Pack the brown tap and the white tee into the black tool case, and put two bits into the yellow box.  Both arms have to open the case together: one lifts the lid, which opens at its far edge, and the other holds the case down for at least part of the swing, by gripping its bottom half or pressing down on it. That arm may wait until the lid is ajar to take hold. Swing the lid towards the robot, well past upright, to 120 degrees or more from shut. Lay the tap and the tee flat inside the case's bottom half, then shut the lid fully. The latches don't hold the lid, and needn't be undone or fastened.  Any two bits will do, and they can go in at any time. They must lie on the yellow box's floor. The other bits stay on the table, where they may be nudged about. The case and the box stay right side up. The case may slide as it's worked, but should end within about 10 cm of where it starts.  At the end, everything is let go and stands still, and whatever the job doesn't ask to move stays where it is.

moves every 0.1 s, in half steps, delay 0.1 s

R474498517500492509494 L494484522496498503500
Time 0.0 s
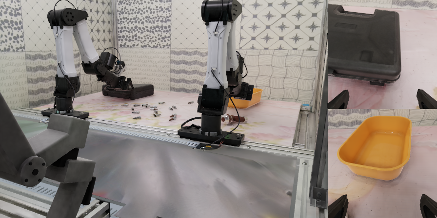C513 R580558557526542587593514466090 L448562619544550574588492453090

R447496532499486520494 L488466543495498506500
R452494530500488518488 L491462542
R443484541502484523488 L487450554496500505500
R441480545503484526488 L487456551489504508500
R429478550502482528488 L483454563486504511500
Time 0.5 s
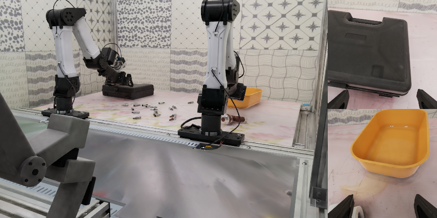C513 R572560562515546587593523472072 L446556628540555573590493456090

R423476554500480531488 L485456568483504512500
R420480550500480533488 L484472566478506514500
R424484548497482534488 L482492560473508516500
R421488549496482536488 L479500558468510516500
R418494551493482539488 L480500559469510514500
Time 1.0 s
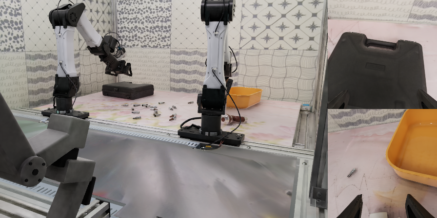C513 R557555572496546589590539483049 L443545645537562569590494457090

R421496549492484536488 L483500554470510512500
R419492548491484538488 L485506550471512510500
R418490550491486538488 L486512549471512510500
R421490549491486538488 L486514547472512509500
R420490550489488537488 L487516545472510507500
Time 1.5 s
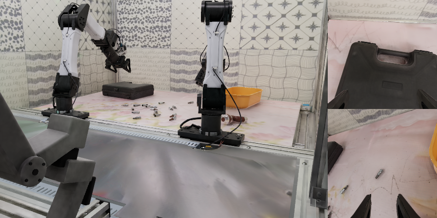C513 R544554581480547586583555489029 L440543659535572560590494456090

R419492548488488539488 L488518543472510507500
R422492547489488537488 L487520540475510506500
R419490548488488539490 L490528540476510504500
R419490548486490538493 L491536538476510504500
R422488547487490536495 L494536535479508503500
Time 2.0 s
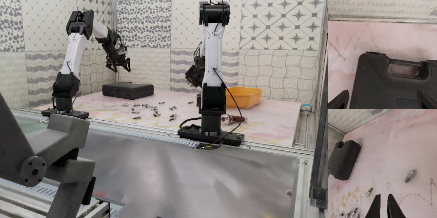C513 R528553592463546581568572490004 L438544673534580550588491454090

R420488546486490538500 L500544527481508502500
R418492547484492539500 L505550518484506501500
R424494543483492536500 L506548514487506500500
R419494543482492538500 L509544513491506500500
R419492543479494539500 L512538512494506499500
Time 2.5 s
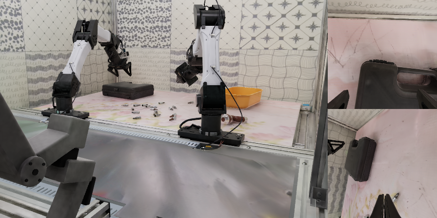C513 R513551601450542576552584487000 L439552679533584543588489454090

R425494540481494535500 L512530508496504498500
R421496540480494537500 L511518505
R418498541477494538500 L507510503
R426500538479496534500 L507508503
R423502536477496533500 L507508503
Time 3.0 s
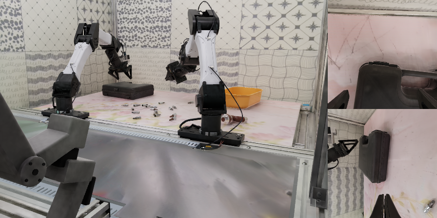C513 R498549611440538571534592479000 L439555679533585542588489454090

R420504537476496535500 L507508503
R430504535478496532500 L505508504
R425512535477496533500 L505508504
R427520532475496533500 L506506505
R431520533476496531500 L507502503
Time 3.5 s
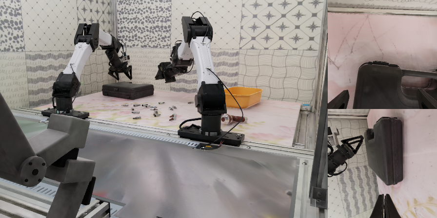C513 R486549617434534566518594470000 L439556679533585542588488454090

R439530526480496524500 L507500503
R452532517485496517500 L505500503
R463532513490498511500 L505500503
R470528512494498508500 L505500503
R474516512497496507500 L505500503
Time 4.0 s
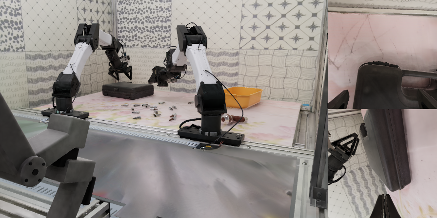C513 R477556621430533563507591460000 L439556679533585542588488454090

R478510514 L505500504
R480510510 L505500504
R480514508 L505500504
R479518507 L503500504
R479518507
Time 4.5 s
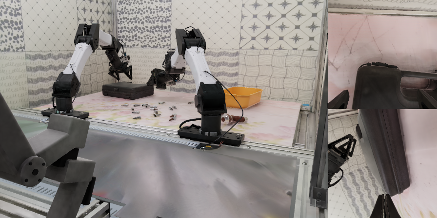C513 R476558623429533562506591458000 L439556679534584541588488453090

R479512507
R482504505
R484498506506498501500
R486494506506498501500
R486496506506498501500
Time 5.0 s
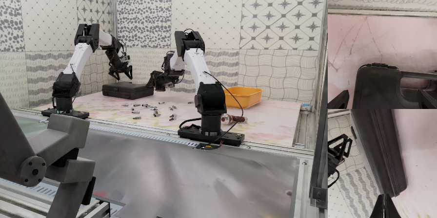C513 R475560623429533562506590458000 L440556680534584542587488453090

R488496506
R488496506
R488498506
R488498506
R488498506
R488498506
R488498506
R491498505
R494500504
hold
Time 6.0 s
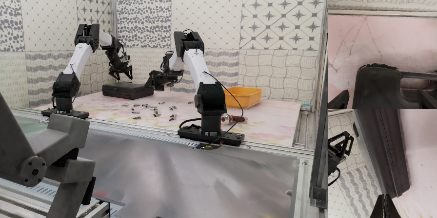C513 R473560624428532562506591459000 L440556680534584542587488452090

hold
hold
hold
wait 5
L501512512
L499522520
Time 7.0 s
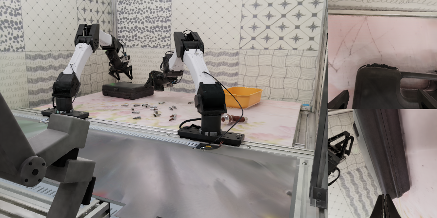C513 R473560624428532562506591460000 L440556680535584542587488452090

L500526518
L502530510
L505524509
L506516510
L506512510
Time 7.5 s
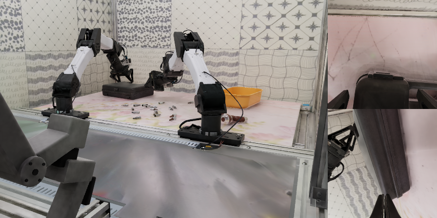C513 R473560624428532562506591460000 L440561684534584542587488452090

L505514507
L505514507
L505516504
L505514504
L504508502
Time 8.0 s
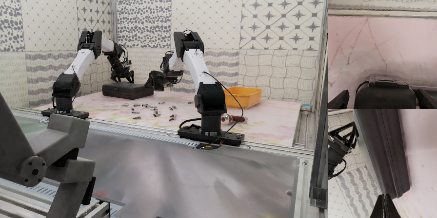C513 R473560624428532562506591460000 L441564685534584542587488452090

L504502502
hold
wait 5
L503500499500500500495
L502500501500500500495
L502502501500500500491
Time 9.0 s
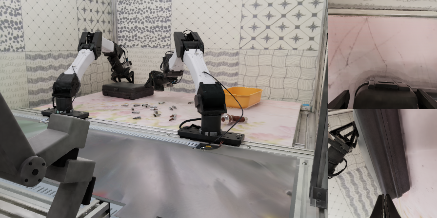C513 R473560624428532562506591460000 L441564686535584541587488452086

L500502500500500500491
L497502501499500502491
L493502501499498502491
L495502502499498502495
L493502501500498500495
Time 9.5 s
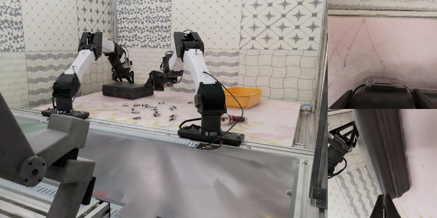C513 R473560624428532562506591460000 L442564686535584541587487452080

L493502501500498500495
L493502501502498501506
L493488501506498496500
L494476499512498494500
L492458498519498489500
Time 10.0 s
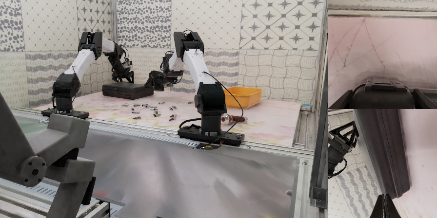C513 R473560624428532562506591460000 L442564686536583542587488451080

L493440497523498484500
L490416493531500477500
L493394492539500470500
L490374493546502464500
L491360496550502460500
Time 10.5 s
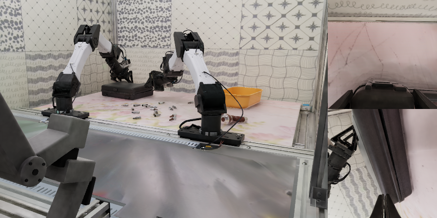C513 R473560624428532562506591460000 L441561682541574553586488450079

L487358494554502457500
L485360490555502455500
L481364484555502455500
L476368480555502455500
L471370473555502455500
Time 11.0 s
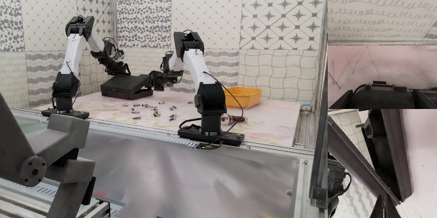C513 R473560624428532562506591460000 L439548680551552568584487447079

L467372467556502453500
L461378457556502453500
L455384450553502454500
R485492513 L450394443552502456500
R468484525 L444406436550502455500
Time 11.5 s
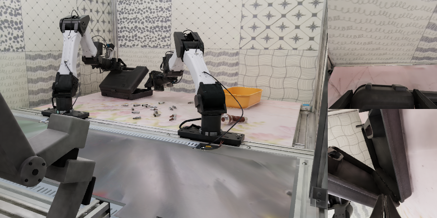C513 R473559624428531562506592460000 L434535673560515579580487442079

R453484533 L443418433547502458500
R440496527494500499500 L442430432543502461500
R439514520489500499500 L455448450530500470500
R443530517485500499500 L468462469518500477500
R463542509483502498500 L479472483508500484500
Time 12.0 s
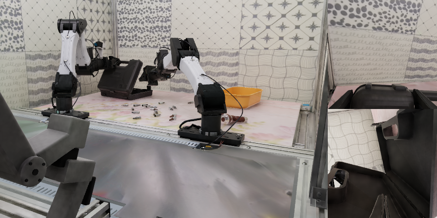C513 R462553633427526563505594467000 L428527664562487578577488437079

R480546504483502498500 L483476490503498488500
R495556496483502498500 L485478490503498488500
R501558494487502498500 L485478490501498489500
R502568492489502499500 L485478490501498489500
R503576490491502500500 L485478490501498489500
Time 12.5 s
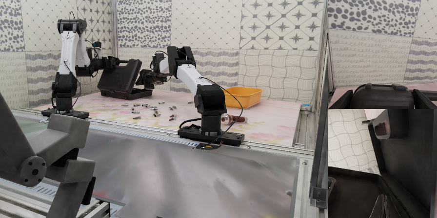C513 R460560634427530562506593463000 L428526664562486577577488437079

R505590485486502498500 L485478490501498489500
R510598480478502496500 L485478490501498489500
R511594477476504495500 L479476483501498489500
R511584477476504495500 L475476477501498489500
R513588473472504493500 L475478474501498489500
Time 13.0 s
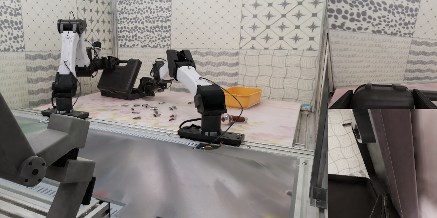C513 R461569633428532561507592461000 L427526663562485577576488436079

R514590471470504492500 L477480478500498491500
R514590471470504492500 L476482475497498492500
R514590471470504492500 L475482474496498494500
R514590471469504492500 L473482474495498493500
R514590471469504492500 L477484478495498493500
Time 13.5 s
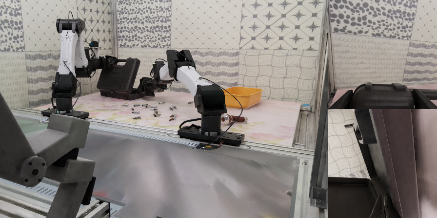C513 R461569633428531562507592462000 L425525660562483577576489436079

R514590471469504492500 L478486481495498493500
R512588470469504492500 L478488481495496493500
R514590471469504492500 L477488478495496493500
R514590471469504492500 L475490477495496493500
R514590471469504492500 L477490482493496492500
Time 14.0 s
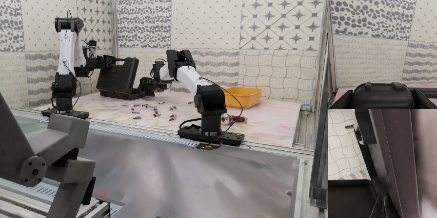C513 R461569633428531562507592462000 L423524657562482576576489436079

R514588471469504492500 L482492487493498492500
R514590471469504492500 L484492492493498492500
R512588470469504492500 L486492493493496492500
R514588471469504492500 L486494493493496492500
R514588471469504492500 L486492493493496492500
R514588471469504492500 L486492493493496492500
R514588471469504492500 L486492493493496492500
R514588471469504492500 L486494493493496492500
R514588471469504492500 L486494493493496492500
R514588471469504492500 L487494496493498492500
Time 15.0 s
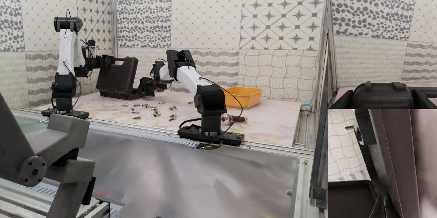C513 R461569633428531562507592462000 L422523656562482576576490436079

R512588470469504492500 L487494498493498492500
R514588471469504492500 L487494498493498492500
R514584471470504492500 L487494498493498492500
R514584471470504492500 L487494498493498492500
R512584470469504492500 L487494498493498492500
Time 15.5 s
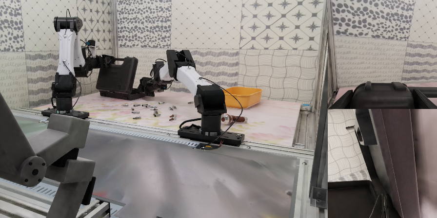C513 R461569633428530562507593463000 L422523655562482576576490436079

R512584470469504492500 L489494499493498492500
R512584470469504492500 L491496500493496492500
R514584471469504492500 L492496503493496492500
R514584471467504491500 L494496504493496492500
R514586471467504491500 L493496505495496493500
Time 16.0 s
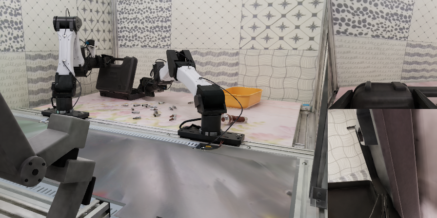C513 R461569633428530562506593463000 L422523655562483576576489436079

R512584470467504491500 L493496505495496493500
R512596470469504492500 L486496491495496493500
R514606471469502490500 L479496479495496493500
R514606471469502490500 L474496467495494493500
R512604470469502490500 L473496465495496493500
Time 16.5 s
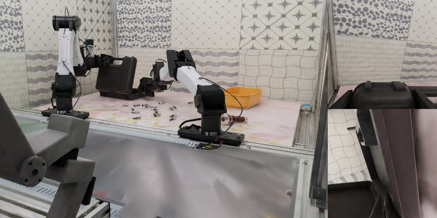C513 R461569633428530562506593463000 L420522651562483577576489436080

R512604470469502490500 L482498478496496494500
R513604468469502490500 L488500492496496494500
R512604470469502490500 L493502501496496494514
R513604468469502490500 L495502502496496494511
R513604468468502489500 L496502503499496497508
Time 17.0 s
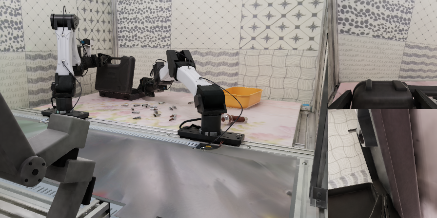C513 R461569633428529562506593463000 L417522649560483578576481438090

R513604468468502489500 L502498501506498505500
R513606468468502489500 L502496501509498509500
R513604468468502489500 L502496501512496512500
R513604468468502489500 L502496501512496512500
R513604468468502489500 L502496501514496513500
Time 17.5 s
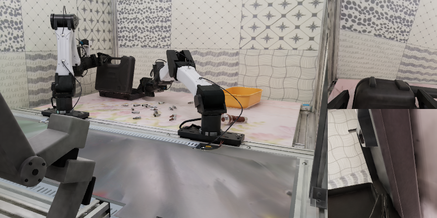C513 R461569633428529562506593464000 L417523648560483578575477438090

R513604468468502489500 L502472501514496513500
R515604469468502489500 L502446501514496513500
R513604468468502489500 L490436484514496513500
R513606468468502489500 L479438470514496513500
R513604468468502489500 L482454465498494508500
R515604469468502489500 L494474462481492502500
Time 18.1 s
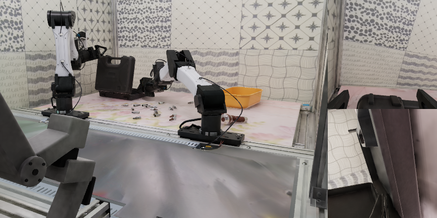C513 R461569633428529562506593464000 L412510645556480580577478440090

R513604468468502489500 L517486473469490496500
R513604468468502489500 L526496488461486493500
R513604468468502489500 L531516504453482491500
R513604468468502489500 L536524513449480491500
R513604468468502489500 L534516516450478494495
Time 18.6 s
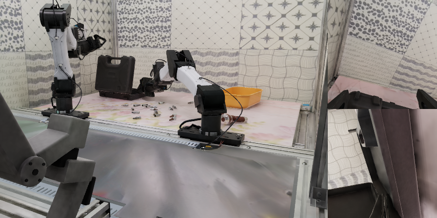C513 R461569633428529562506593464000 L417505638549493587576456453090

R513606468468502489500 L533506514453476495495
R513604468468502489500 L533504509453474500493
R513604468468502489500 L535508506453472502493
R513604468468502489500 L535510501452472503494
R513604468468502489500 L535512497451470505500
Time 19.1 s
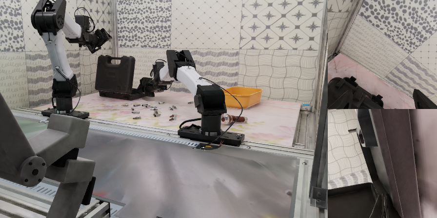C513 R461569633428529562506593464000 L425502638538515591575437480079

R513604468468502489500 L535514492452470508500
R513606468468502489500 L536514489453470511500
R513604468468502489500 L539522488451470514500
R513604468468502489500 L541532484450470516500
R513606468468502489500 L543540479449468518500
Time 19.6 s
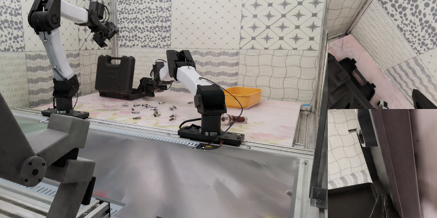C513 R461569633428529562506593464000 L435500635524540589571431512078

R513604468468502489500 L544540472451468519500
R513604468468502489500 L547544467453466520500
R513604468468502489500 L549546462454466522500
R513604468468502489500 L553556454456466523500
R515604469468502489500 L553562450457466524500
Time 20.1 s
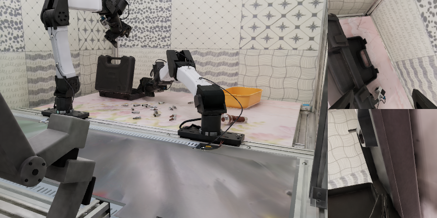C513 R461569633428529562506593464000 L448503629507564577564438545078

R515604469468502489500 L531556459468476525500
R513604468468502489500 L526558459470478526500
R513604468468502489500 L532560457473478525500
R513604468468502489500 L543558461475480524500
R513604468468502489500 L549574457476486526500
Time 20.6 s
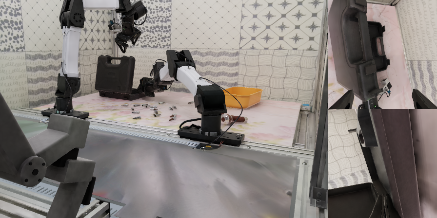C513 R461569633428529562506593464000 L458511622491576564554450568078

R513604468468502489500 L540584457477488529500
R513604468468502489500 L536584462480488528500
R513604468468502489500 L527564471485494526500
R513604468468502489500 L524558478490500526500
R513604468468502489500 L518552482491506527500
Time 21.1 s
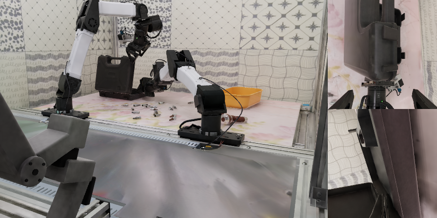C513 R461569633428529562506593464000 L465525617479582553546460579078

R513604468468502489500 L519550484491510527500
R513604468468502489500 L520550485491512527500
R513604468468502489500 L519546487491514527500
R513604468468502489500 L514534489493514523500
R513604468468502489500 L505526494493516523500
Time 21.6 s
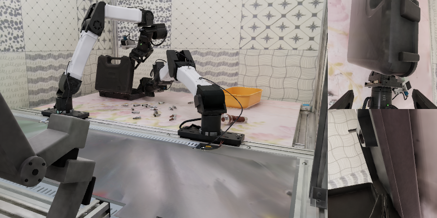C513 R461569633428529562506593464000 L468531615474582551544463582078

R513606468468502489500 L498520499494516522500
R513604468468502489500 L492520503494516522500
R513604468468502489500 L488522506493518523500
R515604469468502489500 L487524505491518523500
R515604469468502489500 L488518507492518521500
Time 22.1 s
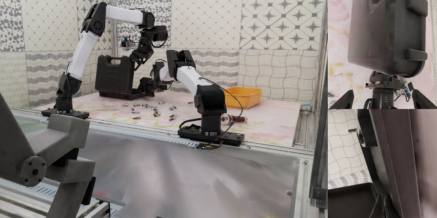C513 R461569633428529562506593464000 L467533616473582551544464582078

R513604468468502489500 L491514505494520522500
R513604468468502489500 L496510500495520520500
R513606468468502489500 L499508497493522519500
R513604468468502489500 L499506497493520519500
R513606468468502489500 L499504497493520519500
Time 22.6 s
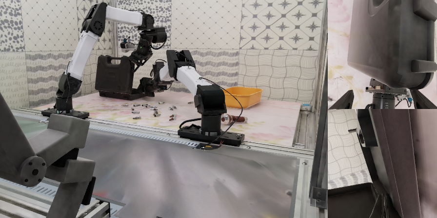C513 R461569633428529562506593464000 L466534617472582550543464583078

R513604468468502489500 L497504496493520519500
R513604468468502489500 L497504496493520519500
R513604468468502489500 L497504496493520519500
R513604468468502489500 L499504497493520519500
R513604468468502489500 L497504496493520519500
R513604468468502489500 L497504496493520519500
R513604468468502489500 L499504497494518517500
R513604468468502489500 L497504496494518517500
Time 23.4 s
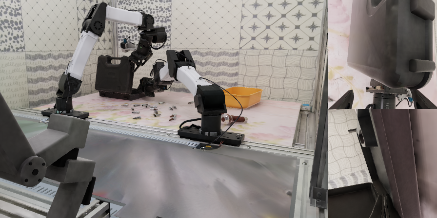C513 R461569633428529562506593464000 L466534617472582550545465582078

R513604468468502489500 L497504496494518517500
R513604468468502489500 L499504497494518517500
R513606468468502489500 L499504497494516517500
R513604468468502489500 L497504496494516517500
R513604468468502489500 L497504496495516515500
R513604468468502489500 L497504496494516517500
R513604468468502489500 L499504497494516517500
R513604468468502489500 L497504496494516517500
R513604468468502489500 L499504497495516515500
R515606469468502489500 L499504497494516517500
R515604469468502489500 L499504497495516515500
R513604468468502489500 L499504497495516515500
R511604468468502489500 L483510512503514508509
R513604468468502489500 L468514525509512500509
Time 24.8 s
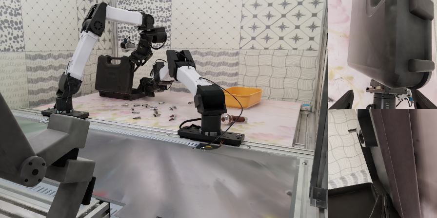C513 R461569633428529562506593464000 L466534617472582551545465582080

R513604468468502489500 L451510537507512499506
R513604468468502489500 L452492548507512499500
R513604468468502489500 L459484516513516506496
R515604469468502489500 L456490477515518514500
R515606469468502489500 L471494464512518517500
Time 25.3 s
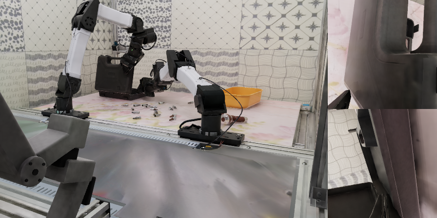C513 R461569633428529562506593464000 L453537620473579555540458581084

R513604468468502489500 L478498454515522514495
R513604468468502489500 L477506451519522511495
R513604468468502489500 L474512448519522511500
R513604468468502489500 L479516448519526507500
R513604468468502489500 L488522452521528501500
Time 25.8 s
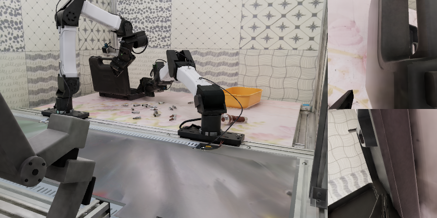C513 R461569633427529562506593464000 L444539608475573564546451574079

R513604468468502489500 L491526458519528502500
R509580476476502491500 L496532462517530502500
R506556483483502494500 L500538467515530501500
R505552485483502494500 L503532475513528502500
R503526493488500497500 L506536478513528502500
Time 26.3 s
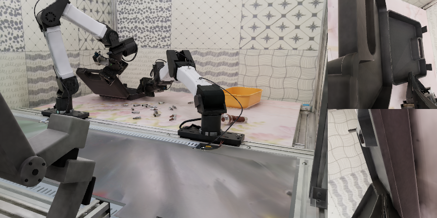C513 R461569633427529562506593464000 L438548597485569571550443566079

R501496498495500497500 L510538480512528499500
L511530486511526501500
R499468502498500499500 L516528490511526501504
R496438505 L521528493510526498500
R496438505 L522522495508524502500
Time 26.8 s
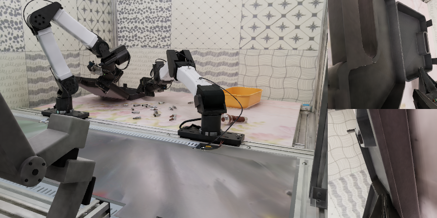C513 R461569633428532562507592460000 L436557593494566575550437559082

R502412501 L522524495506524501500
R506390496507498503500 L526522497507526499500
R528380483509498504500 L525528494507526499500
R548364474515498505500 L527526495507526499500
R557364456514496502500 L528518498507524499500
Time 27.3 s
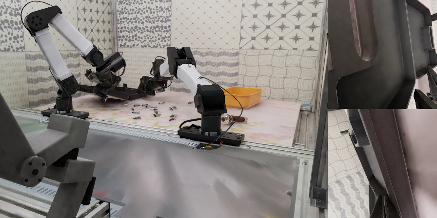C513 R464568628430540559510587452000 L435564591500565576550434556083

R561366456518496500500 L529514500506522501500
R548376461518494500500 L529508500507522503500
R531386450515490496500 L528502502506520505500
R524394441509488491500 L528498502506520505500
R521406424502486487500 L527494504504518506500
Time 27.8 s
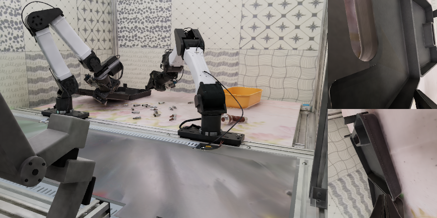C513 R477561618433547558513584447000 L435567591504563578549431554083

R511410445506488492500 L525494503503518508500
R514416443503488490500 L525494503503518508500
R519428434499488488500 L523494502503518508500
R525436416493488483500 L523494502503518508500
R517432437499492488500 L523494502505518509500
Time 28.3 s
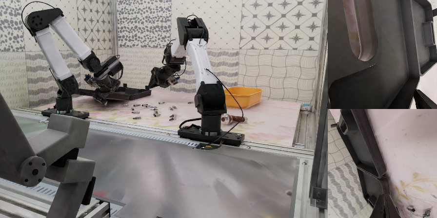C513 R481558603435559548524576440000 L435567591504563577550431553083

R518430440502492487534 L523494502505516509500
R521436433500492487534 L523494502505516509500
R529444416493490483521 L523494502505516509500
R520442439499492488500 L523494502505516509500
R520440439500492487500 L522494504505516509500
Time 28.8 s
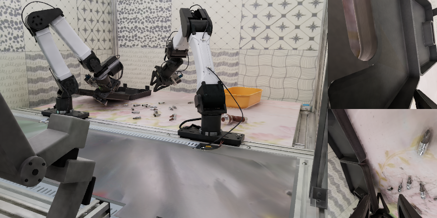C513 R486556589440569539534567434033 L436567591505563577550431553083

R520448430498492486500 L518492504504514506500
R525452415493492483500 L513492504504512506500
R520448436497492488500 L512492503502510505500
R520448436497492488500 L512492503502508505500
R521454428496490485500 L509492504502508505500
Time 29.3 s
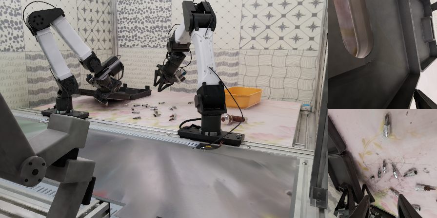C513 R491554577446578532542557430033 L437567591506563577552432551083

R525460410491490482500 L509492504503508504500
R516458430497490488500 L509492504503508504500
R514458429497490488500 L510492503503508504500
R517462424494488486500 L509492504503508504500
R522466408490488484500 L509492504502508505500
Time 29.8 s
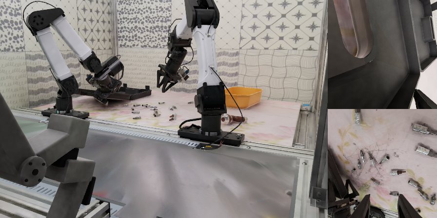C513 R496554563454586521550545426033 L437567591506563577552432551083

R513464431494490488500 L509492504502508505500
R515466427494490486500 L509492504503508504500
R517470424492490485500 L509492504503508504500
R523474407488488483500 L509492504503508504500
R519472427493490488500 L509492504503508504500
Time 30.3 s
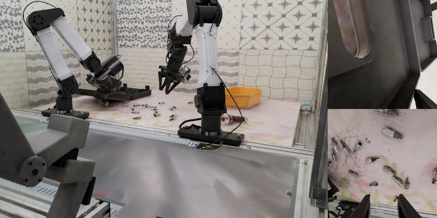C513 R499553551461591511557534425033 L437567591506563577553432551083

R519474427493490488500 L509492504502508505500
R522478422492488485500 L509492504503506504500
R524484407488486483500 L507492503503504504500
R518478426493488488500 L507492503
R519486429491490487500 L505492504
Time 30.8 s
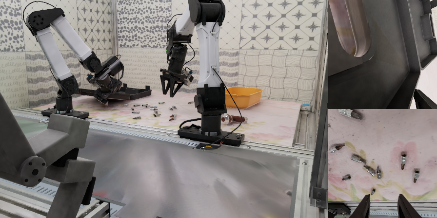C513 R504554536471596500564519426034 L437567591507563577555433550083

R520494430492490485500 L505492504
R522500422488488483500 L505492504
R517492442494490488500 L505492503
R512496461499492493500 L505494503
R508504475502494496500 L505492504
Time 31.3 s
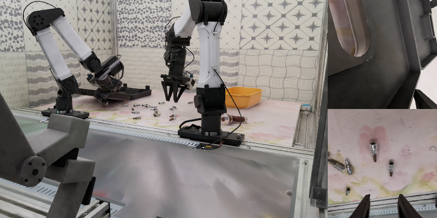C513 R508557524481598489570505428034 L437567591507563577555433550083

R504510478 L505492504
R499508484504496500500 L505494504
R496500494506496501500 L505494504
R494498499508498502500 L505492504
R495498502507498503500 L505494504
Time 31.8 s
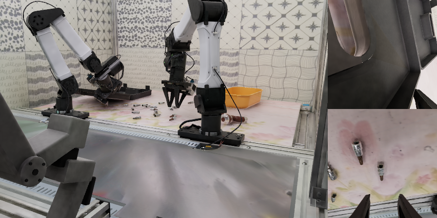C513 R509562521483598486571502429034 L437567591507563577555433549083

R496502500507498503500 L505494504
R494502499505498503500 L505494504
R494504499505498503500 L505494504
R494500499 L505494504
R496496500 L505494504
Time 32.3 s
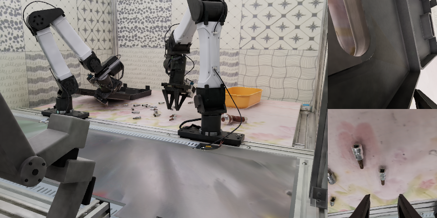C513 R509564521483598488571503430034 L437567591507563577556433549083

R496492500 L503494504
R496490498 L503494504
R496490498 L502494501
R497490496 L501496503
R497490496 L501496503
R497490496 L501496503
R497490496 L501496503
R497490496 L501496503
R497490496 L501496503
R497490496
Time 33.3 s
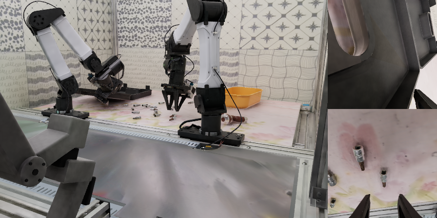C513 R508565521483598488571504430034 L438567591508563578556433549083

R499490497
R499490497
R499492497
R499496497
R501496498
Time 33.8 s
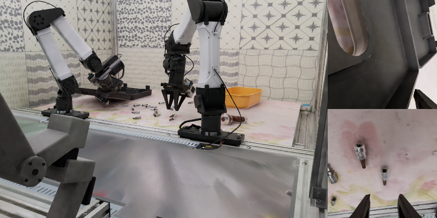C513 R508564521483598489572505430034 L438566591508562578556432548083

R501496498
R501496498
R501496498
R501496498
R501496498
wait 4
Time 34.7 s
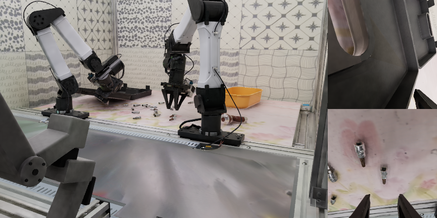C513 R508564521483598489572505430034 L438566591508562578556432548083

R495520496500504500500 L521500484
R493538492 L544500468
R490552493 L565502456
R488556503504504502500 L565508452497496496500
R488550512504506502500 L549496457495496497500
R489544514504506502500 L537482460495498497500
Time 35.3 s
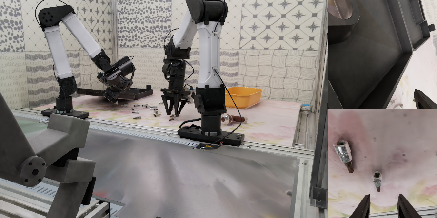C513 R508571517483598488571503430034 L453565584512560579558432544083

R489536513 L522466477497502505500
R490532511 L512462488498504517500
R491530509 L506470514504506515500
R492530507 L511472532508506511500
R492526507 L503490530507506508500
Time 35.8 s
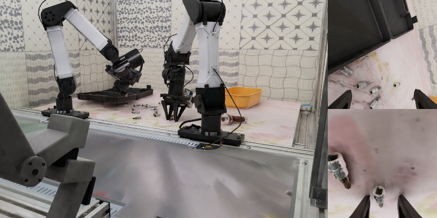C513 R508574518483598489570505429034 L462554584516556581558428539083

R493526505 L507494532507496495500
R494526504 L514500531507490481500
R494526504499502502494 L516508532509482471500
R494526504499502502494 L515510534510476465500
R493526505499502502488 L507512523504482473500
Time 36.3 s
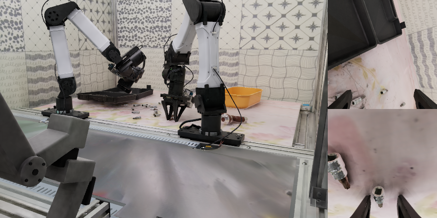C513 R508574518483598489570504429029 L467551591517547587547419535083

R493526505500502500488 L497512512500488482500
R494498508500500500488 L491512505498494490500
R495470511500502500489 L488516501495496496500
R494440513501500503491 L486520498494496499500
R493414514501502503494 L484524497493498501500
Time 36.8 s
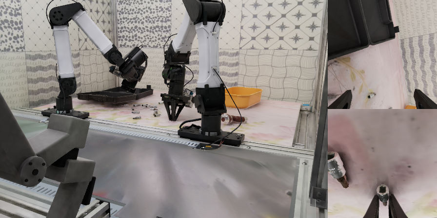C513 R508573518484598488570503429010 L469550593517543589538414534083

R496428509501502503494 L484526497492498503500
R514436518500502500495 L484526497492498503500
R532446526496504498495 L484526497492500503500
R536446535498504499504 L484526497493500505500
R547452549501504498500 L484526497493500505500
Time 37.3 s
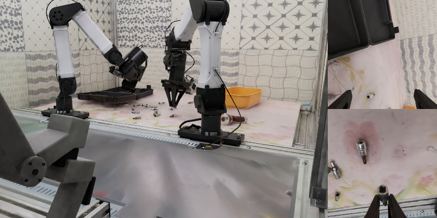C513 R510558523482598492568507427010 L469550594517543589537414534083

R553464552501502498500 L484526497493500505500
R559472557500502496500 L484526497493500505500
R545484544 L484526497493500505500
R545488546500500496500 L484526497493500505500
R552488549501500498500 L484526497493500505500
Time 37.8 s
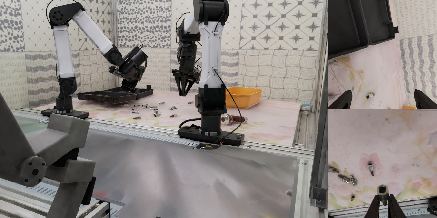C513 R519552533482598495565508425010 L469550594517543589537414534083

R560484564503502499500 L484526497493500505500
R550490553 L489522495494500504500
R548492552504498497500 L495516496495502502500
R553492552504498497500 L500512496
R562490565505500498500 L500510496
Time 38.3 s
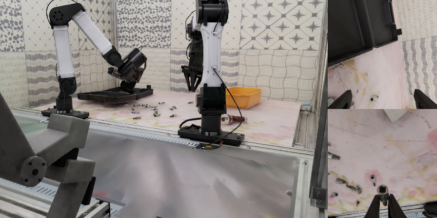C513 R529549542482598498564510424010 L466552594515544589538415536083

R552494554 L502508496
R553498552504500500500 L502508496
R555500553504498500500 L502506496
R564498566506498501500 L502506496
R552500554506500501500 L502506496
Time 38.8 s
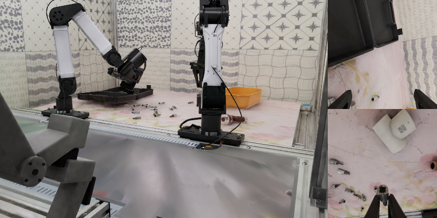C513 R539547551482598502562513423010 L466552593515544589538415536083

R553502552508500502500 L502506496
R552502554508498502500 L502508496
R562502570512498503500 L501506498
R548506556510498503500 L501506498
R553508552510500503500 L499504497
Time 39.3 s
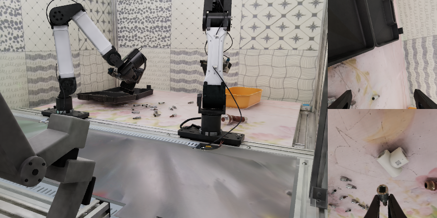C513 R552546563483598509561517423010 L467552593516545588538415536083

R553508556511500505500
R563506572515500505500
R547510558513498506500
R550514553511498505500
R553516556513498504500
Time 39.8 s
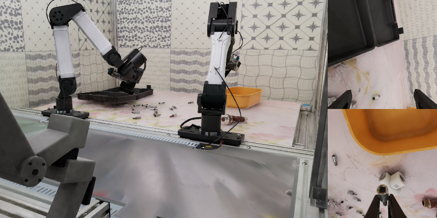C513 R563546571482597515559522423010 L467553593516545588538415537083

R564516571520498505500
R549518555515498505500
R553524556517498506500
R555528562520498505500
R562532574524498505500
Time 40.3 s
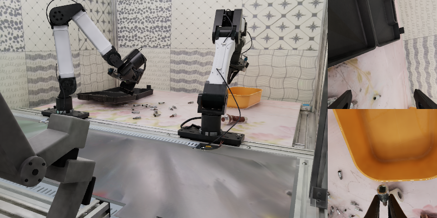C513 R573548579481596522559529425010 L466553593516545588538415537083

R547530560520498505500
R537550553516498503500
R525566550516496503500
R524574551517496502500
R516586545513498502500
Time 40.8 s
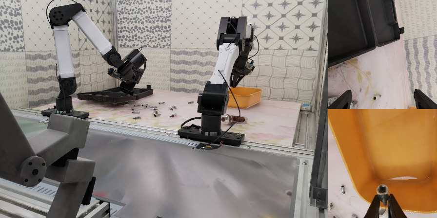C513 R580555586480593529558536427010 L466553593516545588538415537083

R508582539510498503500
R503570535508498502500
R504558533509498500500
R506548529509500500500
R503546526508500502500
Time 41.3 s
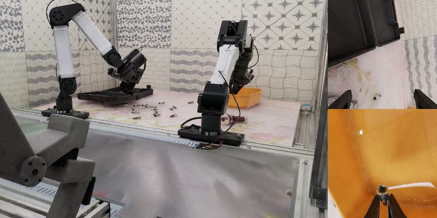C513 R581564588480593530559536428010 L466553593516545588538415537083

R502544523505500503500
R502542523505500503500
R500544522
R499546521
R498546519
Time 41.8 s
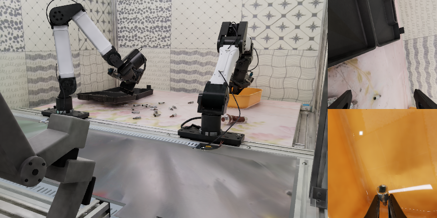C513 R581568589480593531559537428010 L466553593516545588538415537083

R498540519
R498534517
R498530517
R497528516
R497528516
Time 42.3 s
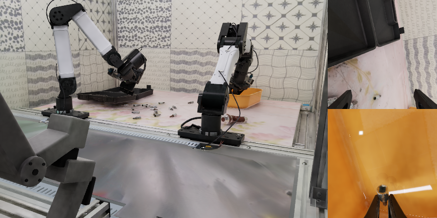C513 R582570589480593532559537428010 L466553593516545588538415537083

R497528516
R497526516
R497526516
R497526516
R497526516
R497526516
R497526516
R498524514
R497512512
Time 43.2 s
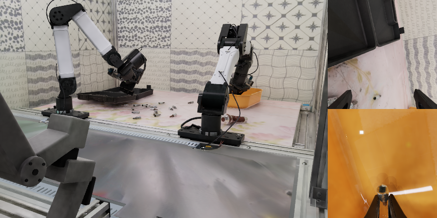C513 R581573590479593531559537428010 L466553593516545588538415537083

R499498511
R500492509
R501492507
R501492507
R501492507
R499492506
R500492504
R500492504
R500492504
R500492504
R500492504
R500492504503500499515 L523496493497512510508
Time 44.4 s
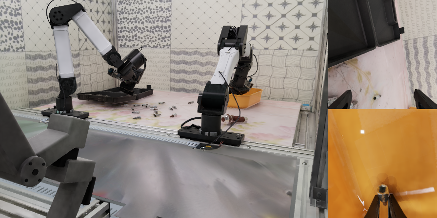C513 R581574591479592532559538428010 L466553593516545588538415537083

R500492504503500499515 L545494484495524520508
R500492504503500499511 L566490478493534528500
R502494501 L582488473493542532500
R506472496 L582494468495546538500
R507448495 L578498467496548540500
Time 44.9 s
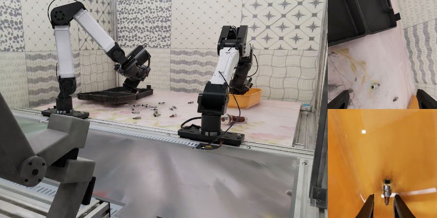C513 R581574591478592533558540429023 L476550590525550583553421532090

R510424489 L576498466498548541500
R512404488 L576496466498550541500
R511394486 L577496464499550539500
R511390481 L576496461500552538500
R510386483512500493500 L575498459501552536500
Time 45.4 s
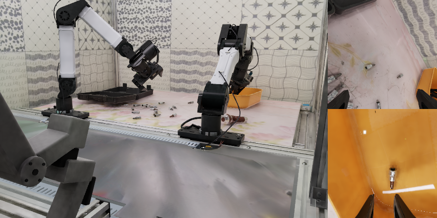C513 R581562592478592533558540429024 L490548584536557574574434515090

R509392482522500491500 L575498459502554537500
R509404482531500486500 L576496457503554535500
R513404500544500483500 L576496457504556533500
R517420515541500484500 L575496454506556529500
R520438523533498487500 L574496453506556529500
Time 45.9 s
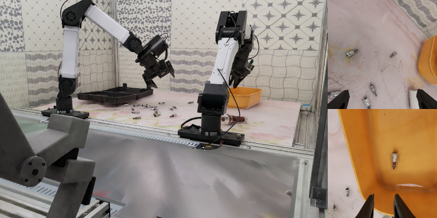C513 R580551587482589543560544433024 L502546577546563562585448490090

R519456525522498491500 L574496453507556528500
R514468513514498494500 L574494451508558526500
R511472505511498496500 L573496451509558522500
R510474503508498497500 L571496450509560522500
R508474502508498497500 L572498448508560520500
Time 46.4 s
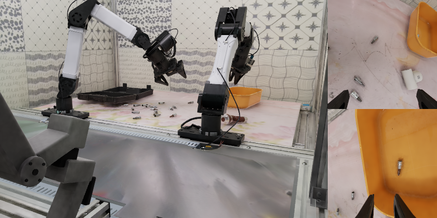C513 R581549590485586548561546436024 L514544570555568549583461461090

R509474500508500497500 L570496447509560518500
R509474500508500497500 L569496444508560515500
R508474502508500497500 L567496443509562513500
R509474500508500497500 L565498443510562511500
R509474500508500497500 L563498442511562510500
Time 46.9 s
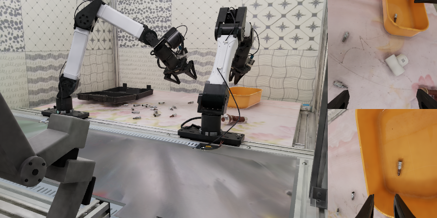C513 R581549590485586548561547436024 L524543563562571534571469437090

R509474500508500497500 L562498441510562507500
R509474500508500497500 L562498441510562507500
R507474499508500497500 L560498440509562504500
R507474499508498497500 L558498439510562503500
R506472501508498497500 L552502438508564502500
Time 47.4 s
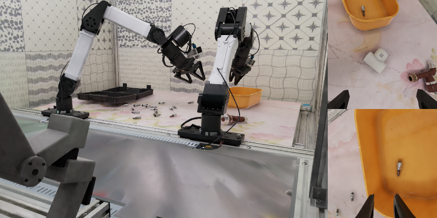C513 R581550590485586548561547436024 L535542555567573514544476414090

R506468501508498497500 L550502437509564500500
R506468501508498497500 L548504437507564499500
R506468501508498497500 L546504438508564497500
R506468501508498497500 L544506437506564496500
R506468501508500497500 L540508435507564495500
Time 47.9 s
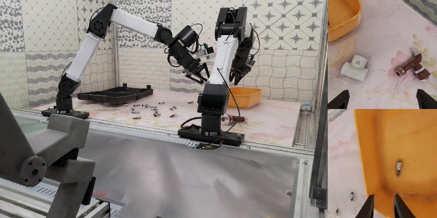C513 R581550590485586548561547436024 L542543547568573494513480403090

R504470502506500496500 L537510436506564492500
R502476501 L534512434506564492500
R501484503 L532514433507564490500
R501490503 L532514433505564489500
R501490503 L528516432506564487500
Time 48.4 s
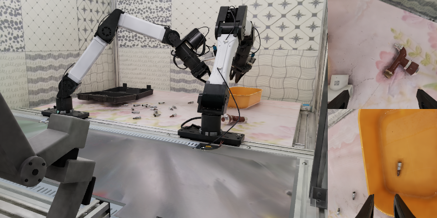C513 R582547590485585550562547437024 L549545539565572475480485403090

R501488503 L524520432504564487500
R501488503 L519526432504564487500
R501490503 L519530429505564485500
R501490503 L518538431503562484500
R501488503 L515542432503558484500
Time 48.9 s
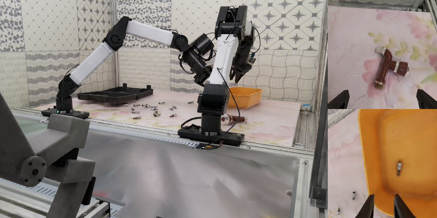C513 R582547590485585550562547437024 L554550531558570458448491415090

R501488503 L513538440501550485500
R501490503 L510534452499538488500
R501490503 L510528460498526490500
R501490503 L509522467497520492500
R501488503 L510520469495516491500
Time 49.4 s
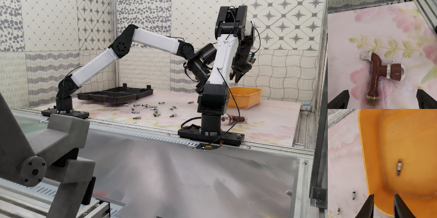C513 R582547590485585550562547437024 L555557525552569450434495425090

R501488503 L514518471495514491500
R501488503 L515518474495512491500
R501490503 L515522474495512491500
R501490503 L515522474495512491500
R501490503 L512516475495512493500
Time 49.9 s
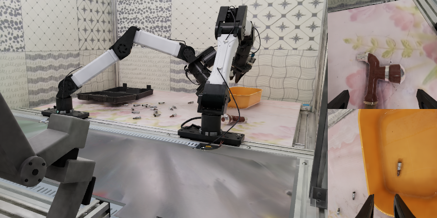C513 R582547590485585550562547437024 L556559524551569449432496427090

R501490503 L511512477495510493500
R501490503 L510508478495510493500
R501490503 L512504479495510493500
R501490503 L510504478495510493500
R500494500 L511502481495508493500
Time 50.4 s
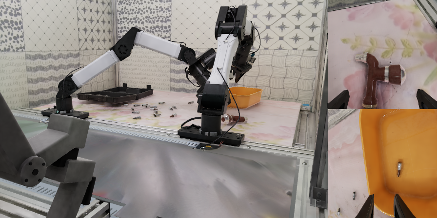C513 R582547590486585551562548437024 L556561523551569448431496428090

L510504480496508494500
L510504480496508494500
L510504480496508494500
R501504498 L510504480495508493500
R501504498 L509502482495508493500
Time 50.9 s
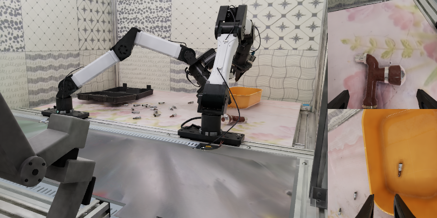C513 R582546591486585551562548438024 L556561523551569448431497428090

R501504498 L508502484496508494500
R501504498 L507504486495506496500
R501504498 L506504487495506496500
R499504497 L506504487495506496500
R498504499 L506504487497506496500
R498504499 L506504487497506496500
R501504498 L506506487497506496500
R501504498 L506504487496506498500
R501504498 L506504487496506498500
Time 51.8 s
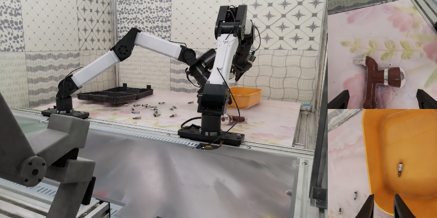C513 R582546591486585551562548438024 L557560522551568447430497429090

R498504499 L503504488496506498500
R498504499 L500506487496506498500
R501504498 L499506488496506498500
R501504498 L499506488496506500500
R501504498 L500506487496506500500
R498504499 L501512485496504500500
R498504499 L503518484496504500500
R501504498 L503524484496504500500
R501504498 L506528483
R501504498 L506532483
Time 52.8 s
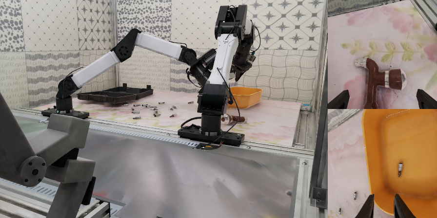C513 R582546591486585551562548438024 L558561521552567447429498429090

R498504499 L505530485
R498504499 L504522487
R501504498 L503516488
R501504498 L503514488
R501504498 L503514490
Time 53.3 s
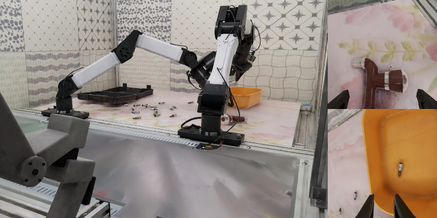C513 R582546591486585551562548438024 L558563521552567447429498429090

R499504497 L503514490
R501504498 L501514489
R499504497 L503514490
R498504499 L501514489
R498504499 L501514489
R501504498 L501514489
R501504498 L501514489
R501504498 L501514489
R501504498 L501514489
R501504498 L501514489
R498504499 L500512491
R498504499 L498506495
R498504499
R501504498
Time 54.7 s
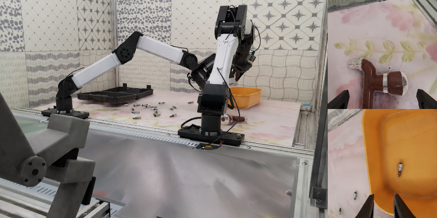C513 R582546591486585551562548438024 L558565520551567445428497430090

R501504498
R501504498
R498504499
R498504499
R501504498
R501504498
R501504498
L507516490
R501504498 L512532479
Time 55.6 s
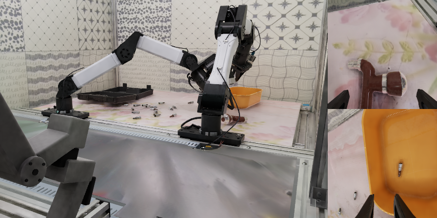C513 R582546591486585551562548438024 L558565519551566445428497430090

L515548474
L517560475
L517548484
L518530495
L519510502503498493500
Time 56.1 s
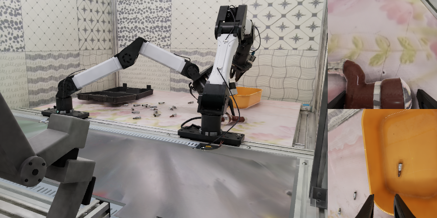C513 R582546590486585551562548438024 L559575514549567443428494431090

L516510503503498495500
L513510504
L510510503
L507510503503498499494
L505508503504498500494
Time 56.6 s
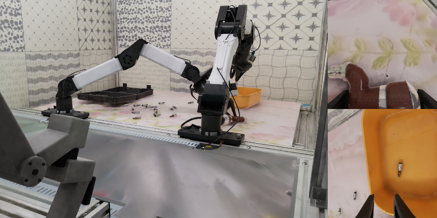C513 R582546590486585551562548438024 L560575514550565443427496431088

L505508503504498500488
L505508504504498502488
L505508504504498502488
L505508504504498502488
L503508504504498502488
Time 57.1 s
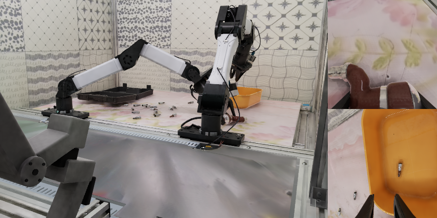C513 R582546590486585551562548438024 L561575514550565443427496431074

L503508504504498502494
L501508503504498502494
L501508503504498502494
L501508503504498502504
L498488508
L495466511
L487442518
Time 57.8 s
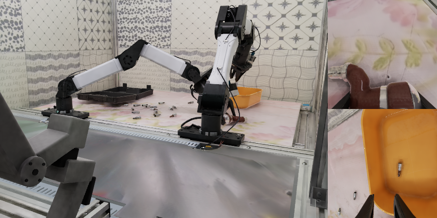C513 R582546590486585551562548438024 L561575514550565443427496431074

L480422528
L475400533
L476378531
L490384531503500488500
L499398526502500486500
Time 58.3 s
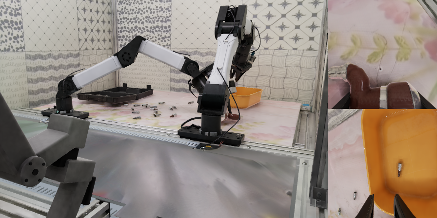C513 R582546590486585551562548438024 L556570516546569443428491431074

L503422521502500486500
L501440516503500488500
L502442514503500488500
L504440515503502488500
L506436516502502486500
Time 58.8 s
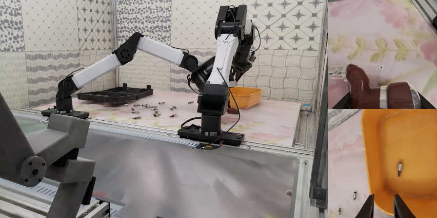C513 R582546590486585551562548438024 L556568517546569444428491431074

L508434515502500486500
L510434516503500484500
L510434516503500484500
L510434516503500484500
L510432516503500484500
L510432516503500484500
L509436513502500486500
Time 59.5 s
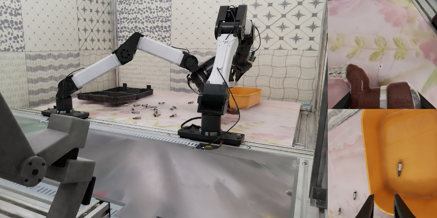C513 R582546590486585551562548438024 L555567517546569444428492431074

L509442513502500486500
L509446513502500487500
L509446513502500487500
L507446512502500487500
L507446512502500487500
L507446512502500487500
L507446512502500487500
L507446512502500487500
L508450511502500487500
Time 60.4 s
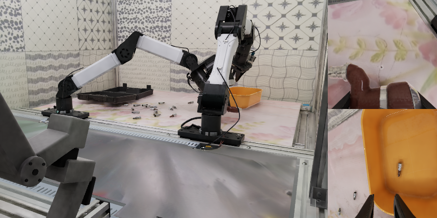C513 R582546590486585551562548438024 L556565517547568444428493431074

L505466507502500492500
L504488502
L501506498
L501510498
L501510498
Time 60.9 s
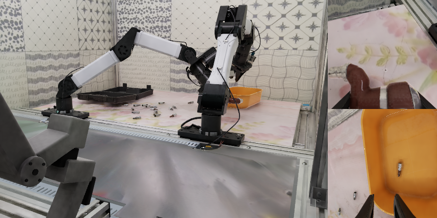C513 R582546590486585551562548438024 L557558519551566445428497431074

L488506525499494506500
L475504552497488510500
L476502550497488510500
L474492563498484508500
L472486564498482508500
L461490568497478512500
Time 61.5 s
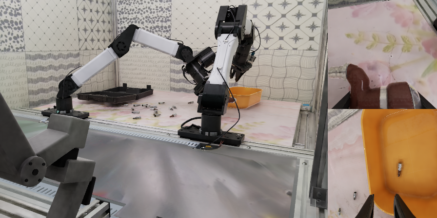C513 R582546590486585551562548438024 L551558529551569448434493426074

L476494550497482510500
L475496557498480508500
L471500559497478510500
L458502569497476512500
L473498556498480508500
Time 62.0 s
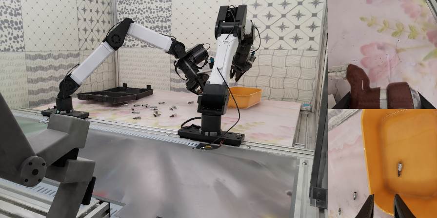C513 R582546590486585551562548438024 L543556541552571453443488419074

L473494560499478506500
L471496559498478508500
L459500567497474510500
L472502553498480508500
L468502558498476508500
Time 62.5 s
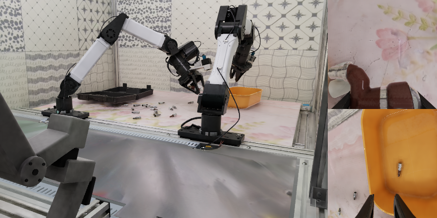C513 R582546590486585551562548438024 L536554555556573460455486412074

L467502560499476506500
L455504565498474508500
L470502554499478506500
R483498490496502498510 L470500559500476504500
R463498480492504494510 L465502559500474504500
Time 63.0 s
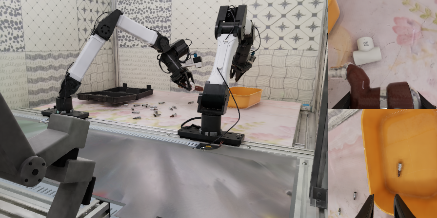C513 R582547590486585550562547437028 L528552567558575468468485406074

R452492470490506489506 L455504567501472507500
R460470485497504488500 L469504556500478504500
R454454485502504483500 L469502560503476504500
R450456474501508480500 L463504558503474504500
R438466457494512480500 L452508563502470505500
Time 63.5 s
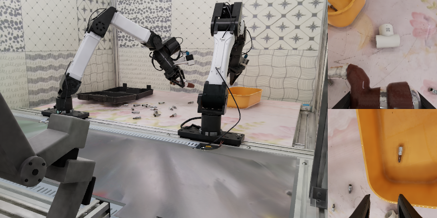C513 R572549583491590542563538432033 L519551577560576477481486403074

R453468473497510483500 L465504554500476504500
R454468476500510482500 L465502559501474503500
R456476468498512481500 L462504560501474503500
R445480453494512480500 L450508563503470504500
R457474468500510482500 L463506553503474504500
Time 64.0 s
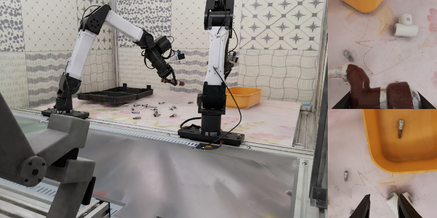C513 R559547575500593536565527429033 L509550589562578488497487401074

R456472468502510481500 L462506555504474502500
R457478460501512480500 L461506559504472500500
R446482450499514479500 L449508564504468502500
R458478467502510483500 L461508559504474502500
R457480464503510484500 L462504560504472500500
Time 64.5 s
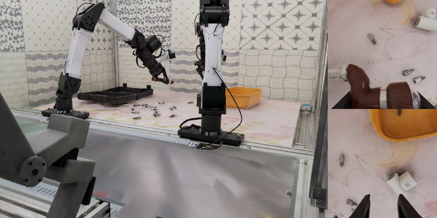C513 R548546568509594533566519427033 L500550598562578498511489401074

R461484457504512482500 L459506558504472500500
R451488445503512479500 L446508563504468500500
R461482461506510483500 L458506555504472500500
R461482461508510484500 L459506558504472500500
R464486456509512482500 L457506557504470500500
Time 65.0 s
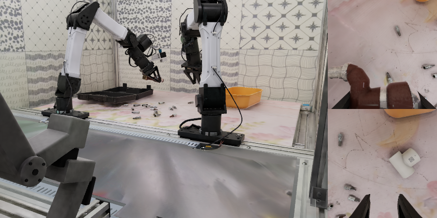C513 R535546559517593532567513427033 L489549609561578512528492404074

R455490445508512479500 L447510563504468500500
R463488458508510484500 L456510554504472500500
R467488458510510485500 L455508556505470498500
R469492454510510483500 L455506556505470498500
R459496443512508479500 L444508562506466496500
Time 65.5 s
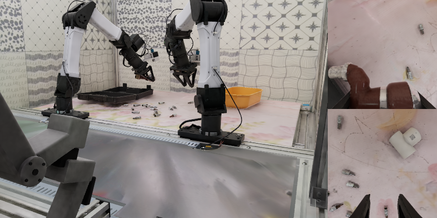C513 R525548550525591533566509425033 L479549618559577523543494410074

R465492457510506483500 L455506556505472498500
R472494458512506484500 L456506554508470497500
R473496454515508483500 L456506554508470497500
R465502443516506481500 L446508561508466497500
R471498455514504485500 L453506555506470496500
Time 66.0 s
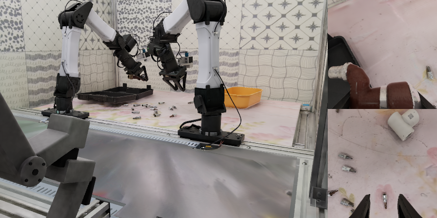C513 R515550541531588536568506427033 L469550626555576534556496417074

R477504460518504486500 L452506559508470497500
R478512458520504485500 L450508558509468495500
R476520453519502483500 L441510563509464495500
R477528469519500487500 L434512568510460494500
R495538491519502489500 L432512572510458494500
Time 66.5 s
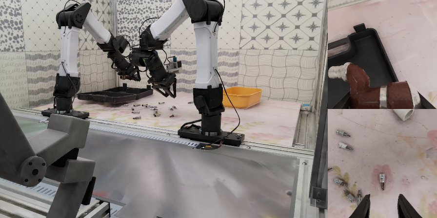C513 R505556530534583544572506431033 L456551636548574548572498431074

R510546503516504490500 L438512568510462494500
R513538511513504491500 L439520571510460494500
R509528518512504494500 L439532571510460494500
R508522520511502496500 L443542568508462493500
R510512516509502495500 L458560560504468495500
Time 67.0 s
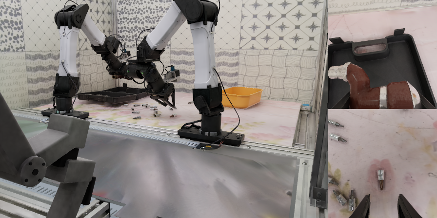C513 R506565529537581546571508430033 L444551647539568562585499448074

R510504511508500493500 L474568550502476496500
R510496511506500492500 L487566540501482498500
R512496508504500491500 L491558533501486498500
R513496506503500490500 L491546529501488498500
R513496504503500490500 L493544523501490498500
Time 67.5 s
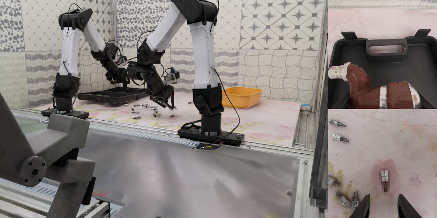C513 R505566530536580548571510430033 L441558653535567566589498455074

R513496504503500490500 L497546521500490500500
R513496504503500490500 L498550519498492499500
R513496504503500490500 L498554517497492501500
R513496504503500490500 L499552515497494501500
R512496503503500490500 L499548515497494501500
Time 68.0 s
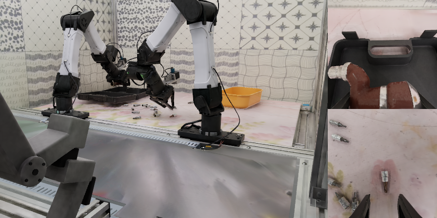C513 R506566531537580548571510430033 L441561654534566567590498456074

R510496503501500494500 L500542513498494499500
R507496499 L498536513498494499500
R505496498 L497532510500494500500
R505498498 L497532510497492501500
R505498498 L496534509497492501500
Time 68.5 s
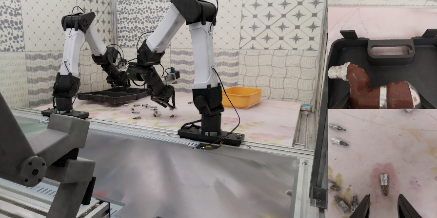C513 R506566531538579549571509430033 L441562655535566567590498456074

R504498497 L497536507497494501500
R504498497 L497536507497494501500
R504498497 L497536507497494501500
R504498497 L497536507496494503500
R504498497 L497538505495494502500
R504498497 L497536505495494502500
R504498497 L497538505495494502500
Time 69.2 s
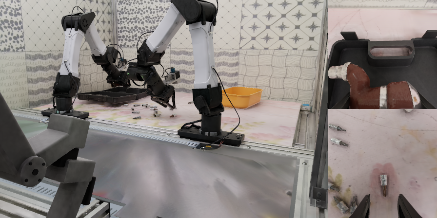C513 R507566531538578549571509430033 L441561655535565567590498456074

L497538505495494502500
L497538505495494502500
L497536505495494502500
L497538505495494502500
L497532505497494501500
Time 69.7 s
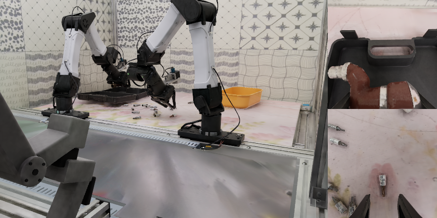C513 R507566531539578548571508430033 L441563655534566567590498456074

L499522506
L499518506
L500520504
L500520504
L500520504
L500520504
L500520504
L500520504
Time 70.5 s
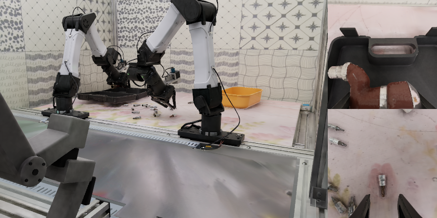C513 R507566531539578548571508430033 L441564656533566567590498457074

L501518503
L501512503
L502504501
hold
hold
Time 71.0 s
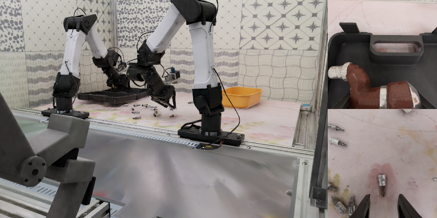C513 R507566531539578548571508430034 L440566656532567568591498459074

hold
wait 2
R505518509500492500500
R510536516500484500500
R510550520500484500500 L503514504
R500552527503488504500 L507526508500502500500
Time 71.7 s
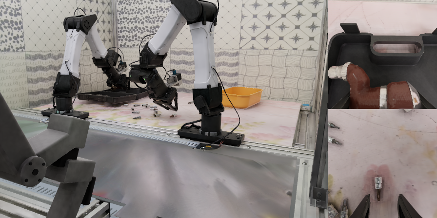C513 R510569530539579548574505432034 L440566656532566568591498459074

R488540530506492505500 L508536511
R486536524505494504500 L510538511
R489534519 L511528514
R491532514 L513518515
R493532510 L512508512503504499517
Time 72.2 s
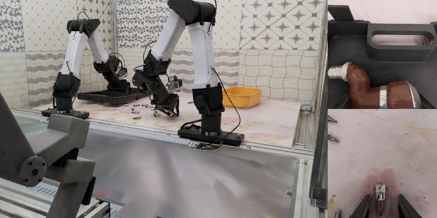C513 R511575534536578551576507436034 L441574658532567568591498459074

R495532506 L508508506500504500517
R496528505 L508506502497504501512
R496528500 L506506501
R495528496495500502494 L502478492
R496528494492500503494 L498452486
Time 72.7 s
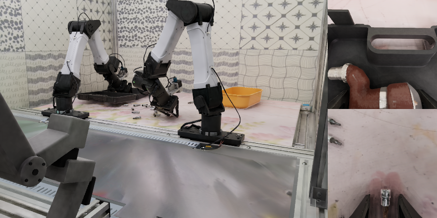C513 R510576536536576554576509436032 L441574658532566568591498459090

R497528492492500503488 L492426476
R498526490490500502488 L488402470
R499528488490500502488 L491420473
R498500486488500501490 L515438450493512505500
R495474482488500501491 L540454426486522511500
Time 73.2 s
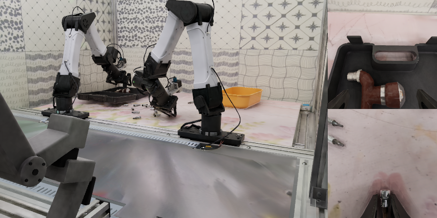C513 R510576536536575555576510436012 L440559657533563571591498459090

R488456479490500502493 L559462415482528514500
R479442483496500505494 L574462416484532515500
R472442484497500507495 L571472421484532515500
R478462485496500505495 L545482444488524512500
R495460487496504505504 L544480446490524511500
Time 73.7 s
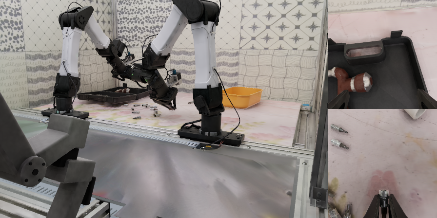C513 R509566533536577553577507437011 L454554644540570560583500445090

R509452486495508506500 L551474445491526509500
R514438489496508509500 L568464437493530510500
R507450495497508510500 L556464447495526506500
R520452494496508509500 L553466445495526506500
R534454494492510507500 L551470445494526508500
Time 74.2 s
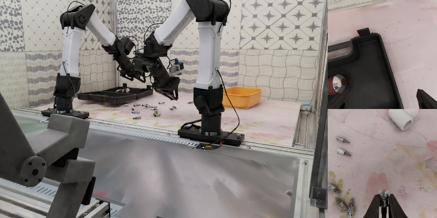C513 R513556531537577552575507435011 L465552636544574551575501434090

R546442496493512510500 L562470436493528510500
R529450500495508511500 L553472445495524506500
R530452501493504510500 L552478443494524508500
R537456502491504509500 L548484441491524509500
R547450505491506509500 L560482436491528509500
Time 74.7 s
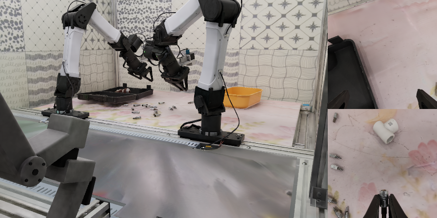C513 R523546531539579547569508429011 L476549627548576544566502425090

R531458506496504509500 L548486446492524507500
R529458509496502509500 L546498442490524511500
R537460511496502509500 L547508438488524512500
R548450516495504511500 L558508430487528514500
R534458516499502511500 L546506440490524511500
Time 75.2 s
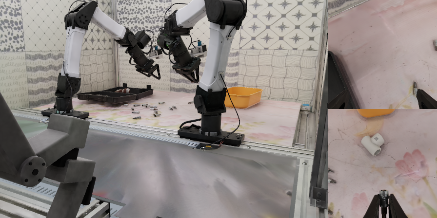C513 R535538531542580542563508423011 L488546619552577536555502416090

R531458519499500511500 L545506439490524511500
R535462524497500510500 L546506438490524511500
R548454530499502511500 L558506430489528513500
R533462529502502510500 L545506439490524511500
R531468533502498510500 L541508438490524511500
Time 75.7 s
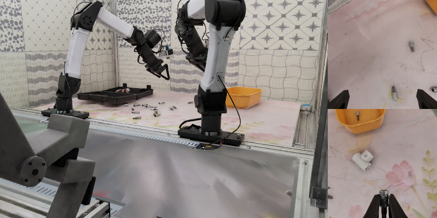C513 R545530533543582539558508419011 L499545610555579528544502410090

R535470537502498510500 L540510435490524511500
R551464547504500511500 L552508429490526511500
R536472544505498509500 L541508438491524509500
R533478551506494510500 L540508435491524509500
R536482559506494510500 L540510435492524512500
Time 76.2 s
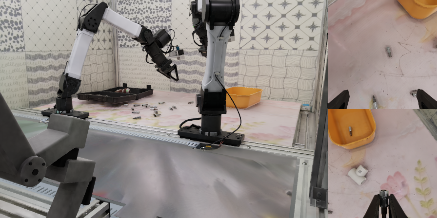C513 R557525535544582535554507416011 L510545600556580520533501406090

R549476574510496511500 L553510428492528512500
R537478567512496508500 L540510435493524510500
R533484574512492508500 L535514432493524510500
R534490581514490509500 L535516432492524512500
R548490594514490509500 L547516429493526510500
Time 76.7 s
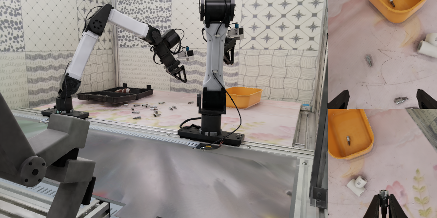C513 R566522542543584534552507415011 L520546591557581513522500402090

R536492582514492507500 L537514436493524510500
R532496586515490505500 L533518431493524510500
R531500593517488506500 L534520434495524511500
R543504605517488506500 L544522426496528509500
R535502590518490504500 L531522435496524509500
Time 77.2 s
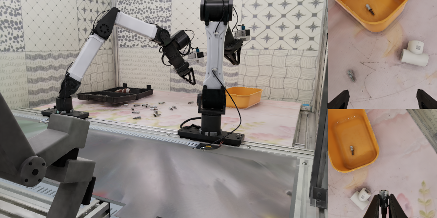C513 R577524553541584534553509416011 L533548580558581505509500400090

R531508593518490504500 L527528435496524509500
R527512597519488502500 L527532440496522509500
R536518610519488502500 L539534437497524507500
R527516591517490502500 L526530446496520509500
R526520590517490502500 L515538454496518509500
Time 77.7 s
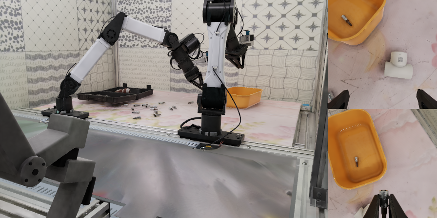C513 R584531564540584536555509417011 L542553570558582499498500400090

R523522595518488500500 L507542468496514509500
R529528610521488499500 L510550474497512507500
R523524591518490500500 L509538476497510505500
R519530589518490500500 L509532477496510503500
R518528593519488498500 L508524479497510501500
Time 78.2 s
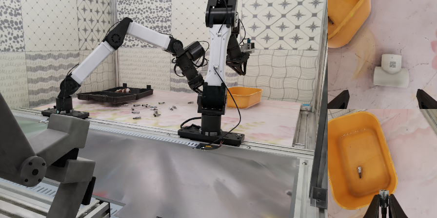C513 R588538573540584537558508419011 L544560568555583497495499400090

R522538606521488499500 L508528484497508501500
R518530588518490500500 L503530484497508505500
R515536585518490500500 L497530483497508507500
R515536585519490498500 L493522481497508507500
R518540593520488496500 L495510482497508505500
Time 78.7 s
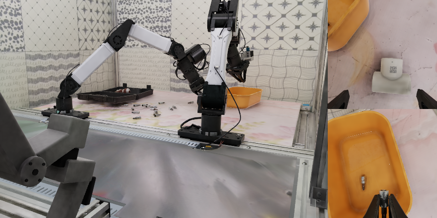C513 R591547583540583540561508421011 L546563568556583497495500400090

R515536585519490498500 L495508482496508505500
R512536572518490500500 L495508482497508505500
R510526562518492500500 L495508482497508505500
R509520560520492501500 L494508484497508505500
R509522555517494502500 L494508484497508505500
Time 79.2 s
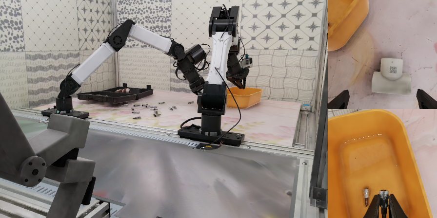C513 R593556589540581542564508423011 L546563568556583497494500400090

R509522551517494502500 L494508484497508505500
R506522547514494502500 L494508484496508505500
R506518547514494502500 L494508484496508505500
R505520545514494502500 L494508484497506505500
R505520545514494502500 L494508486497506505500
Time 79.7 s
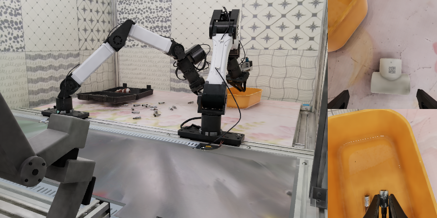C513 R595560591541581543564508424011 L546563567556582496493499400090

R505516545514494502500 L494508486497504505500
R502510541514496502500 L493508488497504505500
R502506538513496504500 L493508488497504505500
R502504538514496502500 L493508488497504505500
R502502538514496502500 L493508488497504505500
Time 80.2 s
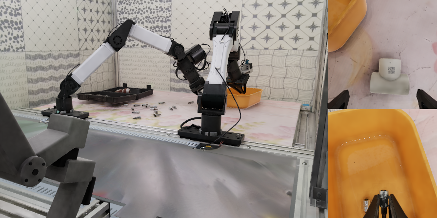C513 R595561592541581543564508424011 L546563567556582496493499400090

R502502538514496502500 L494508488497504505500
R500502538513496504500 L494508490497504505500
R501504536513496504500 L495508493
R501502536513496504500 L494506495
R501504536513496504500 L495504496
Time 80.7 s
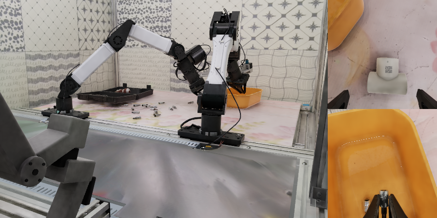C513 R595561592541580543564508424011 L545563566555583495492499400090

R501502536513496504500 L495504496
R501504536513496504500 L495504496
R501504536513496504500 L495504496
R501502536513496504500 L495504496
R501502536513496504500 L495504496
R501504536513496504500 L497504496
R501504536513496504500
R501504536513496504500
R501502536513496504500
R501504536513496504500
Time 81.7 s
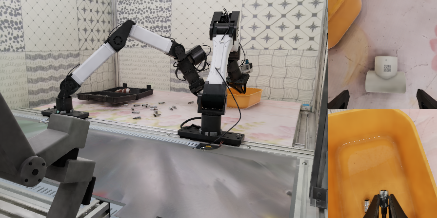C513 R595561593540580544565509424011 L545564566554584494492498400090

R500502531512496503500
R500500529510496503500
R500498527510496503500
R500498527510498503500
R501500525510498503500
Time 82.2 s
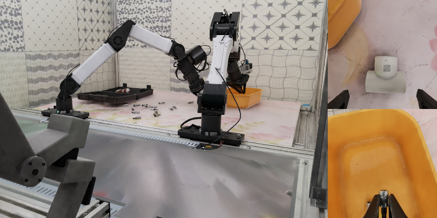C513 R595562594540580545565510425011 L545564566554584494491498400090

R501500525510498503500
R501500525510498503500
R499500524510498503500
R505516527510498503500 L504518495500506500500
R508532530510498503500 L511536490500510500500
R511548532510498503500 L514552489500510500500
R511556532508498502500 L518556491501508498500
R511552532508496502500 L518538495500504496500
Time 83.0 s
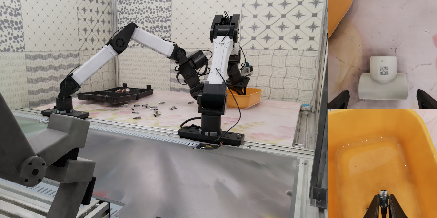C513 R596567595540580545564510424011 L545572564552585491487497401090

R509546533510496503500 L518520500502502492500
R506528529511496501514 L516510503502500492500
R504512529511496501514 L514510502502500492500
R501502525511496501510 L508512502
R500502522508496502500 L504514500
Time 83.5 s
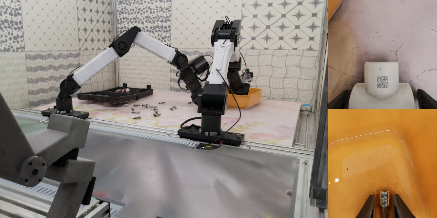C513 R598573596540580545565510424024 L548575564554584491487498401090

R493476514508496502500 L500510500501500498494
R487450509508496502500 L500510500500500500494
R480422499508496502500 L498510499500500500488
R477394493511496501500 L498510499500500500488
R481398498513498500500 L498508499500500500488
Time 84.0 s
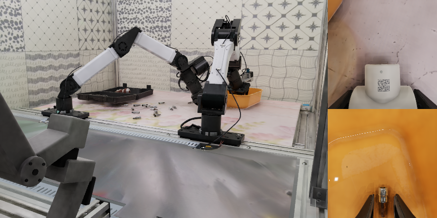C513 R597570595540581544565510424024 L548575564554584491487498401078

R483406507505498503500 L493480501500500500488
R481428516495496506500 L486454502500500500488
R483454516492496507500 L479426503500500500488
R482482514495498506500 L475396506501500498488
R480522499492498507500 L481394507501500494488
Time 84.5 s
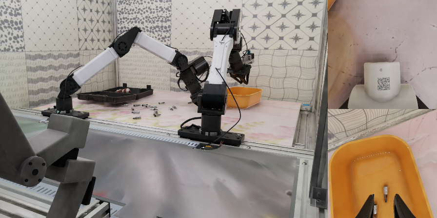C513 R597550597541578548565512425024 L546575564551586490486497401061

R481534498492498507500 L474386525502494492494
R486526506497498507500 L465388545500486491494
R487522509 L449394555498482495494
R488520512 L435410571497476496504
R489516514 L427424578496474498500
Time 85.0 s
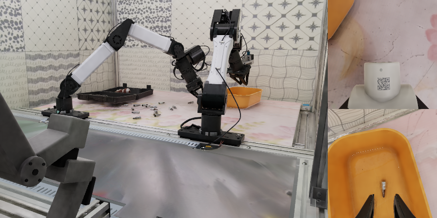C513 R596551595539581544565509425024 L539561568551586492490496401061

R489514514 L424436575496472500500
R489514514 L444448553498478499500
R489514514 L444448551498478499500
R488514516 L440450556499476497500
R490514517 L426448566498472499500
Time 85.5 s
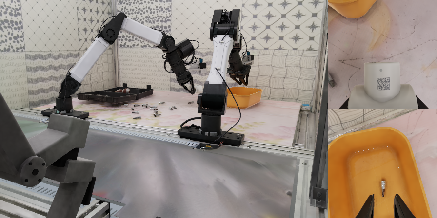C513 R596552595539581543565509424024 L528558578548588495501494400061

R490514517 L440448560502474496500
R488514516 L440448564503472495500
R490512517 L437452561502472496500
R490512517 L428456567504470497500
R490512517 L443456559504476495500
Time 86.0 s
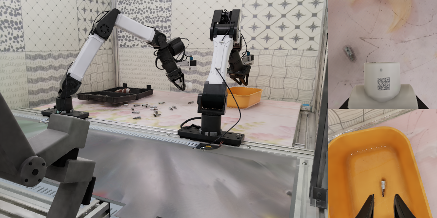C513 R596552595539581543565509424024 L516555587546589500514492401061

R490512517 L437456563504474495500
R490512517 L433458561506472496500
R490512517 L422462565506470496500
R490508515 L437462556506474496500
R490502515 L437460561507472495500
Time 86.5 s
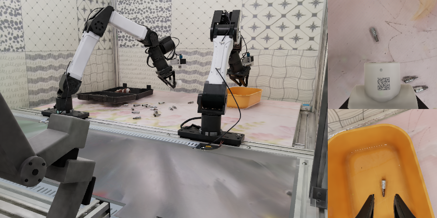C513 R595554595538582543565509424024 L504554597544590505527492404061

R496494513506498501500 L437462561508472493500
R499490511505500498500 L424466566507470495500
R500490509 L438464559510474494500
R500490509 L439462562510472494500
R500492509 L437464558511472492500
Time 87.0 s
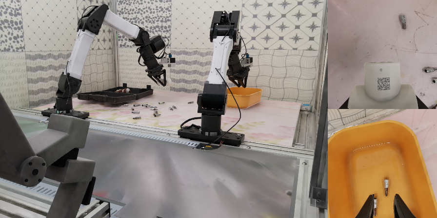C513 R595554595537582543565510425024 L493553607542590511540493408061

R503492508 L424468566510468494500
R503492508 L437466556512472494500
R503490508 L437466561512472493500
R503492508 L436470560512472493500
R503492508 L425474564512468493500
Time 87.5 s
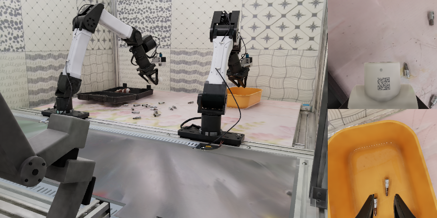C513 R594554596537582543565510425024 L482553615540590517551494414061

R503492508 L437472556512472493500
R503492508 L435472557514470494500
R503492508 L435472557514470494500
R503492508 L423476563514468494500
R503492508 L436474556514472494500
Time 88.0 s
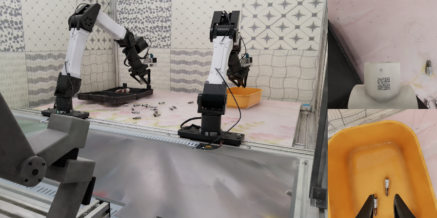C513 R594554596537582543565510425024 L472555623537590523562495422061

R503492508 L435480557514470494500
R502494505 L437484556516470494500
L431488560516468494500
L442484552516472494500
L456494545514476494500
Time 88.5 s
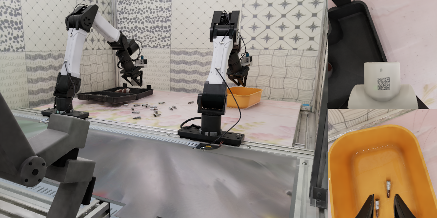C513 R595553597537581545565511425024 L459558632533589531574497433061

L473502538514482494500
L477510533512484494500
L475514533511484496500
L477514529508486497500
L481516522507488499500
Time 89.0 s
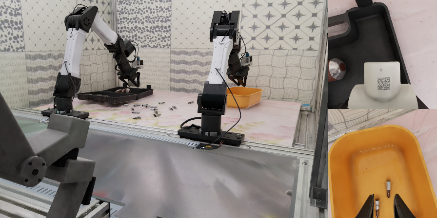C513 R595553597537581545565511425024 L457560636533587536577497436061

L484516519505488498500
L487516518505490498500
L488518516505490498500
L486518515504490500500
L487516514504490500500
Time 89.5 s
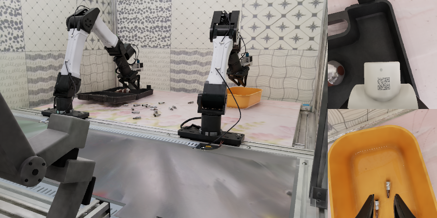C513 R595553597538581545565511425024 L457564637533587537577497436061

L487508514504490500500
L485504513505490498500
L486500511505490498500
L484500510504490500500
L484498510504490500500
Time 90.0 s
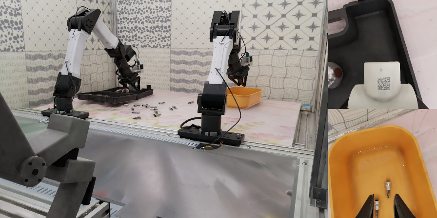C513 R595553597538581545565511425024 L457565638533587537577497436061

L484498510504490500500
L484498510504490500500
L484498510504490500500
L484498510504490500500
L487498509504492500500
L489494508503494499500
L495492506
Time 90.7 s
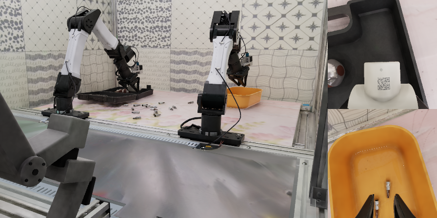C513 R595553597538581545565511425024 L456566638531587539579498439061

L497490505
L498490504
L498492504
L498492504
L498490504
L498492504
L498492504
L498492504
L498492504
L498492504
L498492504
L499492502
L499492502
L500492500
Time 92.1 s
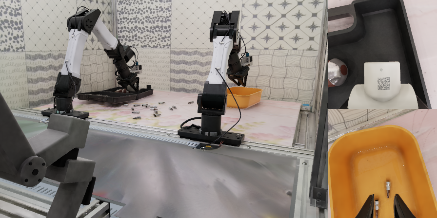C513 R595553597538581545565511425024 L455566639531587539580498440061

L499492502
L503506504
L506518505
L508532506
L506544505
L505550503
L506546501
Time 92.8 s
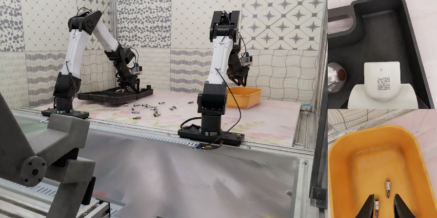C513 R595553597538581545565511425024 L456570640532586540580498440061

L506530501500502500519
L506518501500502500519
L504512500500502500513
L503514495
L501516494
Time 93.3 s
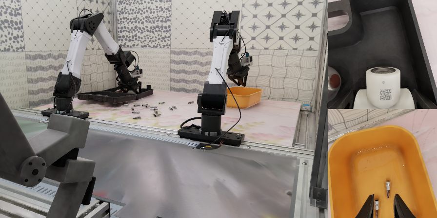C513 R595553597538581545565511425024 L457572641533585541580499440079

L500516491
L500518491
L500518491
L497492488
L493466481
L489438477
L487410476
L483384476
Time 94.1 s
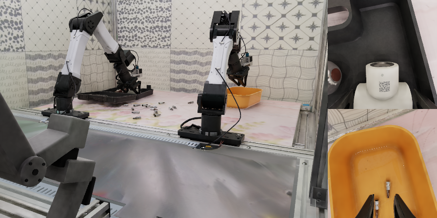C513 R595553597538581545565511425024 L455569639532586540580498440079

L477376474
L464376460495498502500
L456380448491498505500
L448382437488496506500
L443384433488496506500
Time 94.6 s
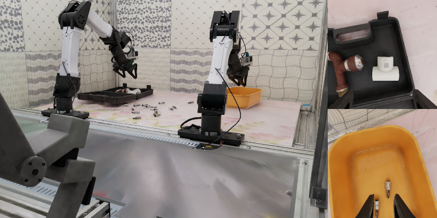C513 R595553597538581545565511425024 L450543635532584543581499442079

L437388428486496506500
L436390425486494506500
L436394421487494505500
L436396416488494506500
L435400413488494506500
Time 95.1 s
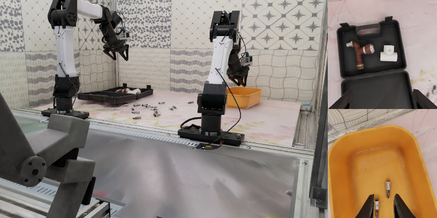C513 R595553597538581545565511425024 L439520626529585544584499446079

L434402415489494504500
L452438433489496504500
L471474449488500506500
L490502462488504506500
L495508473489504504500
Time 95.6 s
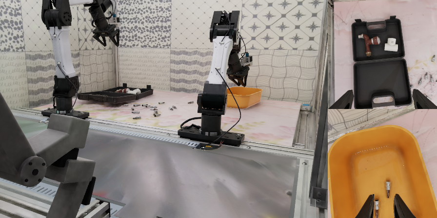C513 R595553597538581545565511425024 L431507618527586544587499450079

L498504481492504503500
L499502484495504502500
L499502484495504502500
L500500487495504502500
L500500487
L500500487
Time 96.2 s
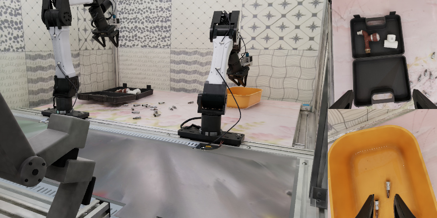C513 R595553597538581545565511425024 L431507617526586543587498450079

L500500487
L502500487
L502500487
L502500487
L502500487
L502500487
L501498489
L502498492
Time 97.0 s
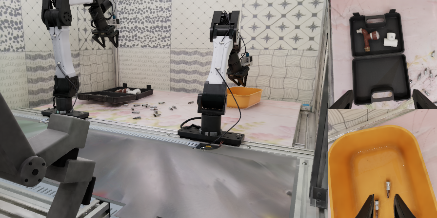C513 R595553597538581545565511425024 L431507616526587542587498450079

L502496496
L504498497
L504498497
L504498497
L503498499
L504498500
L504498500
R474496508500484500540 L504498500
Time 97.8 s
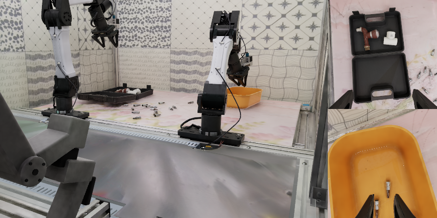C513 R595553597538581545565511425024 L431507616526588541587498450079

R447492517501470498540 L504500500
R424488524502456496527 L504500500
R408480525503446495506
R407458528508442493500
R412438531513442491500
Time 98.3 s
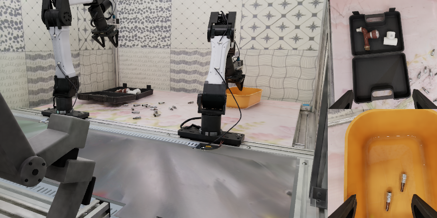C513 R585558599529583547578508438068 L431507616526587541586498450079

R415432530516442490500
R410440526515440492500
R410450521513440491500
R409454518513440491500
R410452517516440490500
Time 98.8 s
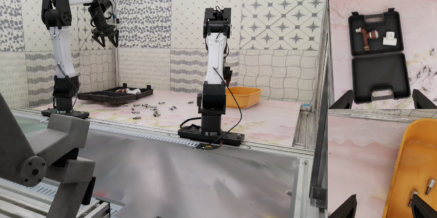C513 R568554605513580558595506470068 L431507616526587541586498449079

R409450514516440490500
R408448511519440489500
R409448510519440489500
R409450505520440490500
R410450503520440490500
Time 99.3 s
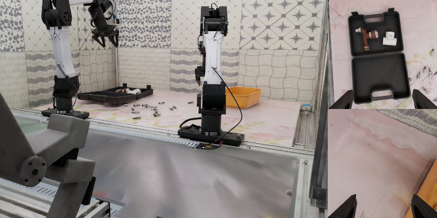C513 R554553608498578563600502500068 L431507616526587541586498449079

R410452499521440488500
R408450498523440489500
R408452493524440487500
R409452492526440488500
R412452489526440488500
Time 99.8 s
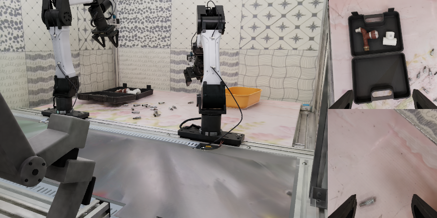C513 R539552609482574564594494533068 L431507616526587541586498449079

R413452487528442487500
R412452484528442487500
R412454480530442488500
R413454478531442486500
R416454475533442487500
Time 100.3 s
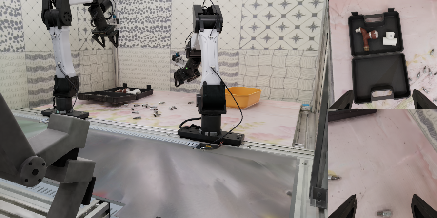C513 R524552608467570563578483560068 L431507616526587541586498449079

R417454474533444487500
R418454472535444488500
R417456469536444486500
R418456467537444487500
R421458466537446487500
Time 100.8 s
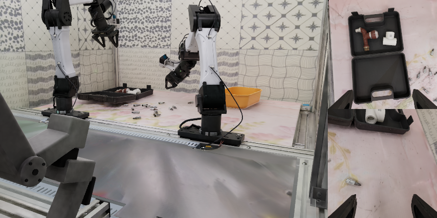C513 R507551605453566559551465578068 L431507616526587541586498449079

R422458463539446488500
R425458462541448489500
R425458462541448489500
R426458460543448489500
R428458461544448488500
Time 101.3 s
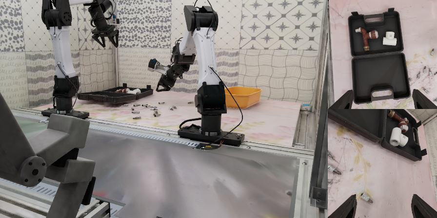C513 R493551600443561555524448582068 L431507616526587541586498449079

R430462457545450489500
R431464458545450490500
R432466456546452491500
R434466457546452491500
R434472457548452492500
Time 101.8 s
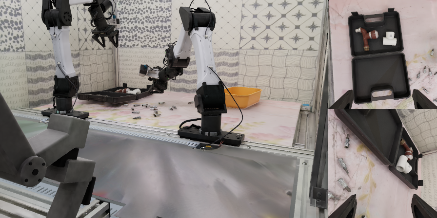C513 R481550595435556551500432573068 L431507616526587541586498449079

R435478455547452494500
R435486455547454494500
R437498456546454493500
R437516461543456494500
R444530464536460495500
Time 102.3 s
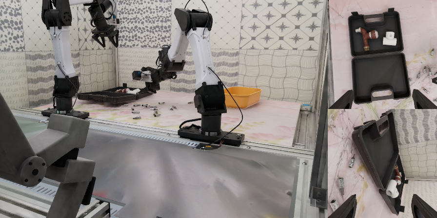C513 R467548588424546547478415547068 L431507616526587541586498449079

R453534469531466495500
R470520475521476497500
R478512481515482501500
R485512486510488503500
R484520488505490503500
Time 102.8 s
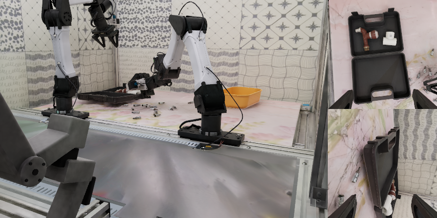C513 R461552586421543543470411534068 L431507616526587541586498449079

R485524486504490502500
R485518486504490502500
R487512489504492502500
R486510491504492502500
R486512491504492502500
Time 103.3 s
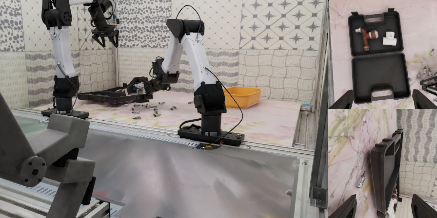C513 R459557586420542543470410532068 L431507616526587541586498449079

R488508492504492502500
R490500493504492502500
R494492495504494502500
R494488495505494504500
R494488495503494504500
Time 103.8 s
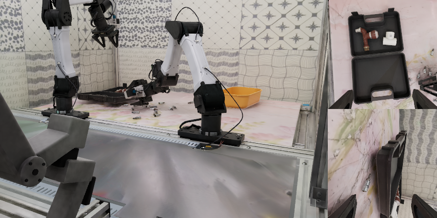C513 R458559585420543542469410532068 L431507616526587541586498449079

R494490495503494504500
R495492493501494503500
R495492493501494503500
R495492493501494503500
R495492493501494503500
R495492493501494503500
R495492493501494503500
R495492496
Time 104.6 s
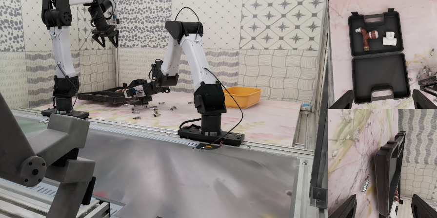C513 R458559585419542541469410531068 L431507616526587541586498449079

R497494496
R498494499
R497496501
R499496502
R499496502
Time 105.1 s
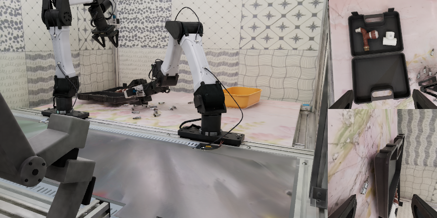C513 R457558585418541540470410530068 L431507616526587541586498449079

R499496502
R499496502
R499496502
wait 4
R497504501
R496510503
R495516502
R495522502
R495528502
R496522503
R498514504
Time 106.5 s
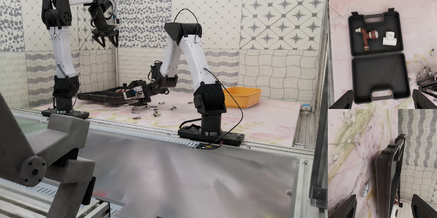C513 R456560585418541540469410530068 L431507616526587541586498449079

R499508502
R499506502
R500508500
R500508500
R500508500
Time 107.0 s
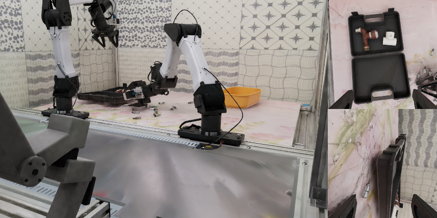C513 R456561585418541540470409529068 L431507616526587541586498449079

R500508500
R500510500
R500508500
R502508501
R502508501
R502508501
R502508501
R502508501
R502508501
R502506501
R502504501
R502504501
R502504501
R502504501
R502504501
R502504501
R502504501
R502504501
R502504501
R482510509
R462514519496500500500
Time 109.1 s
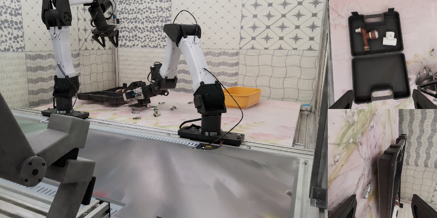C513 R455561586418540540470409529068 L431507616526587541586498449079

R442514528
R435508529
R436502527
R439502526
R461502517
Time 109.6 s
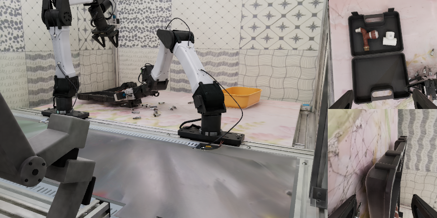C513 R442563592417540540470409529068 L431507616526587541586498449079

R482502509
hold
R504502502
R505476504485504508500
R506450505473506516500
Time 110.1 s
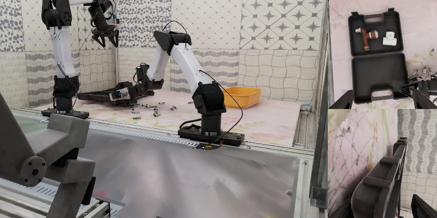C513 R440563593418541539470410531068 L431507616526587541586498449079

R509428509461508521500
R509406509456508528500
R509386513456508532500
R509368518460510536500
R509354527464510538500
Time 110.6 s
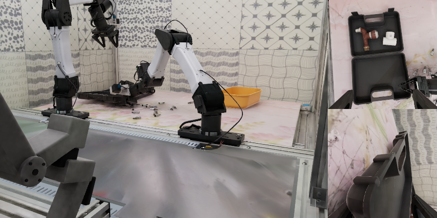C513 R441563594417544533482422559068 L431507616526587541586498449079

R511346532468512540500
R509360528482508533500
R514360536484510532500
R519362540482514533500
R523358549478516536500
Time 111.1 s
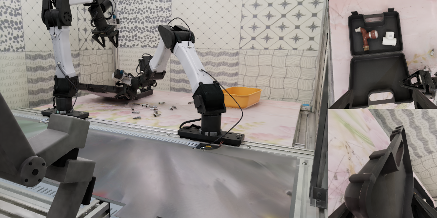C513 R442555597413540528497438578068 L431507616526587541586498449079

R528356553476520537500
R532360558473522538500
R536366559471522537500
R538376560471522537500
R539386558470522534500
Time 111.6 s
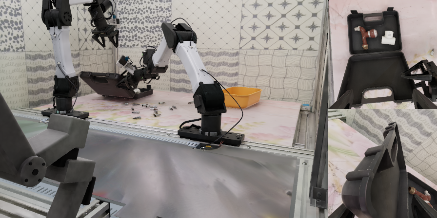C513 R446544605410531530516460590069 L431507616526587541586498449079

R537404558467522533500
R532420553464522534500
R529436550462520533500
R526454548458520531500
R529464551458520531500
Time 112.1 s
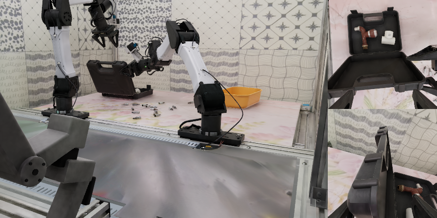C513 R451534614409523536533485593069 L431507616526587541586498449079

R530468552458522533500
R533474556459524534500
R536478559459524534500
R537482562462526533500
R540486566464528534500
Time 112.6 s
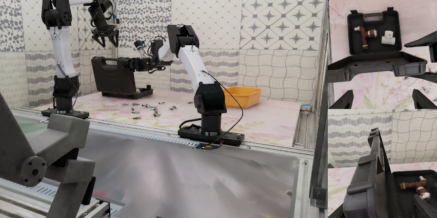C513 R454533621410517540542515590069 L431507616526587541586498449079

R540490564464530534500
R540494564464530534500
R539500561466530535500
R540504559465528536500
R539508557467528537507
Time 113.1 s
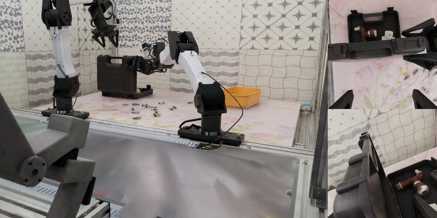C513 R457536630414511550549547574069 L431507616526587541586498449079

R538510554468526540507
R539512552469526541500
R537510551471526542500
R537510547474526541505
R537508542478524536505
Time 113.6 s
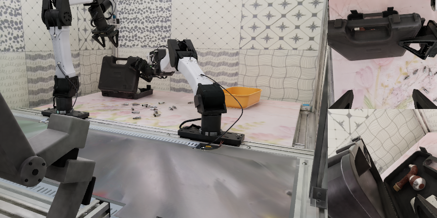C513 R460543636419506559545570555076 L431507616526587541586498449079

R534500536484520532500
R530494530491516527505
R526486524496514522505
R524482520499512520500
R522480519501510516500
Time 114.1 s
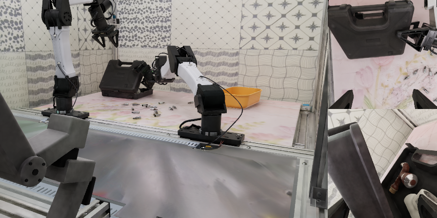C513 R463549640425503567537585538084 L431507616526587541586498449079

R522482519501510516500
R522486519502510514500
R519476516506508512500
R514462511511506510500
R511450510514504507500
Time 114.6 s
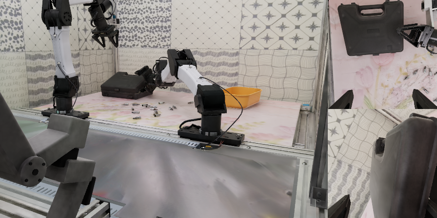C513 R465555642429504571533590529084 L431507616526587541586498449079

R510444507517502506500
R510444507518502504500
R510444507519502502500
R508444506521502503500
R508444506521500503500
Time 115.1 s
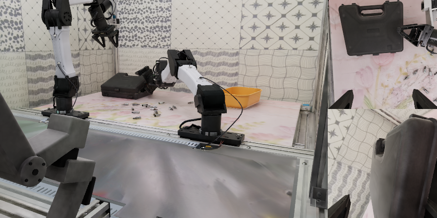C513 R465555642430504571532590528084 L431507616526587541586498449079

R508444506521500503500
R508444506521500503500
R508444506521502503500
R508444506521502503500
R508446506521502503500
R510446507521500503500
R510444507521500503500
R508444506521500503500
R506444505519502502500
R506444505519502502500
R508444506519502502500
R510444507519500502500
R510444507521500503500
R508444506519500502500
R508444506519502502500
R508444506519502502500
R508444506519502502500
R508444506519500502500
R514456511514504511500
R517468515509506518500
R517476515505508522500
R517480515504508520500
R516482512502508519500
R517480510503508517500
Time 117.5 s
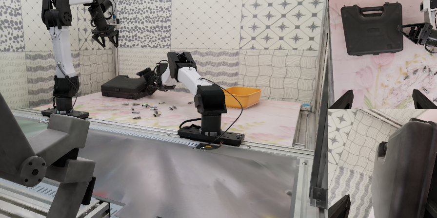C513 R466557643432500573525594523084 L431507616526587541586498449079

R515478510503506517500
R515480510503506517500
R517484510503506517500
R515486510504506515500
R514486509505504509500
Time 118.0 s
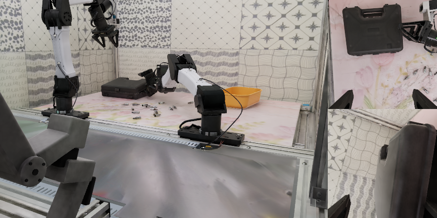C513 R467557644434497575516597519084 L431507616526587541586498449079

R513486506506504505500
R511486505505504503500
R511488505506504501500
R509488504506504501500
R509488504506504501500
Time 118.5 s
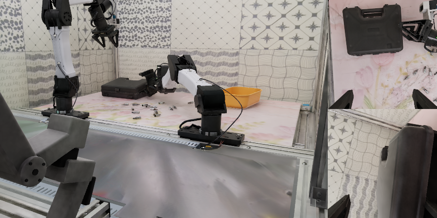C513 R467557644434496575514597518084 L431507616526587541586498449079

R509486504507504499500
R511488505507504499500
R511488505507504499500
R511488505507504499500
R509488504507502499500
R509488504507502499500
R509488504507502499500
R509488504507502499500
R509486504507502499500
R509488504507502499500
R509488504507502499500
R509488504507502499500
R509488504507502499500
R509488504507502499500
R507488503506502501500
R507488503
R507488503
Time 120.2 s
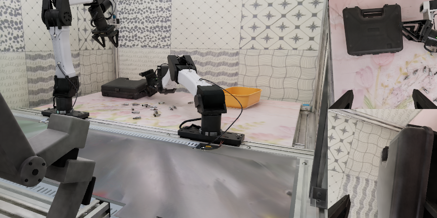C513 R467557644434495575514597519084 L431507616526587541586498449079

R507488503
R507488503
R525488494
R545488484
R563490470
R568482464
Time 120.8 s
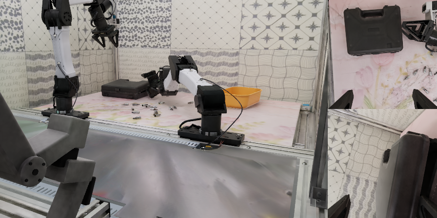C513 R472559644436493577514597521084 L431507616526587541586498449079

R541470471
R517440473503492499500
R505422471503490499500
R498406468496490498500
R502390472496492498500
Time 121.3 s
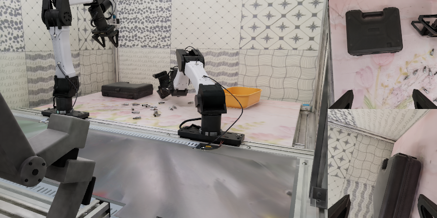C513 R486556640439494579515597520084 L431507616526587541586498449079

R497414479496494498500
R492454480492494498500
R488498483487492498500
R485524484482492496500
R483524485484492497500
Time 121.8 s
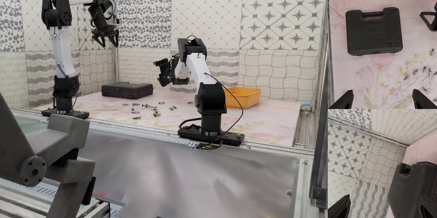C513 R487542640439489579515596525084 L431507616526587541586498449079

R483520485484492497500
R483518485486492498500
R483516485486492498500
R483516485486492498500
R483516485486492498500
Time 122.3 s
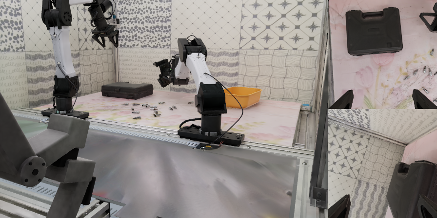C513 R487543640439490579515596524084 L431507616526587541586498449079

R483514485487492498500
R483514485487492498500
R483514485487492498500
R483514485487492498500
R483514485487492498500
R485514486487492498500
R486510487489494499500
R489498490492496498500
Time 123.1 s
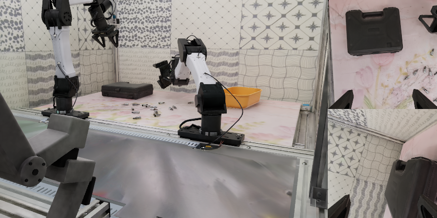C513 R486545639438493578516597521084 L431507616526587541586498449079

R491488491
R493484492
R495482493
R494480495
R494478495
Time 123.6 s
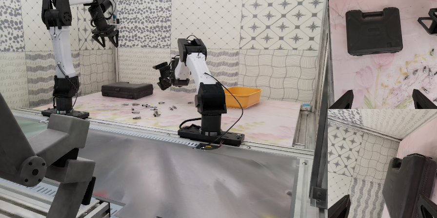C513 R486548638438496578516597518084 L431507616526587541586498449079

R494478495
R494478495
R492478494
R492478494
R495478496
R495484496
R495488496
R495490496
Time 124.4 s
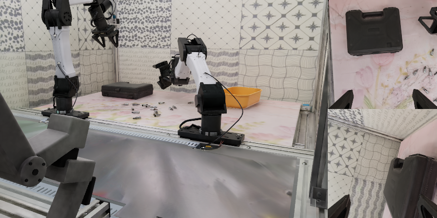C513 R486546638438496578516597518084 L431507616526587541586498449079

R497490496
R497490496
R497490496
R495490496
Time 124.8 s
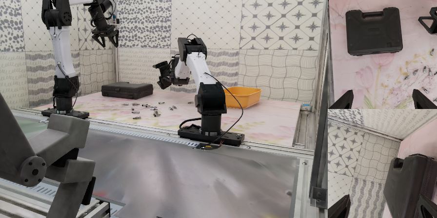C513 R486546638438496578516597518084 L431507616526587541586498449079

done
